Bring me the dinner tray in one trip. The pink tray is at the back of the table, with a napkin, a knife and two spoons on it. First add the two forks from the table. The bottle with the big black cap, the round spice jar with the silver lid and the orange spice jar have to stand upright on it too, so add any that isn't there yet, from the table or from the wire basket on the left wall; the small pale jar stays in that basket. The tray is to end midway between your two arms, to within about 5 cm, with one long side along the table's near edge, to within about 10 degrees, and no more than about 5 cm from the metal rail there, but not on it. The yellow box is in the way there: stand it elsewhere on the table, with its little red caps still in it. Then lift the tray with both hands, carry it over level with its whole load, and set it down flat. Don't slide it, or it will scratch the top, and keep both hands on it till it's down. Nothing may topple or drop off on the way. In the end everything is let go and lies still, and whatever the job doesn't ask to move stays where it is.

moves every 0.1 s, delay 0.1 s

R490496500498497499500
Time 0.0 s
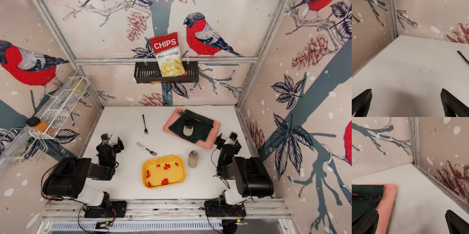C549 R580685374539518590591509459088 L396691374467525591594503533088

R481492501496495499500
R463483501492490498494
R451477502490487496494
R442477502485484494491
R440486499479483492494
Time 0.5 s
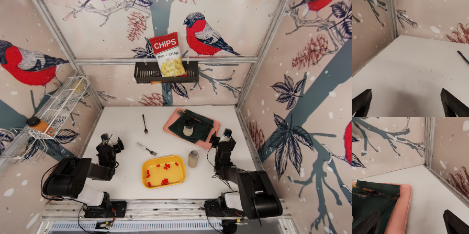C549 R567676375526518595596508472081 L396691374467525591594503533088

R438495497475482491491
R438498494474482490494
R437502492474482489492
R437503491475481488494
R436508491477482488492
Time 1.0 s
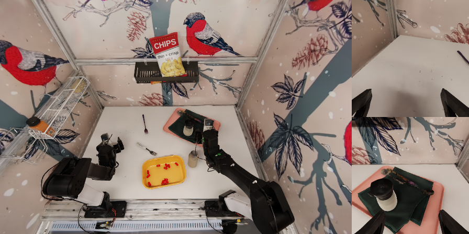C549 R541667377503534594600499497070 L396691374467525591594503533088

R436511490478483488495
R434516489479483489492
R434517489481483490494
R434522490482483491492
R435526489483483492495
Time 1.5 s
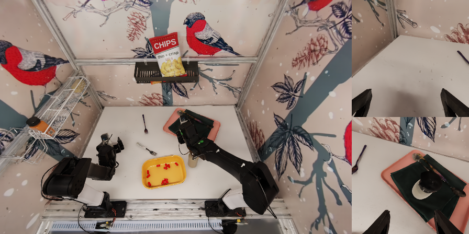C549 R509669376484558580595488527056 L396691374467525591594503533088

R435529490483483493493
R435531490484483494500
R435532491484480495500
R435534490484478494500
R436536490484476494500
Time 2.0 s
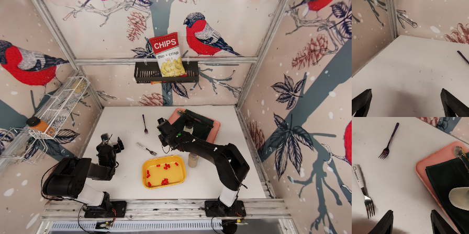C549 R482681375473574562585488551048 L396691374467525591594503533088

R436537489484475494500
R439538487485475494500
R443538486485476494500
R452534486487479495500
R460530486488482495500
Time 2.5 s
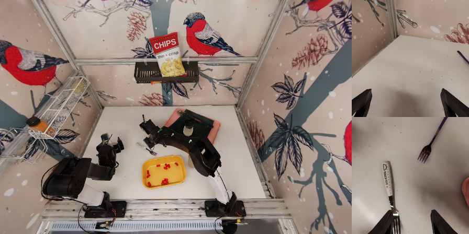C549 R459694376465584542570494571048 L396691374467525591594503533088

R473523486490486495500
R481517487492489496500
R491511487494492496500
R497508489495495497500
R499506490497496497500
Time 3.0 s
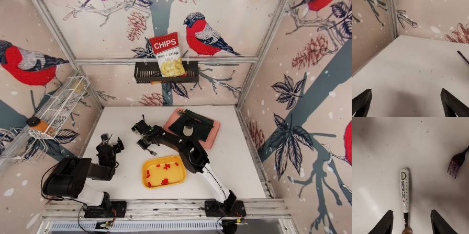C549 R447702375462588528558499582048 L396691374467525591594503533088

R499505492497497498500
R499505493498497498500
R499504493498498498500
R499504494498498499500
R499503495
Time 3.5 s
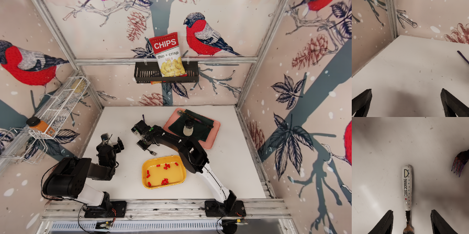C549 R447702374462589526556500583048 L396691374467525591594503533088

R499502498
hold
hold
hold
hold
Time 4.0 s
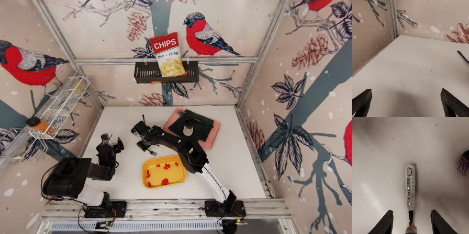C549 R446703372463590524555501583048 L396691374467525591594503533088

hold
R499507500500500500490
R498515500500499500490
R497520500500499500492
R498522499
R499521498
R500518498
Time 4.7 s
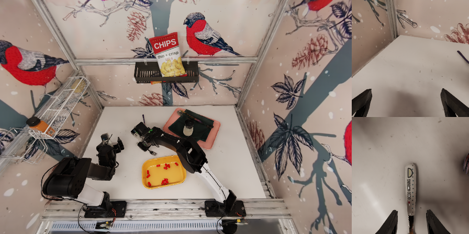C549 R446707372463590524555501584036 L396691374467525591594503533088

R499516499
R499516499
R499516499
R500516498
R501513498
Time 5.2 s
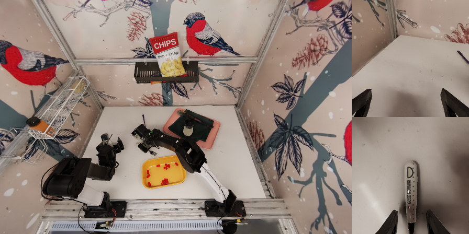C549 R446711373462589524555501584036 L396691374467525591594503533088

R501510498
R500508498
R500507498
R501508498
R501507498
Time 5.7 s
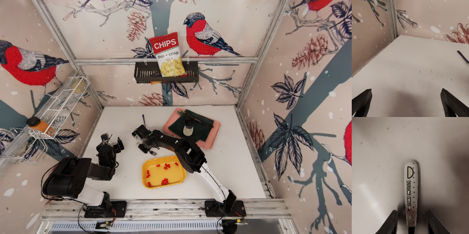C549 R445712373462589524555501584036 L396691374467525591594503533088

R501504499500500500464
R501503499500500499464
R503503499500500499485
R504503499500501498487
R503504499500500498487
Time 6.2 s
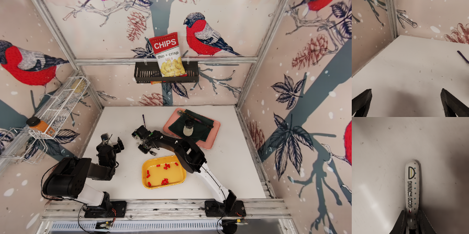C549 R445713372461589524554501584014 L396691374467525591594503533088

R504503499500500498487
R504503499
R504503499
R503503498
R503503498
R503503498
R503503498
R503503498
R503503498
R503492498
R502482499
R502466499500500499490
R501451501
R510440504501501502490
R519431508503503504490
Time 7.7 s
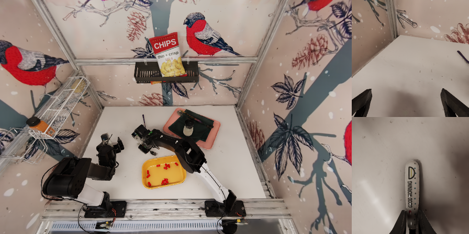C549 R446711371465591521554501584014 L396691374467525591594503533088

R540428510502505505490
R555424512503506506490
R565425516503508506490 L508498508499500499500
R565429515502507507490 L516496515497500498500
R562434512502506507490 L529492530494500497486
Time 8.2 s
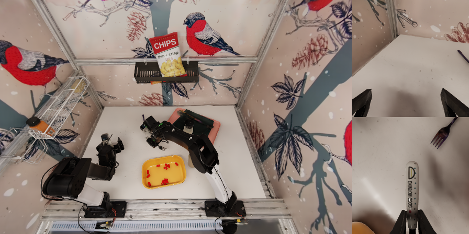C549 R465694373467592523560501580014 L397691375468526591594503533088

R562439508501505506490 L539489540492500495486
R564442509500505505490 L546492544489499495482
R565444511500505505490 L548501542486498495489
R567448514501503505490 L550515538484498496482
R567452515503502506490 L550522536485498497488
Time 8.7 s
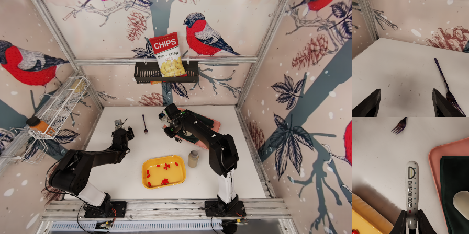C549 R492679379468592524568504573014 L417684394475533591596498527061

R565454520506499508490 L545533534482498497488
R563455524509496509490 L540540533480497497494
R560461530511494510490 L529540528480497497495
R557464535512492510490 L522539522480497497500
R551473541514491510490 L514533511483497498500
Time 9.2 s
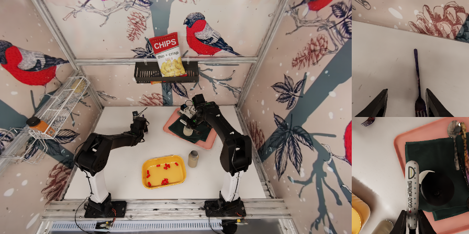C549 R521672389466590527571506570014 L435695410478551583597499526046

R546487546515491510490 L511527506486498498500
R532514544507488508490 L507518500490499499500
R521530544503486507490 L506510498494500499500
R506537541498485505490 L504505498497500499500
R495540530493484504490 L504502499
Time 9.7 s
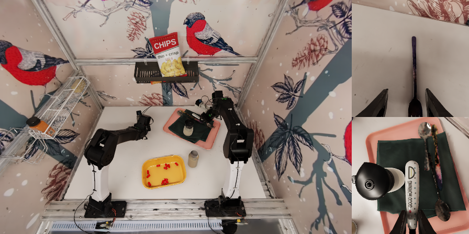C549 R541681407458586528566508575014 L438702413477562575596502528045

R489532519493486503490 L504501500
R487525510493489503490 L504500500
R487513500494492503490 L504500501
R487503500496494503490 L503500502
R490493499499496504490 L502500501
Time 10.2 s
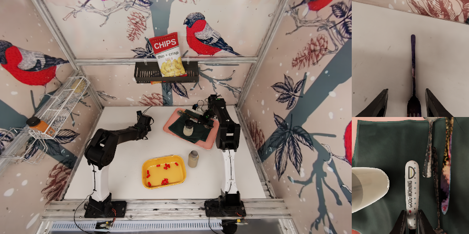C549 R539701415456589512555516582014 L439702412477563574596501528045

R493487499500498504490
R495485498501499504490
R495484500501499504490
R495484501502499504490
R495484501502499504490
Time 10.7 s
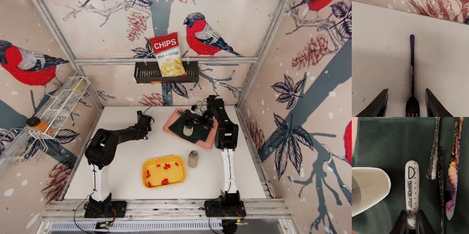C549 R538702415456589509554518582014 L439703412478563574596501528045

R496487501502500504490
R498490500
R499491501
R500492501
R501493501
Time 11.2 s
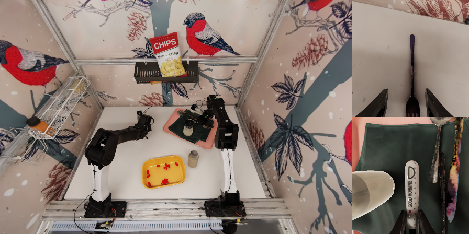C549 R536701415453588509552520583014 L439703412478563574596501528045

R502493501
R502493501
R502494501
R501495501
R501498500
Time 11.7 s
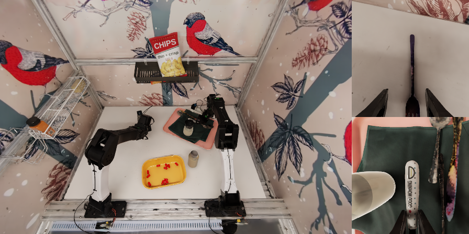C549 R536699415452587510552519583014 L439703412478563574596501528045

hold
R501502501
R500501502
hold
hold
R501501502
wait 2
R499508502 L503504505
R498515503 L507509510500502500500
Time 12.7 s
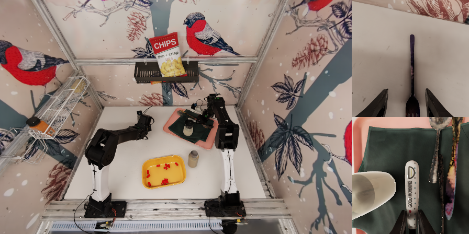C549 R536698415452587511552518583014 L439703413478563574596501528045

R498523503499499499490 L504514516500502500492
R498529501 L500516520500501500492
R498531500497499499490 L498512518501501500494
R498534498496499499490 L499508515
R498535496495499499490 L496505510
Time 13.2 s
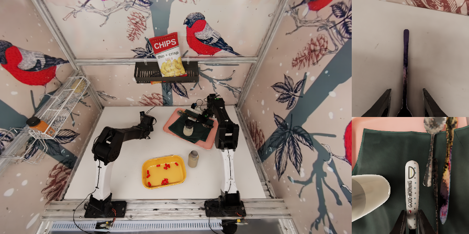C549 R536699417452587514552515584014 L441710417478565573596502527037

R498535495494499499490 L496504509
R498535494494499499490 L497504507
R498534493494500499490 L497505506
R498531493494500499490 L497506505
R498526493495499499490 L497506505
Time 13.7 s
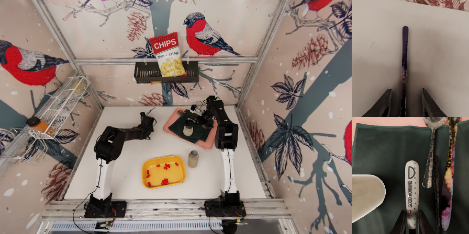C549 R536704418452587514552515584014 L441713418478564574596502527036

R498521495496499499490 L496506503
R498521494495499499490 L496506502
R498521493495499499490 L495506500
R498521493495500499490 L495506500
R499520493495500499490 L495506499
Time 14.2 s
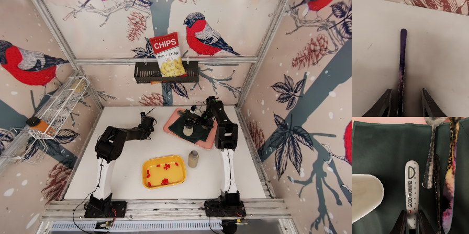C549 R536706418452587514552515584014 L442713419479562575596501527036

R499516494496500499490 L495506499
R500509498498500500514 L495506499498501500464
R500502499500500500513 L496505498498501500464
R501498501500500500511 L497506497498500500484
R501498500 L499506496498500501495
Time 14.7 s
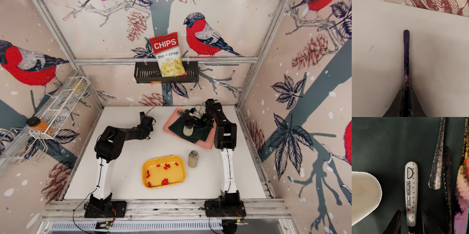C549 R536711416453587510552519584025 L440713420479562576596500527006

R501497500 L500506496498500501495
R501497500 L499506496498500501495
R501497500 L499505496
R501498500 L500505496
L500505496
L500505496
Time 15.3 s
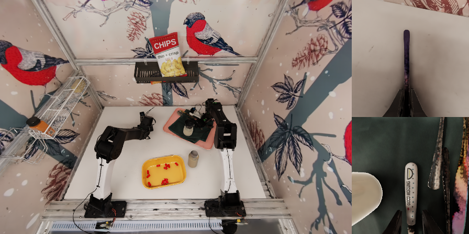C549 R536710416452587510552518584025 L440713420479562576596500527006

L499505496
L498505497
L498505497
L498505497
L499505496
L499505497
R502490500 L499495497
R503479500 L499485498499500500495
R506466499 L499471498
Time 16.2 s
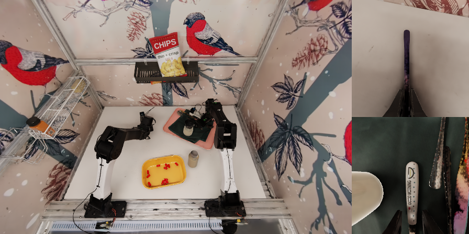C549 R536709416452587510552519583025 L440713420479562576596500527006

R507457497 L500456500
R513459487501497502505 L510446502501504500495
R518464478501495504505 L520438508504508498495
R527469460505489510514 L542437515506518496495
R532456454514484516511 L562436520508527495495
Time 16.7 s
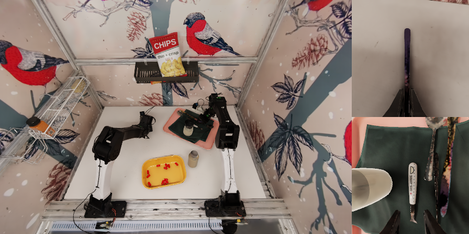C549 R540699414451587509550519584032 L440712417479569570597506523006

R527444447521485517515 L575436522510533494495
R520439449525487515510 L578439522511537493495
R505446444522492510513 L574447520512538493495
R496453442517495506508 L570454519512539493495
R489462438513498504511 L572465518511539493495
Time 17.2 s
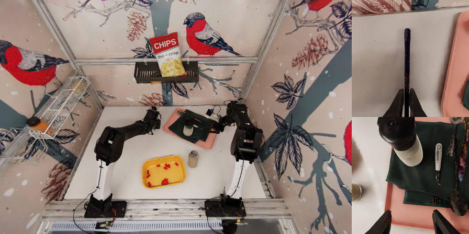C549 R552685389439578512540517590055 L463703420510570571599502484006

R487467438511500503507 L576470517511540493495
R481474436511503503507 L574470516510539493495
R477478437511505503500 L569470513509537494495
R473482440511507503500 L559469511508532494495
R470484446511507504500 L551470508508528495495
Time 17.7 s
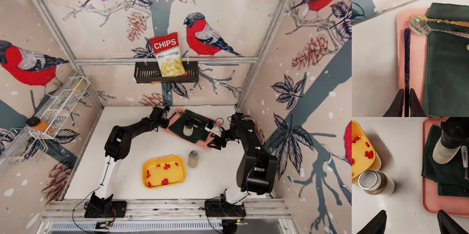C549 R547677363438576519541510591067 L483706423539569561585499447006

R471489456510507504500 L541471506507522495495
R474492464508506504500 L534470505507517495495
R481495476505506504500 L525468505508511495495
R487496484504505503500 L519465506509507494495
R494499493502505502500 L515463508509505494495
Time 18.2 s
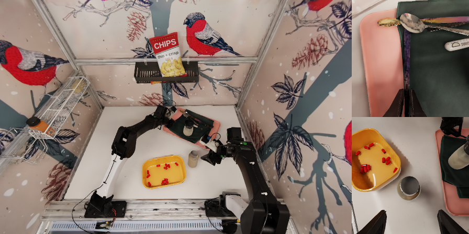C549 R536673343437572530545502589067 L494709424552571548570497429006

R497500498502503500500 L514462510509504493495
R499500501502502500500 L514462510509503493495
R500500501503501500500 L514461512510503493495
R500500501503501500500 L512464511509502494495
R500500500503501500500 L510471508508502495495
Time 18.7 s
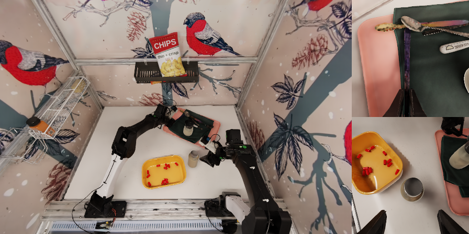C549 R535673341437571532548503587067 L496706424555569548568497427006

L506480505506501497495
L503486502504500498495
L501489502
L499491501
L498493500
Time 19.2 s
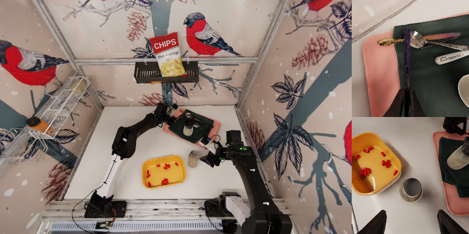C549 R535673342438570534549501587067 L498702426558564550567499425006

L498493500
L498495499
L498497499
hold
L499503500
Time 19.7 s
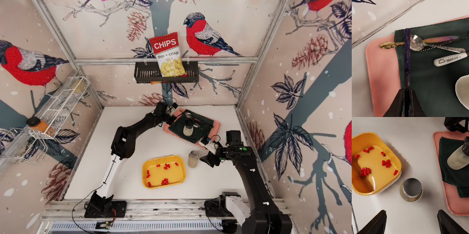C549 R535673342438570534549501587067 L498699426558563551567499425006

L499503500
L499503500
L499503500
L499503500
L499503500
L499503500
L499502500
L500502500
hold
R495508504 L499504499499496500495
R490515507 L498506499499493500495
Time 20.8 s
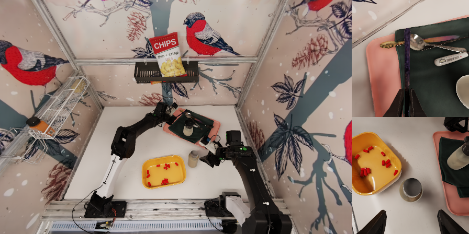C549 R535673341438570534549501587067 L498700426558563552567500426006

R484523512 L498508498499488500495
R483525518 L499502500501484499495
R484523521502503500500 L500496503503486498495
R485520523503504500500 L500492505504488498495
R488513522504504500500 L498495508505492497495
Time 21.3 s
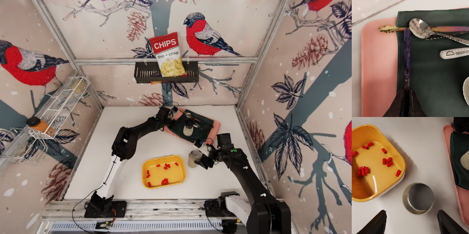C549 R528683342437572530546504589067 L498707423549567555576498435006

R490509521504503500500 L497500507504494498495
R492506518504503500500 L498503506503496498495
R493506515503503501500 L500503506503498498495
R495504511503502501500 L501505505502499498495
R498502510502502501500 L500509503
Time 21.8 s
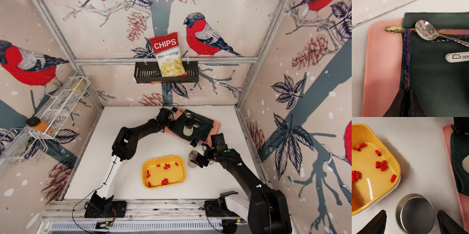C549 R524688346438571532548502588067 L497708424547565560579499439006

R499500508 L499514502
R500500507 L499517501
R500500505 L499516502
R500500505 L499515502
R500500504 L499516501
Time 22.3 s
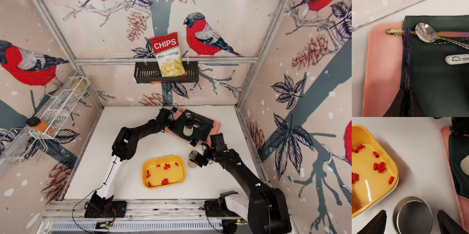C549 R523688348438571533548501587067 L497707425548563561579499439006

R500500503 L499516501
R500499502 L498516501
L498516500
R500499501500500500460 L498516500498499501521
R500499500500500500460 L499511499499500501521
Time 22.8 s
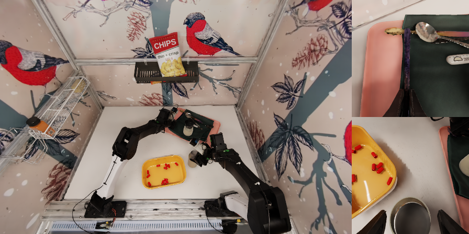C549 R523688348438570534549501587058 L497709425548563561579499439008

R500499501500500499460 L499505500500500501516
R504504501501501497460 L498505499
R503503500500500497460 L498505499
R503503500500500497460 L499504499
R503503500 L499503499
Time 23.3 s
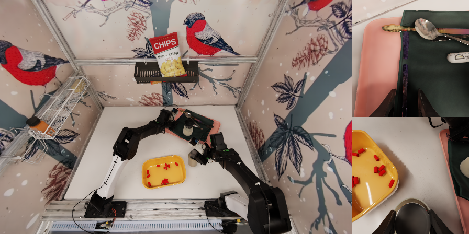C549 R522687348436569534549503587041 L498711425548563561579499439026

R503503500 L499502499
R503503500
R503503500
R503494500
R503484500
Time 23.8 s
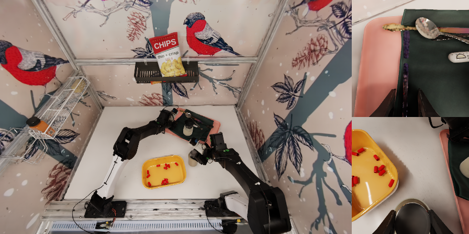C549 R523687348436569534548502587041 L498711425548563561579499439026

R502473500
R498463498
R493459499501499506490
R489458500503498509490
R488465500504497510490
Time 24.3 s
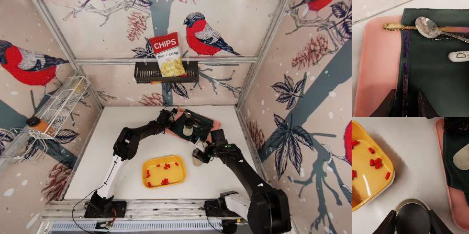C549 R527683349445577533551500586041 L498711425547563561579500439026

R487471499504497510490
R487473501505497511490
R486473502506497511490
R486472504506497511490
R486471504507497511490
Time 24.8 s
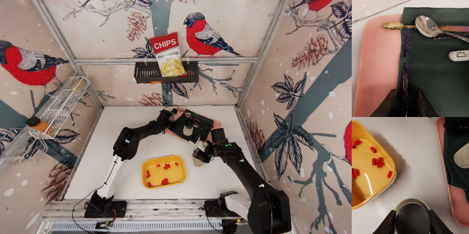C549 R527682348446578531551501586041 L498711424547564561579500439026

R486473503506497511490
R487479501504497510490
R488487500501497509490
R491494500500498507490
R494497500500499504490
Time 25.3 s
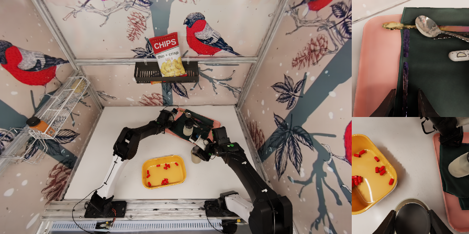C549 R525676349441573535550499587041 L498711424547564561579500439026

R497499500
hold
R499502499
R500502499
R500502499
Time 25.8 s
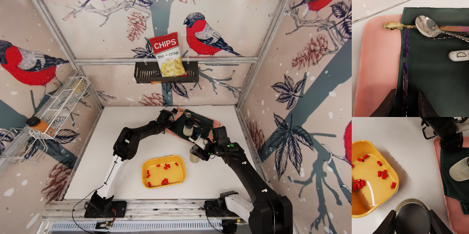C549 R524675349438570535550500587041 L498711424547564561579500439026

R501502499
R501502499
R501502499
R501502499
R501503499
R501502500
R501502500
R501502500
R501502500
R503497507 L498489497
R505492515 L496479495
R508487524499501500490 L494463491
R509481531500502500490 L491449489
R509480531 L484437486502496499500
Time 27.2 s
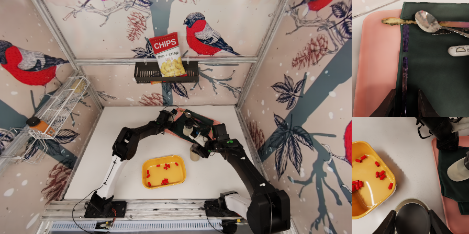C549 R524674352439572534550502587041 L497712423547565560579499439026

R508481529 L476430484505492498500
R508485528500499501490 L461432478506486498506
R508488528 L451437474507481498506
R509492528 L444438474508477498507
R509495528 L441436478509475497500
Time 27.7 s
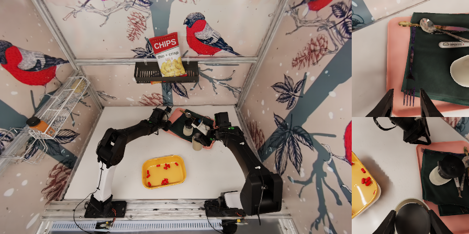C549 R528668366441572537553500585041 L484694410538567564585502447032

R510499528499498502490 L440434480510474497506
R510502528 L438436478510473497500
R510505528500498502490 L437441474509473498506
R511507528500498502490 L436446470507473499500
R511508528500498503490 L434449469506473500506
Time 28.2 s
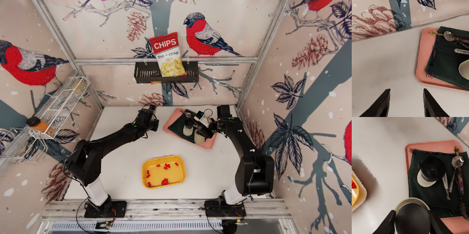C549 R533670377442572537554501584041 L465676400521561576595505471040

R511507530501498503490 L433451468505472500500
R511507530502497503490 L432454466505472500506
R510508530503497503490 L432456463504472501500
R508506525503497503490 L431458461503473501506
R506505521502497503490 L431459460503473501500
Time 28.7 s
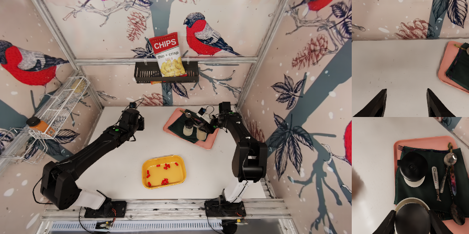C549 R538676389442573536554502584041 L441655387494554584600506503050

R503500513502497503490 L431458460503473501506
R501496508502498503490 L432456460504473501500
R500495503502498503490 L433451460504474501506
R500495502501498503490 L433450458505475501500
R500495502501498503490 L433450456505475501500
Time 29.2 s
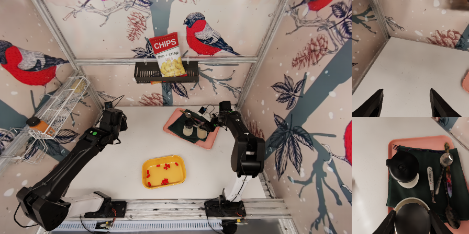C549 R539678393442573536554501584041 L419643375471552580595507530058

R500495502501498503490 L435452455505474501500
R500497501 L436453455504474501500
L437454454504474502500
R499502498 L437456453504474502500
R499502498 L439456451504475502500
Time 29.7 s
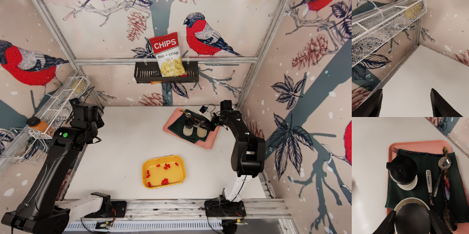C549 R539676394440571537553500585041 L395625362447547570581504558060

L442456452504476502500
L445457454504478501500
L454465461502482501500
L463473470500486501500
L478484481498492500500
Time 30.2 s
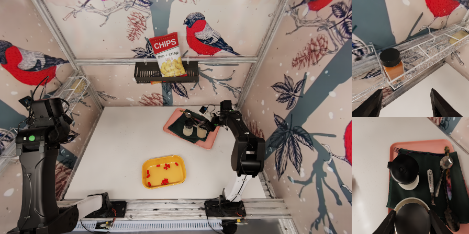C549 R539677393439571536552502585041 L369606344424542550555500584060

L486488486499496500500
L494492491
L498493493
L501493496
L502493496
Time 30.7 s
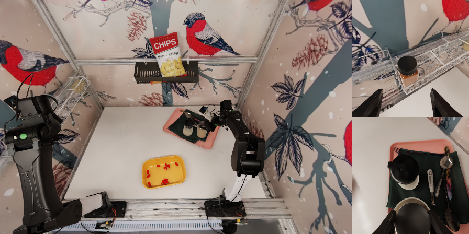C549 R539677393439571536552502585041 L363604341421543544550502587060

L501493496
L501493496
L501494496
L501496497
L500498498
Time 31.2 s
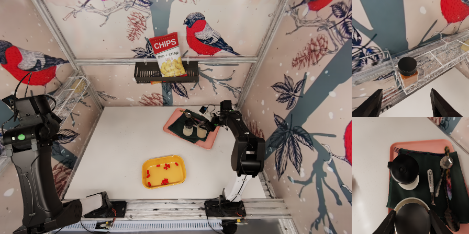C549 R539677393439571536552502585041 L364603340421542545550501587060

L500498498
L500499498
hold
hold
hold
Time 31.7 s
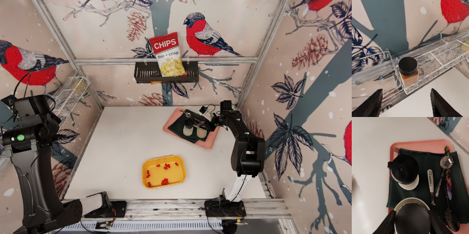C549 R539677393439571536552502585041 L364603340421542545550501587060

hold
hold
hold
R501507500 L493503505
R501514499 L487506509
R501521499 L480509514
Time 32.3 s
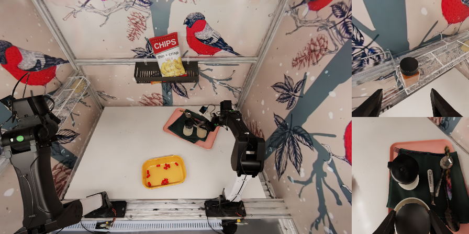C549 R539677394439571536552501585041 L363603339421542545549501587060

R501528497 L478511520
R501526497 L478510523
R501522499 L480510525501503500500
R502517501 L481510524501503501500
R501516500 L482510522501503501500
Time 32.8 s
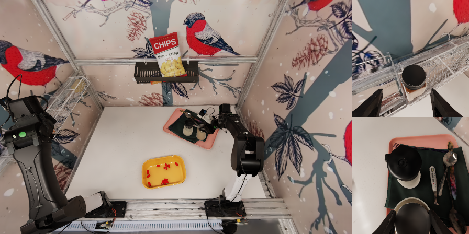C549 R539683393439571536552502585041 L355607343421543543548501588060

R501517499 L483510519
R501518498 L485509518
R501515498 L487509516
R501512498 L489509515
R502510498 L491508513
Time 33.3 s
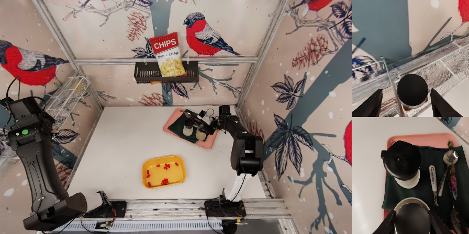C549 R539685393439571536552501585041 L350610346421543544549501587060

R501510497 L491508513
R501510497 L493506511
R501509497 L494505509
R501508497 L496504508
R501507497 L496504507
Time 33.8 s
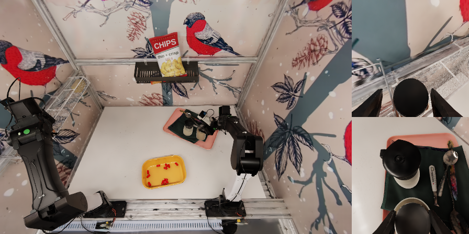C549 R539686394439570537552501585041 L348612348421542545550501587060

R501507497 L497505507
R501507497 L497505507
R501506498 L497504506
R501506498 L498502504
R502505498498501498532 L499500502500500500460
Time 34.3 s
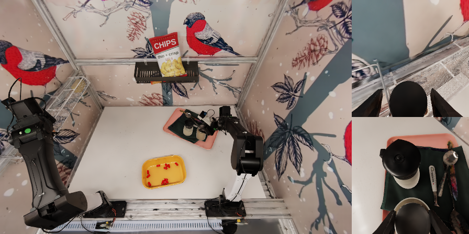C549 R539686394438569537552501585041 L347613349421543545550501587060

R502505498498501498532 L500500500500500500460
R502505498498501498529 L500500500500500500460
L500500499500500500460
R500497500 L500500499500500500460
R499496500
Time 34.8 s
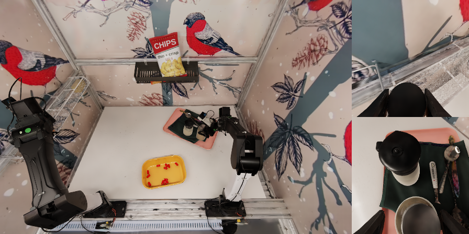C549 R540688393440571537553501585071 L347613350421542545550501586043

R499496500
R499496500
R499496501
R499496501
R499496501
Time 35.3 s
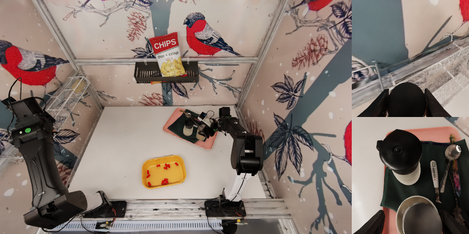C549 R540689393440571536553502585071 L347613350422542545550501586043

R499496502 L501491500
R499496502 L501482501
R499496502 L501470502
R499496501 L502461502
R499497501 L503459501
R499498500 L505462500
R499498500 L505472499
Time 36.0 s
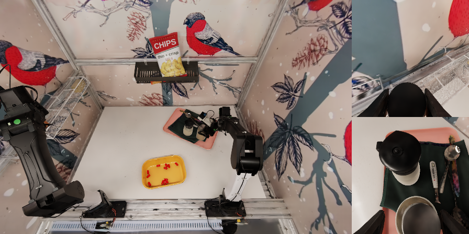C549 R540688393440571536553502585071 L346600352421540546550500586043

R499498500 L505481498497499498490
R499498500 L505494496497499498490
R499498500 L504500496497499498490
R500498500 L504503496498499498490
R500498500 L503500497
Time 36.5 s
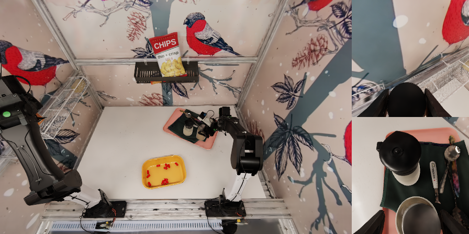C549 R540688393440571536553502585072 L346594352422542546551501586043

R500498500 L502496498
L502495499
L501495500
L501497500
hold
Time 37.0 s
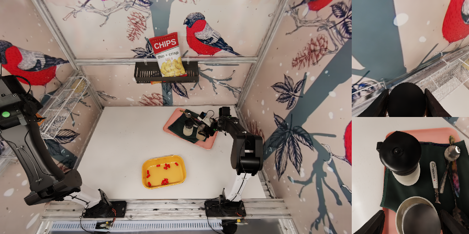C549 R540688393440571536553502585072 L347594351422543546551500586043

hold
hold
hold
hold
hold
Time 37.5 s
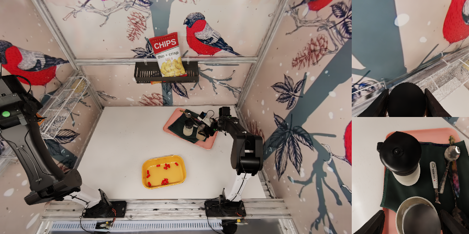C549 R540688393440571536553502585072 L347594351421543545550500587043

hold
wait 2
R504493499 L510498502500503500490
R508486497 L521495503500507500490
R512478495500500500508 L534491504500512500490
R514476493500500500508 L540489502500514500490
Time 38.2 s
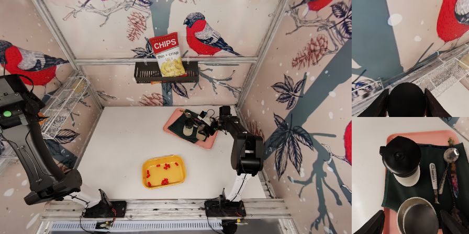C549 R540685393440571537553501585073 L351593353423543548553500584043

R516476491499500500507 L545490502500515500490
R516479489 L547494503499516500490
R518476485497499500500 L553502509498519500490
R520471482497499500500 L557506512499521500490
R521485478494506502493 L562511517499523500490
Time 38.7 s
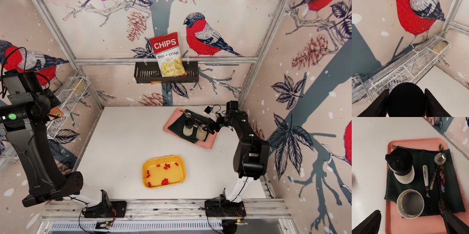C549 R547673392440570539554499584082 L370591358437543565572500570043

R519501475492514504493 L563512522501523501490
R518525472487522507487 L563512528503523501490
R518541473484529509490 L563512530504523501490
R522543482484534509486 L562511530505523500490
R524539490485538507491 L562510530506524499490
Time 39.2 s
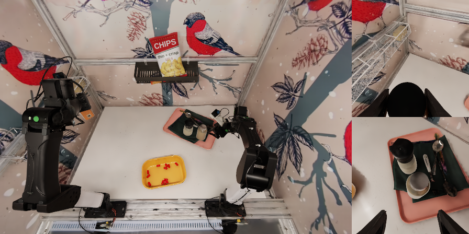C549 R553674380443570543568512572064 L398600368463547580591503541043

R525530498485539505488 L563512529506526499490
R525526502484540504492 L566514529507528498490
R525524505483541503489 L567516528507530498490
R524525504481541503493 L569517528507531497490
R523527506480541503489 L569517527507531497490
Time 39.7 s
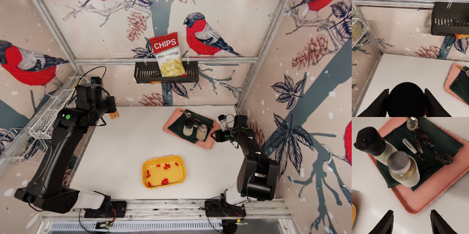C549 R559683377457575550590529533046 L422612380490549587599503510043

R520529509479541504493 L570519527507532497490
R519535514480540503493 L571525528507532497490
R519540520481539502500 L571532529506532498490
R518538524485535500500 L570534528505532498490
R516533526489531499500 L569532526506531497490
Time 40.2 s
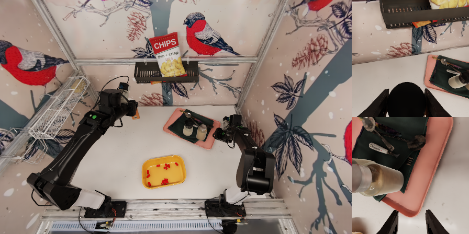C549 R562691379471584547592538489034 L444625389518548586598501479043

R515525523493525498500 L564528522506530496490
R513521519495520498500 L559527518506529496490
R512516513497514497500 L555524515506529496490
R510513508497509496500 L553525513506529497490
R509512505498506496500 L552527512506529497490
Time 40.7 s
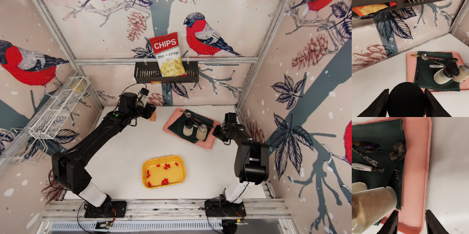C549 R564697386481588544584538461034 L467643399547548574585498447043

R508511504498504496500 L551529510505529497490
R507512503498503496500 L550528510505529497490
R507512503498503496500 L550524510506529496490
R506511503498502497500 L550518510507529495490
R504507502 L550517508508529494490
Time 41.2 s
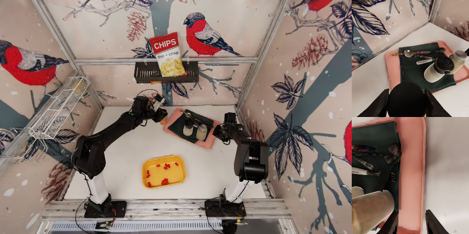C549 R565699386484589543583536458034 L483661405566550556567496426043

R502502502 L549519507507529495490
R501499502 L548522506506529495490
L544522505505527495490
L540522502504526496490
L531516497502522496490
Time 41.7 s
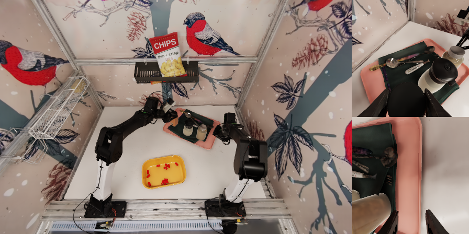C549 R566700387486589543584534457034 L500674413580546538544498410043

L524511494501518497490
L514505490500513498490
L508500490500510498490
L505498490500508498490
L504498492500507498490
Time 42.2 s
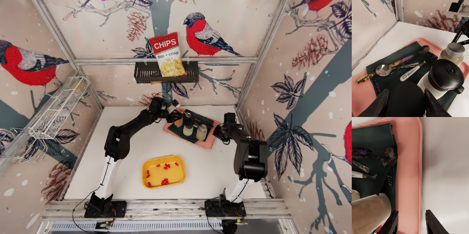C549 R566700387486589543584534457034 L506679414585544528532499405043

L504499492500506498490
L504499493499506497490
L503500494499505498490
L502501496499504498490
L501501498
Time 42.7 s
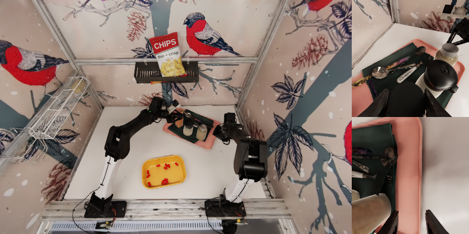C549 R566700387486589543584534457034 L507678412587543524528498404043

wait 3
L499499501
L499500501
L499507501
L499514501
L500522501
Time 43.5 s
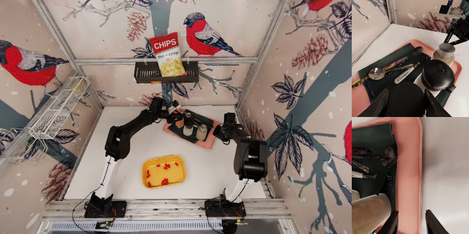C549 R566700387486589543584534457034 L507678411588542522526498403043

L499530500
L499530500
L499525499
L499517500
L499513500
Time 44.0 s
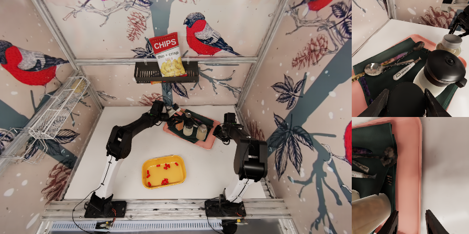C549 R566700387486589543584534457034 L507686411588543522526497403043

L499513500
L499516499
L499515499
L499513499
L499510499
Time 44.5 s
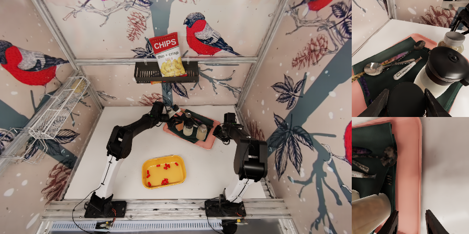C549 R566700387486589543584534457034 L508687412588542523526498403043

L499508498
L499508498499499501532
L498508498499499501532
L498507499499499501529
L498505499
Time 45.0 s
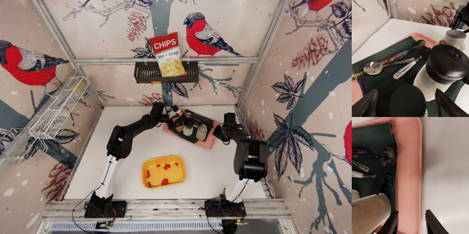C549 R566700387486589543584534457034 L507689412588542523526498403073

L499503500
L499502500
hold
hold
hold
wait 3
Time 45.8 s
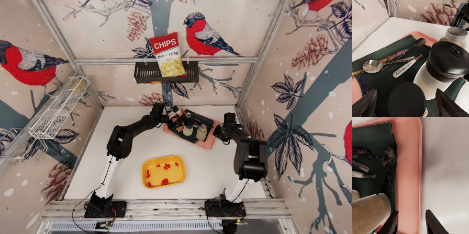C549 R566700387486589543584534457034 L507690411588542523526498403074

hold
L494493498
L487486496
L482478494
L478464494
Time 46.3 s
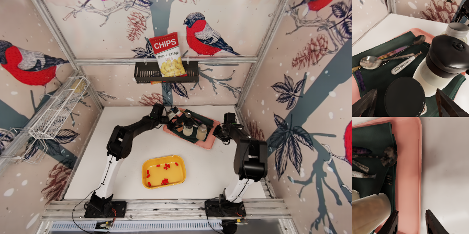C549 R566700387486589543584534457034 L506693410587545522527495404074

L474449495504501498500
L473442493505502497500
L472445486504503498500
L471451479502504500500
L475470462497506511492
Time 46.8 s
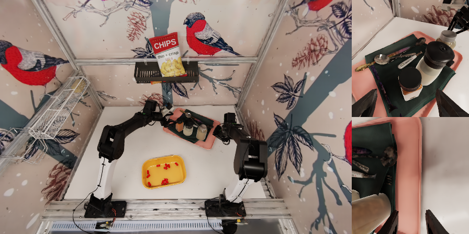C549 R566700387486589543584534457034 L496680409586545525529497404074

L479486449492507520493
L482501435489508529488
L481511429487508535492
L481513424487508537488
L478512424488508539492
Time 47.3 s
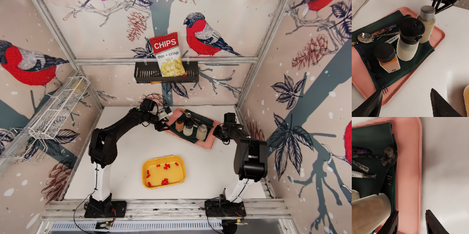C549 R566700387486589543584534457034 L488680391571569513524493403058

L473511424489507538491
L470511424489506538494
L470509430490505537495
L469510435489505537500
L471509446490503533500
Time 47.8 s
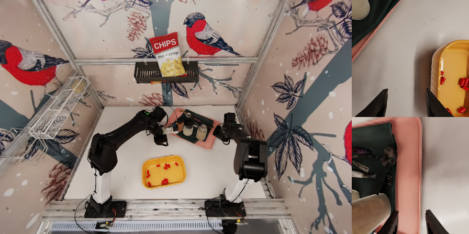C549 R566700387486589543584534457034 L484686366538592497517490402046

L473507454491502529500
L478504466493500522500
L482502474494499518500
L486501484496498512500
L489500490496498508500
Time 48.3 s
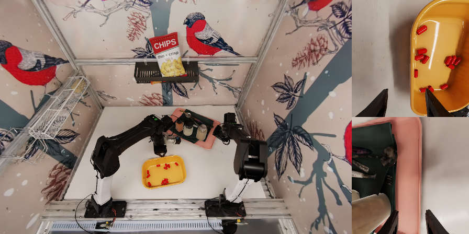C549 R566700387486589543584534457034 L478689350507599488516487402046

L493500494497499506500
L494500494497499504500
L495500494497499504500
L496499495497499503500
L497499495497500503500
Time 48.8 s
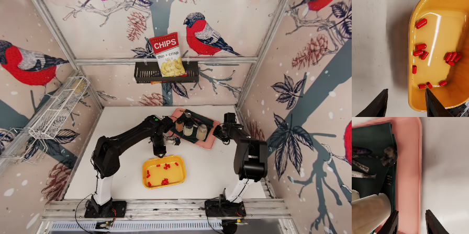C549 R566700387486589543584534457034 L476689349503599487517487402046

L498499497
L499499498
hold
hold
hold
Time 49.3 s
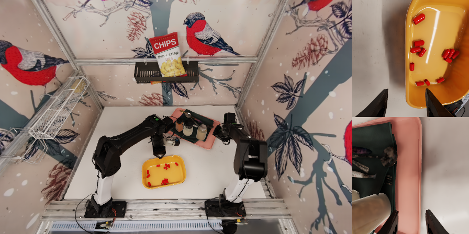C549 R566700387486589543584534457034 L475689348501599485518485403046

hold
L503508499
L505516497
L506525496501500500492
L505531496500500500492
L504529499501499499492
L504525501
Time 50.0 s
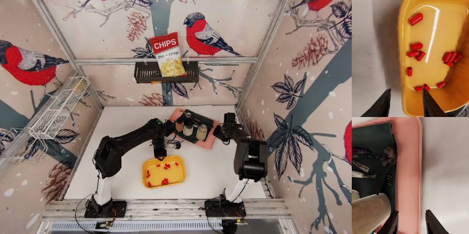C549 R566700387486589543584534457034 L476695346499599484517484403037

L503521501502499498493
L503519501501499498495
L503517501501499498494
L502517500
L501514499
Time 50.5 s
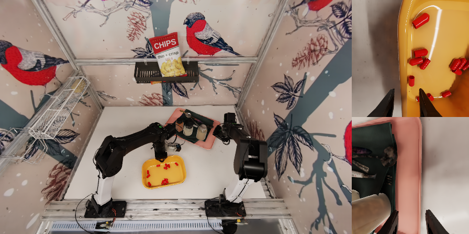C549 R566700387486589543584534457034 L477701346500599485517485403028

L501510499
L502506500
L501505499
L500505499
L500505499
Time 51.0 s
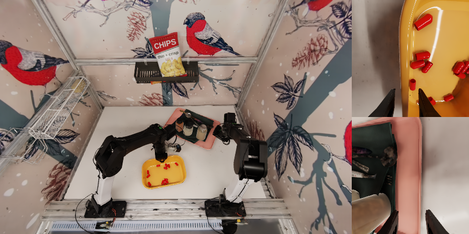C549 R566700387486589543584534457034 L477703346501599486517486403027

L500504498499500500480
L500503499499500500480
L500502499500500500491
hold
hold
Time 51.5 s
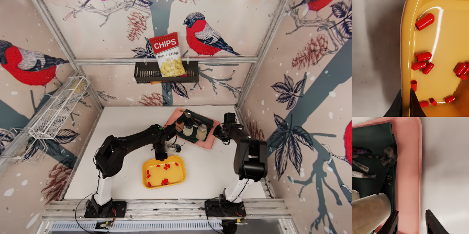C549 R566700387486589543584534457034 L477704346501599486518486403005

hold
L500500499500500500495
L501498500500500500495
L501498500
L501498500
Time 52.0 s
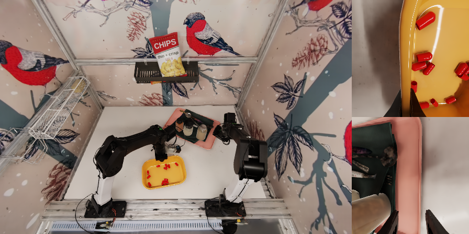C549 R566700387486589543584534457034 L477704345501599485518486403005

L501498500
L501498500
L501498501
L501498501
L501498501
L500498501
L500498501
L499498500
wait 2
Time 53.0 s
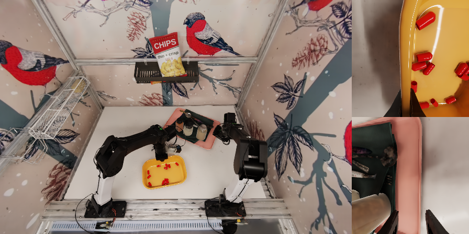C549 R566700387486589543584534457034 L477704346501599485518486403005

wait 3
L500489500
L500479500
L500467501
L498460500
L482464502
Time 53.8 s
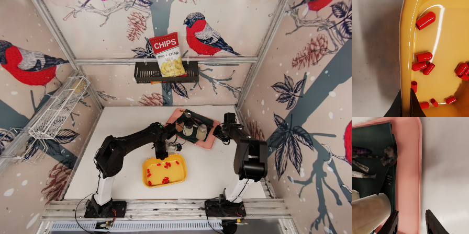C549 R566700387486589543584534457034 L478700346501599486518486403005

L467470504499502501496
L448479509499504501496
L437484514501505500496
L431491514501507500496
L432494514501509500496
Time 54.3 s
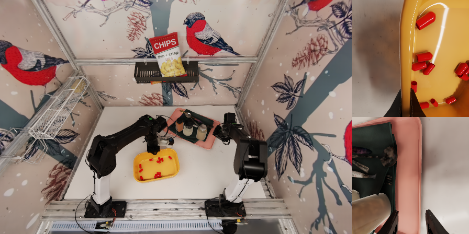C549 R566700387486589543584534457034 L464691351501599484518484403005

L435496515502511500496
L436496515502511500496
L436496515502511500496
L436496515502512500496
L435496514502512500496
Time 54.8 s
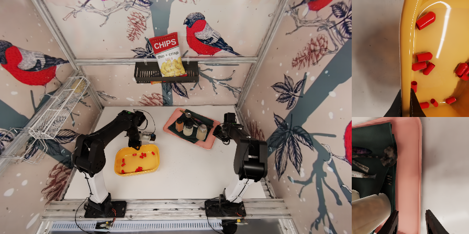C549 R566700387486589543584534457034 L439691359501599484514484402005

L435496512501512500496
L436497512501512501496
L437497513500512501496
L439497514500512501496
L441501514499512501496
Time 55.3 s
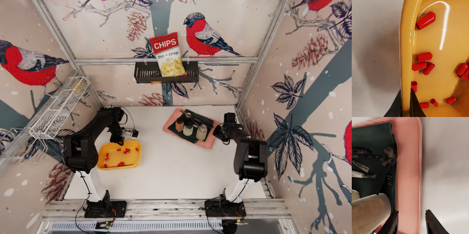C549 R566700387486589543584534457034 L413690367501599487508486401005

L449506509497511501496
L458509506497510501496
L472514502497509501496
L481519499497507501496
L489523499498505501496
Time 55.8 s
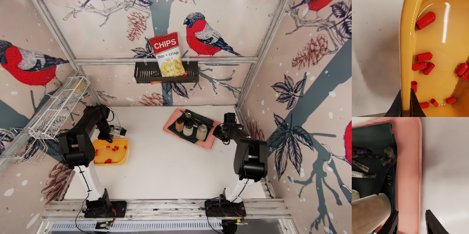C549 R566700387486589543584534457034 L396692371501599486501486401005

L492528498498504501496
L494527497498502501496
L494523497
L495519498
L495517497
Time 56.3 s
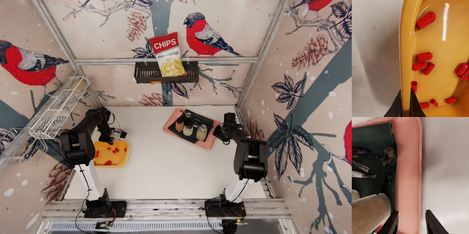C549 R566700387486589543584534457034 L395699372501599486498486401005

L495517497
L495517496
L495514496
L496511495
L496508495
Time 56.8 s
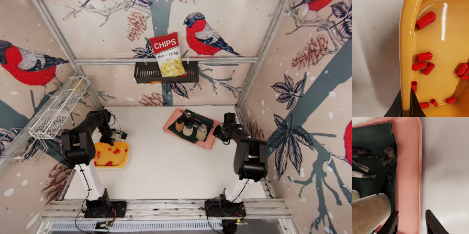C549 R566700387486589543584534457034 L395702372500599487498487401005

L496508494498501501496
L496508493497501501524
L496508493497501501524
L496506494498501501518
L497504496
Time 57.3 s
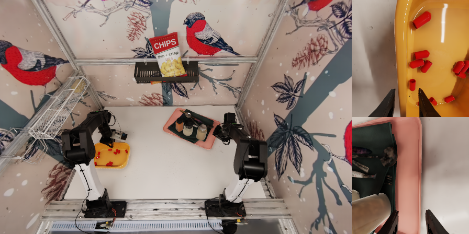C549 R566700387486589543584534457034 L394704372500599486497486401027

L498503498
hold
hold
hold
hold
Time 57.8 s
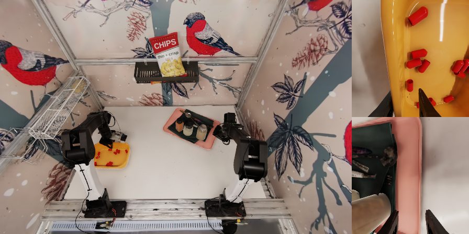C549 R566700387486589543584534457034 L394704371499599485497485401027

hold
L500493504500500500510
L501485508500500500510
L501471510500500500506
L501459509
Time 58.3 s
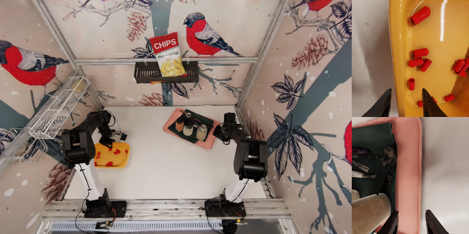C549 R566700387486589543584534457034 L393703372499599485497485401037

L507452506499498499500
L512451503498497498500
L532457507501488494500
L550463512504480489500
L569471519507474486500
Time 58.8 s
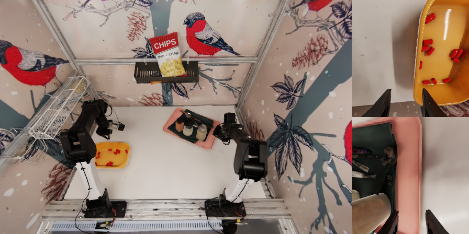C549 R566700387486589543584534457034 L393687379499600491500491400037

L577476527509471484500
L579484532506468482500
L578490538504465480500
L577496543502465479495
L577500543501466479495
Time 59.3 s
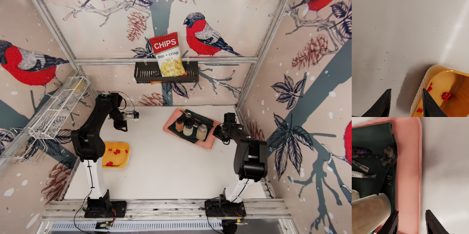C549 R566700387486589543584534457034 L422681390516599502531497405037

L577503544501468480500
L577505543501469480500
L573507543502470480500
L570509542503471480500
L565509542505472480500
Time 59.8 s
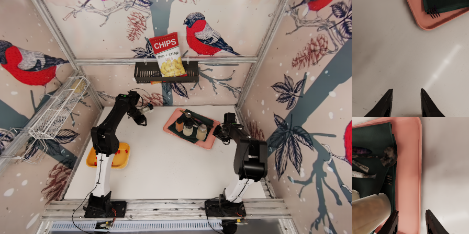C549 R566700387486589543584534457034 L448688404531595509561488421033

L562508543507472479500
L561508544508472479500
L560512544508473479500
L557512543508476480500
L552512540508478481500
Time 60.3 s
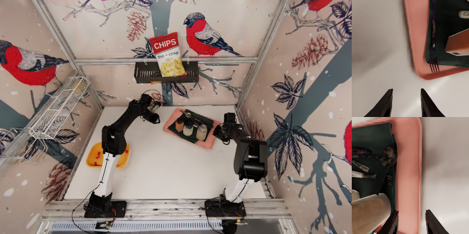C549 R566700387486589543584534457034 L468697416541588524580478444033

L541506533508483485500
L532500528507486488500
L521493522507491491500
L515489517507494493500
L511485514507496495500
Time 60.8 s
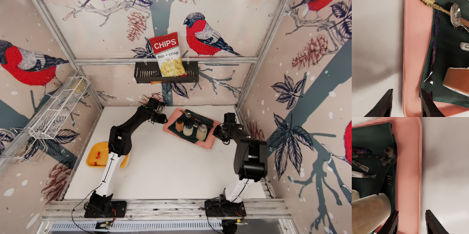C549 R566700387486589543584534457034 L479704422546582533585470458033

L510485512507498496500
L509487509506499497500
L509487508505499497500
L508489507505499498500
L507490505504500498500
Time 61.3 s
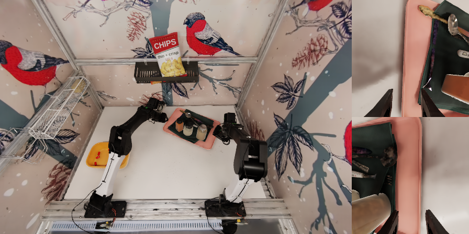C549 R566700387486589543584534457034 L480703424547580537586469459033

L504492504503500499500
L502493503
L500494502
L499495501
L499499500
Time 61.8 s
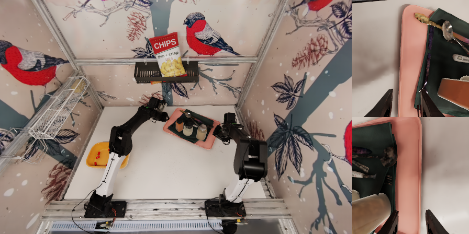C549 R566700387486589543584534457034 L481701426548578539585469458033

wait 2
R501506502 L501506503
R503512504 L502512506499501500500
R504517506500501500500 L503518507
R504519506 L502529504497502501500
R504517504 L500533498495502502500
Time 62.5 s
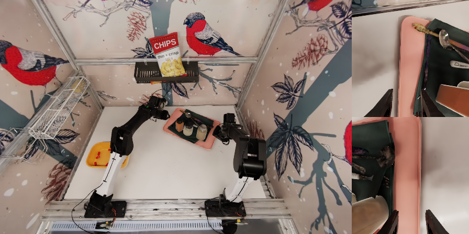C549 R566703388486589542584534457034 L483700429549576542585469457033

R503515502 L499530497496502501500
R503515500501501499495 L500524497497502501500
R502516499500501500495 L500521497
R501516499500501500495 L501524496498502501494
R500516499 L502527495498502501494
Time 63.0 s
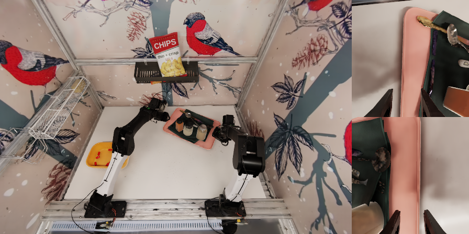C549 R567707389486589543584534457029 L483705429548577541585469457032

R499515499 L502527495498502501495
R498514499 L504524495
R498511499 L504519496
R498508498 L504517496
R499507497 L503516496
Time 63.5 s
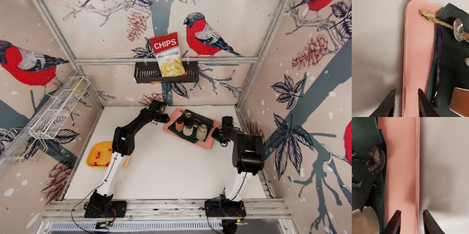C549 R566711390486589544583535457028 L483709429548578541585469457026

R500507497 L502517495
R500507496 L501517495
R500507496 L501517495497501501500
R500506496 L501515495497501501500
R500504498 L501511496
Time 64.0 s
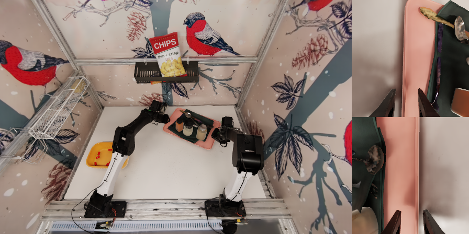C549 R566712390486589544583535457028 L484710429548578540585469457026

L501506497
L500502499
hold
hold
R500500499500500500472 L500501499500501500474
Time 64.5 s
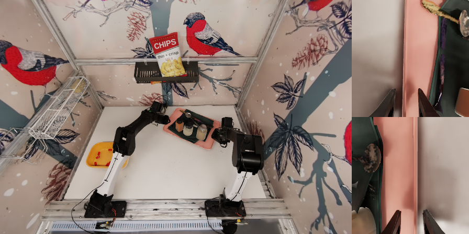C549 R566712389486589544583535456028 L484712428548578539585469457026

R500500499500500500472 L500501499500501500474
R499499500500499500490 L500501499500500500491
R497498501 L502500498
R497498501 L502500498
R497499501 L502500498
R497498501 L502500498
R498499501 L502500498
R498499501 L502500498
R498499501 L502500498
R498498501 L502500498
R498499501 L502500498
R498499501 L502500498
R498499501 L502500498
R498499501 L502500498
R498499501 L502500498
R499492501 L501493499
R500486500 L500486499
R500478500 L501478499
R500471500 L501471499
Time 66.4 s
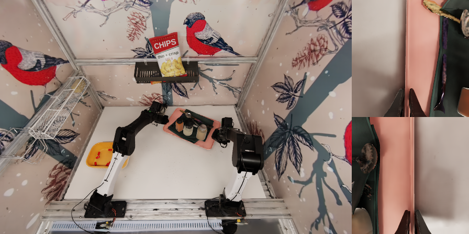C549 R567713389488589543584533456005 L483713428548578539585470457005

R500465501 L501464500
R501459502 L502459501
R502458504504501499496 L503458503502500498496
R503457507506501499496 L504457506504500497496
R504461510508501498496 L505460508506500496496
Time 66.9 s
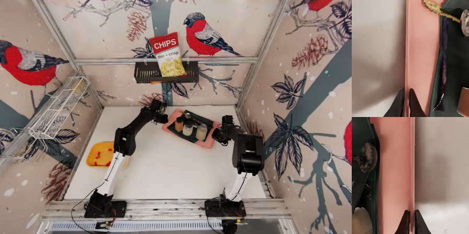C549 R566709386485592536583532454005 L482710426546582533586469458005

R505463512509500498496 L505462509508499496496
R505465514510500498496 L505463510509499496496
R505466514511500498496 L504463511509499496496
R504466514510500498496 L504462510508499496496
R504467513510500498496 L504462510508499496496
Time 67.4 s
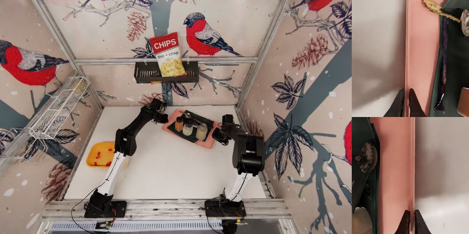C549 R566708385485593535583531454005 L482709426546583532585468458005

R504468514510500498496 L503462510509499497496
R504472516511500498496 L503465511509499497496
R502478516510500499496 L502469510508499498496
R501485515508500500496 L501476508506499498496
R501492512506500500496 L500485506504499499496
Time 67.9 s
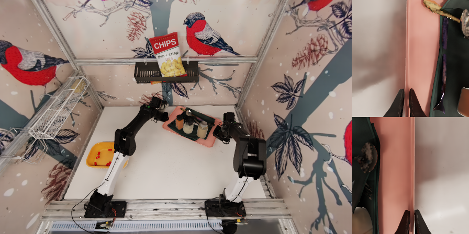C549 R567701386487591539583531455005 L483703427549580535584468457005

R500498508504500501496 L500493503
R500501505 L500497501
R500501504
R500502501 L500502499
R500503501 L500503498
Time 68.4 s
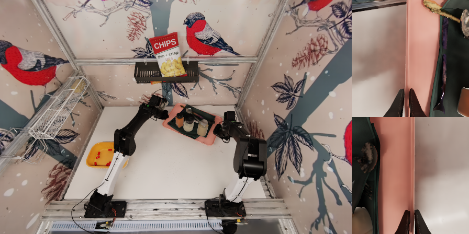C549 R567699389487590542584533456005 L483700429549578539584469456005

R499503500 L499503498
R499503500 L500503498
R499503500 L500504498
R499503500 L500503498
R499504498 L500505497
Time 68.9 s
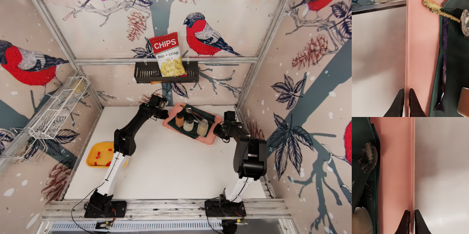C549 R567699389487589543584533457005 L483699429548578540585470456005

R499504498 L500505497
R500503498 L500505497
R500502498 L500505497
R500502498 L501504497
R500502498 L501504498
R498501494498499500496 L497503490498499500496
R496499489 L494502482498498499496
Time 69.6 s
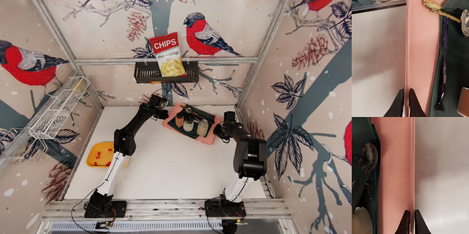C549 R567700389487589544584534457005 L483699429548578539585470456005

R494497484499497500496 L490499475499497499496
R493492484501497499496 L490489476503497499496
R495485486504497498496 L493483479506497498496
R496483488504497498496 L494481481507497498496
R496486486504496498496 L493483478507497498496
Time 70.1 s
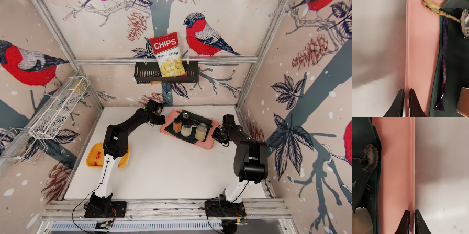C549 R563701382483590539585534460005 L477702416545582537588469463005

R494490483502496498496 L491488474506497498496
R491494476501495498496 L487493465505496499496
R490494473501495498496 L485494460504495499496
R488494470501494498496 L484494455505495499496
R488494469501494498496 L483494453505494499496
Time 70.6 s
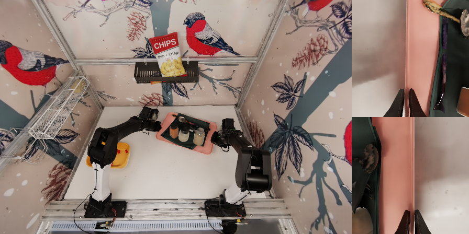C549 R559699373480590540588534467005 L470700401542581541590469470005

R488495469501493498496 L482495452505494499496
R488497469501493499496 L483497452504494500496
R487498468500494498496 L483499452504494500496
R487499468500494498496 L482500451504494500496
R486500467499493498496 L482501450503494500496
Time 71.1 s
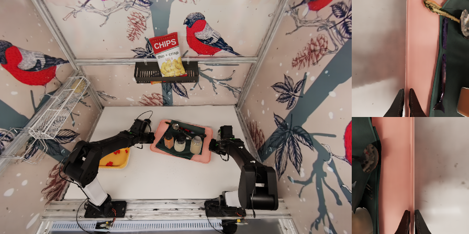C549 R552698361476589539591535477005 L461698379537580547593469479005

R486501467499493498496 L482502450503494500496
R486501467499493498496 L483503450502494500496
R486502466498494498496 L482504450502494500496
R486503465498494498496 L483505449502494501496
R485504464497494498496 L482506448501494501496
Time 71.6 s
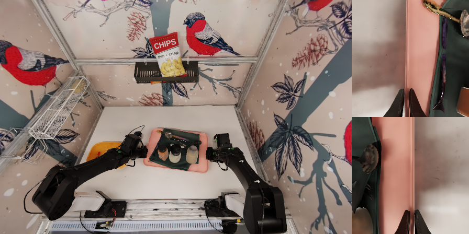C549 R546697350472588539593535487005 L454697358533578553594469487005

R485505463496494498496 L482507448500494502496
R485505464495494498496 L482507448499494502496
R486506466495494498496 L483507453499495502496
R487507468495495498496 L484508457499495502496
R491512474495496498496 L488512466499496503496
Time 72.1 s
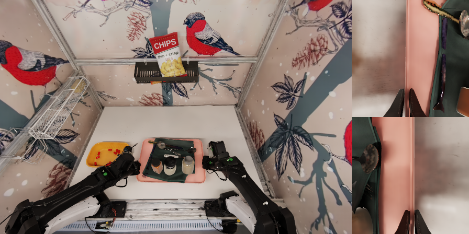C549 R538697336468587537594535499005 L445697335528577557595468498005

R494515479495497498496 L491516473499497503496
R497520485496499498496 L494520485500498503496
R499521490497500498496 L496521493501500503496
R500519496 L498518501503501503496
R501514501 L500514506504501503496
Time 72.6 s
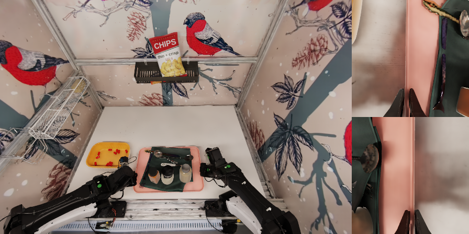C549 R535702329466589531594535501005 L442702324526580555595468502005

R502508503 L500508508505501503496
R502505504 L500504508505501503496
R502503504 L501501508505501503496
R502502504 L500501508505501504496
R502502504 L500501508505501504496
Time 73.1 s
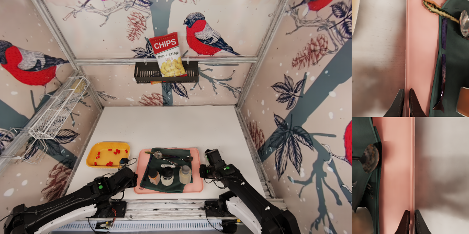C549 R535705328466589531593536501005 L442705323526580555594467502005

R502502503 L500501508505501504496
R503502503 L501499508505501503496
R503502502 L501498507504501503496
R502502501 L501498506504501503496
R502502501 L501498506504501502496
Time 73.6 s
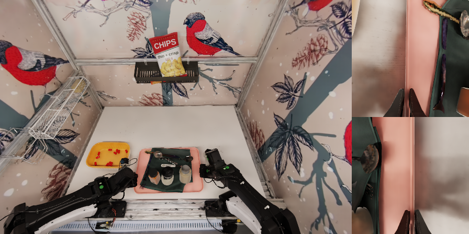C549 R535705329467589532594535501005 L442706324526579555595468503005

R502501500 L500498506504501502496
R502501500 L501497506504501502496
R502502500 L501498505504501502496
R502502500 L501498505504501502496
R502502499 L500498504503501502496
R502502498 L500498504503501501496
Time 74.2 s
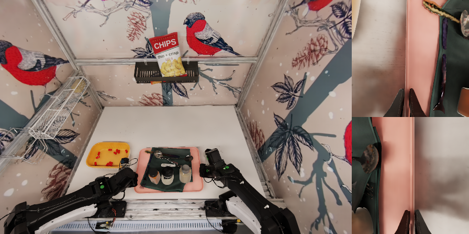C549 R535705330467589533594535501005 L442706324525579557595468502005

R502502498 L500498503502501501496
R502502498 L500498503
R502502498 L500498503
R502502497 L500498503
R502502497 L500498502
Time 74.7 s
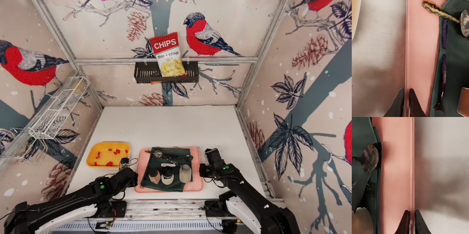C549 R535705330467588533594535501005 L442706325525578557595469502005

R502502497 L500498502
R502502497
R502502497
R501502497
R501501497
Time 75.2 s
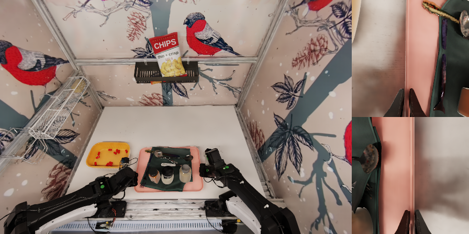C549 R535705330467588533594535501005 L442706325524578558595469501005

R501505497 L500504499
R501509497 L500508499
R501512497 L500511499
R501515497 L500512500
R501514498 L500512499
R501512499 L500511499
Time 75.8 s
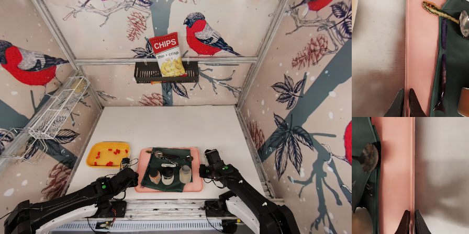C549 R535708329468589532594534500005 L442708325524578558595470500005

R500510500 L499511499
R500509500 L499510499
R500508500 L499509498
R500508500 L498509498
R500508500 L498509498
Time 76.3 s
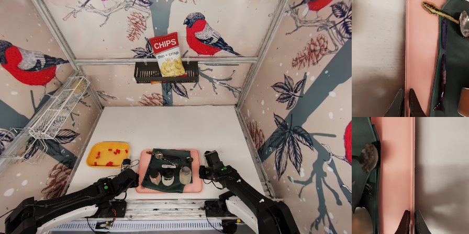C549 R535711329468589532594534500005 L442711325524578558595470500005

R500509500 L498510498
R500507500 L498508498
R500505500 L498506497
R500505499 L499506497
R500504499 L498506496
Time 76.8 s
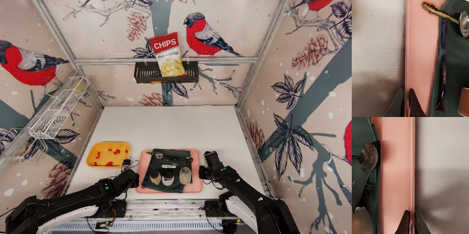C549 R535713330468589532594534500005 L442712326524577559595470500005

R500505499 L498505496
R500505499 L499505496
R500504499 L498505496
R500504498 L498505496
R500505498 L498505496
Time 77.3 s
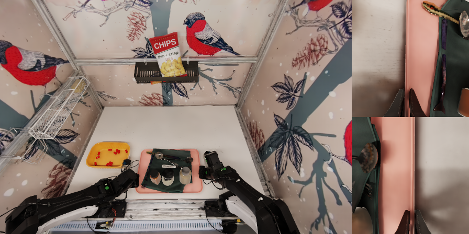C549 R535713330468589532594534500005 L442713326524577559595470500005

R500505498 L498505496
R500504498 L498504496
R500504498 L498505496
R500502499 L499502498499500500496
R500500500 L500500499
R500500500500500500520 L500500499500500500520
R500500500500500500520 L500500499500500500520
R500501500500500499515 L500501499500500501515
R506505494497499496500 L495504498498499503500
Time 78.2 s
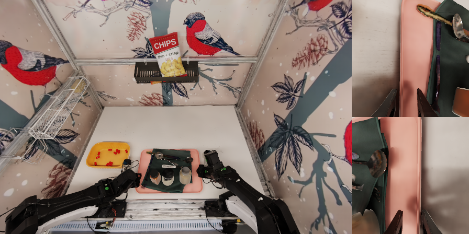C549 R533711331465587535593537501023 L444712326527575560595468498023

R507506493497499495500 L493506497497499504500
R507506493497498495500 L494504498498499503500
R507506493497499495500 L494504498498499503500
R507506493497499495500 L494504498498499503500
R508497492498499496500 L492497496498499503500
R509488491498499497500 L492488495
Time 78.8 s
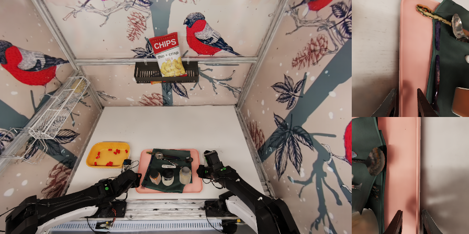C549 R534712330465588533593537500024 L443712326526576560595468498024

R511478493 L491477497
R512472494 L491469500
R517469495499500498506 L488464504499500502507
R520466494497500498506 L485462507497501503507
R523462496497499499509 L485460509497503504509
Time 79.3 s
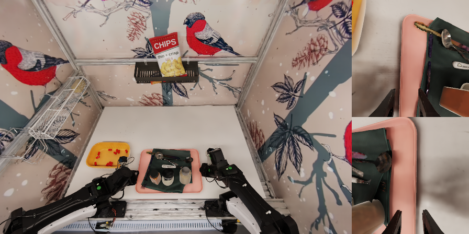C549 R538702330468588535594534500028 L441701328526574562594466501028

R523460497496498500506 L487459509497505503505
R519466495496496501507 L492464506497507503506
R514471493496495501500 L495469504497507503500
R507482491495494501500 L499479500496508502500
R504488491495495501500 L499485499497507502500
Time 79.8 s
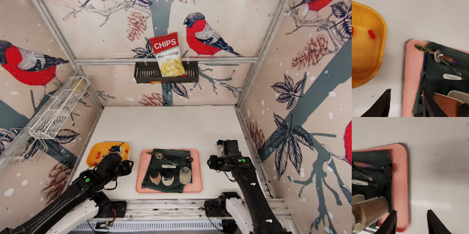C549 R548685333470588537594533498038 L435685333523575562595468504038

R500493492497496502500 L501492498497506501500
R499497494498497502500 L503495498498505500500
R498499495498498502500 L504496498499504500500
R498499497 L504495499500503499500
R498498499 L504494500501503499500
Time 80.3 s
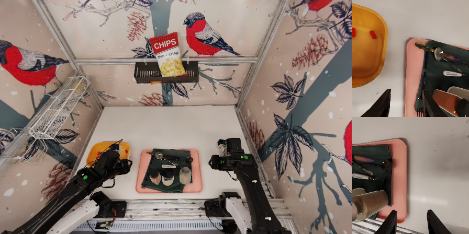C549 R549684331469589533595532501038 L434683333523577559595470502038

R498497500 L504494501501503499500
R498497500 L504495501
R499498500 L502496501
hold
hold
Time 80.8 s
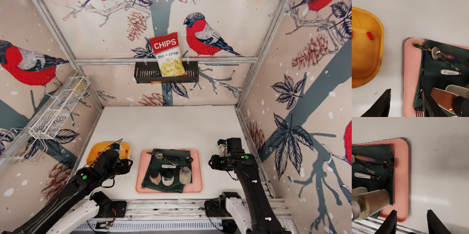C549 R548683331468589532594534501038 L435682333526577559595469499038

hold
hold
hold
hold
hold
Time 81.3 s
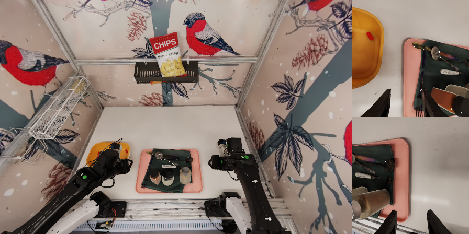C549 R548683331467589532594534501038 L435682333526577559595469499038

hold
hold
hold
hold
hold
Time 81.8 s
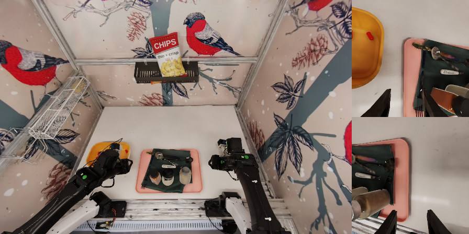C549 R548683331467589532594534501038 L435682333526577559595469499038

hold
hold
hold
hold
hold
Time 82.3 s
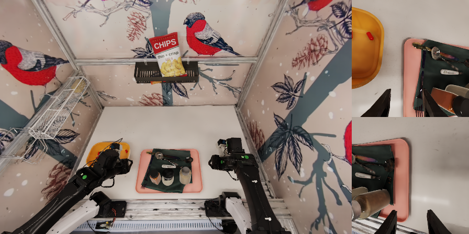C549 R548683331467589532594534501038 L435682333526577559595469499038

done
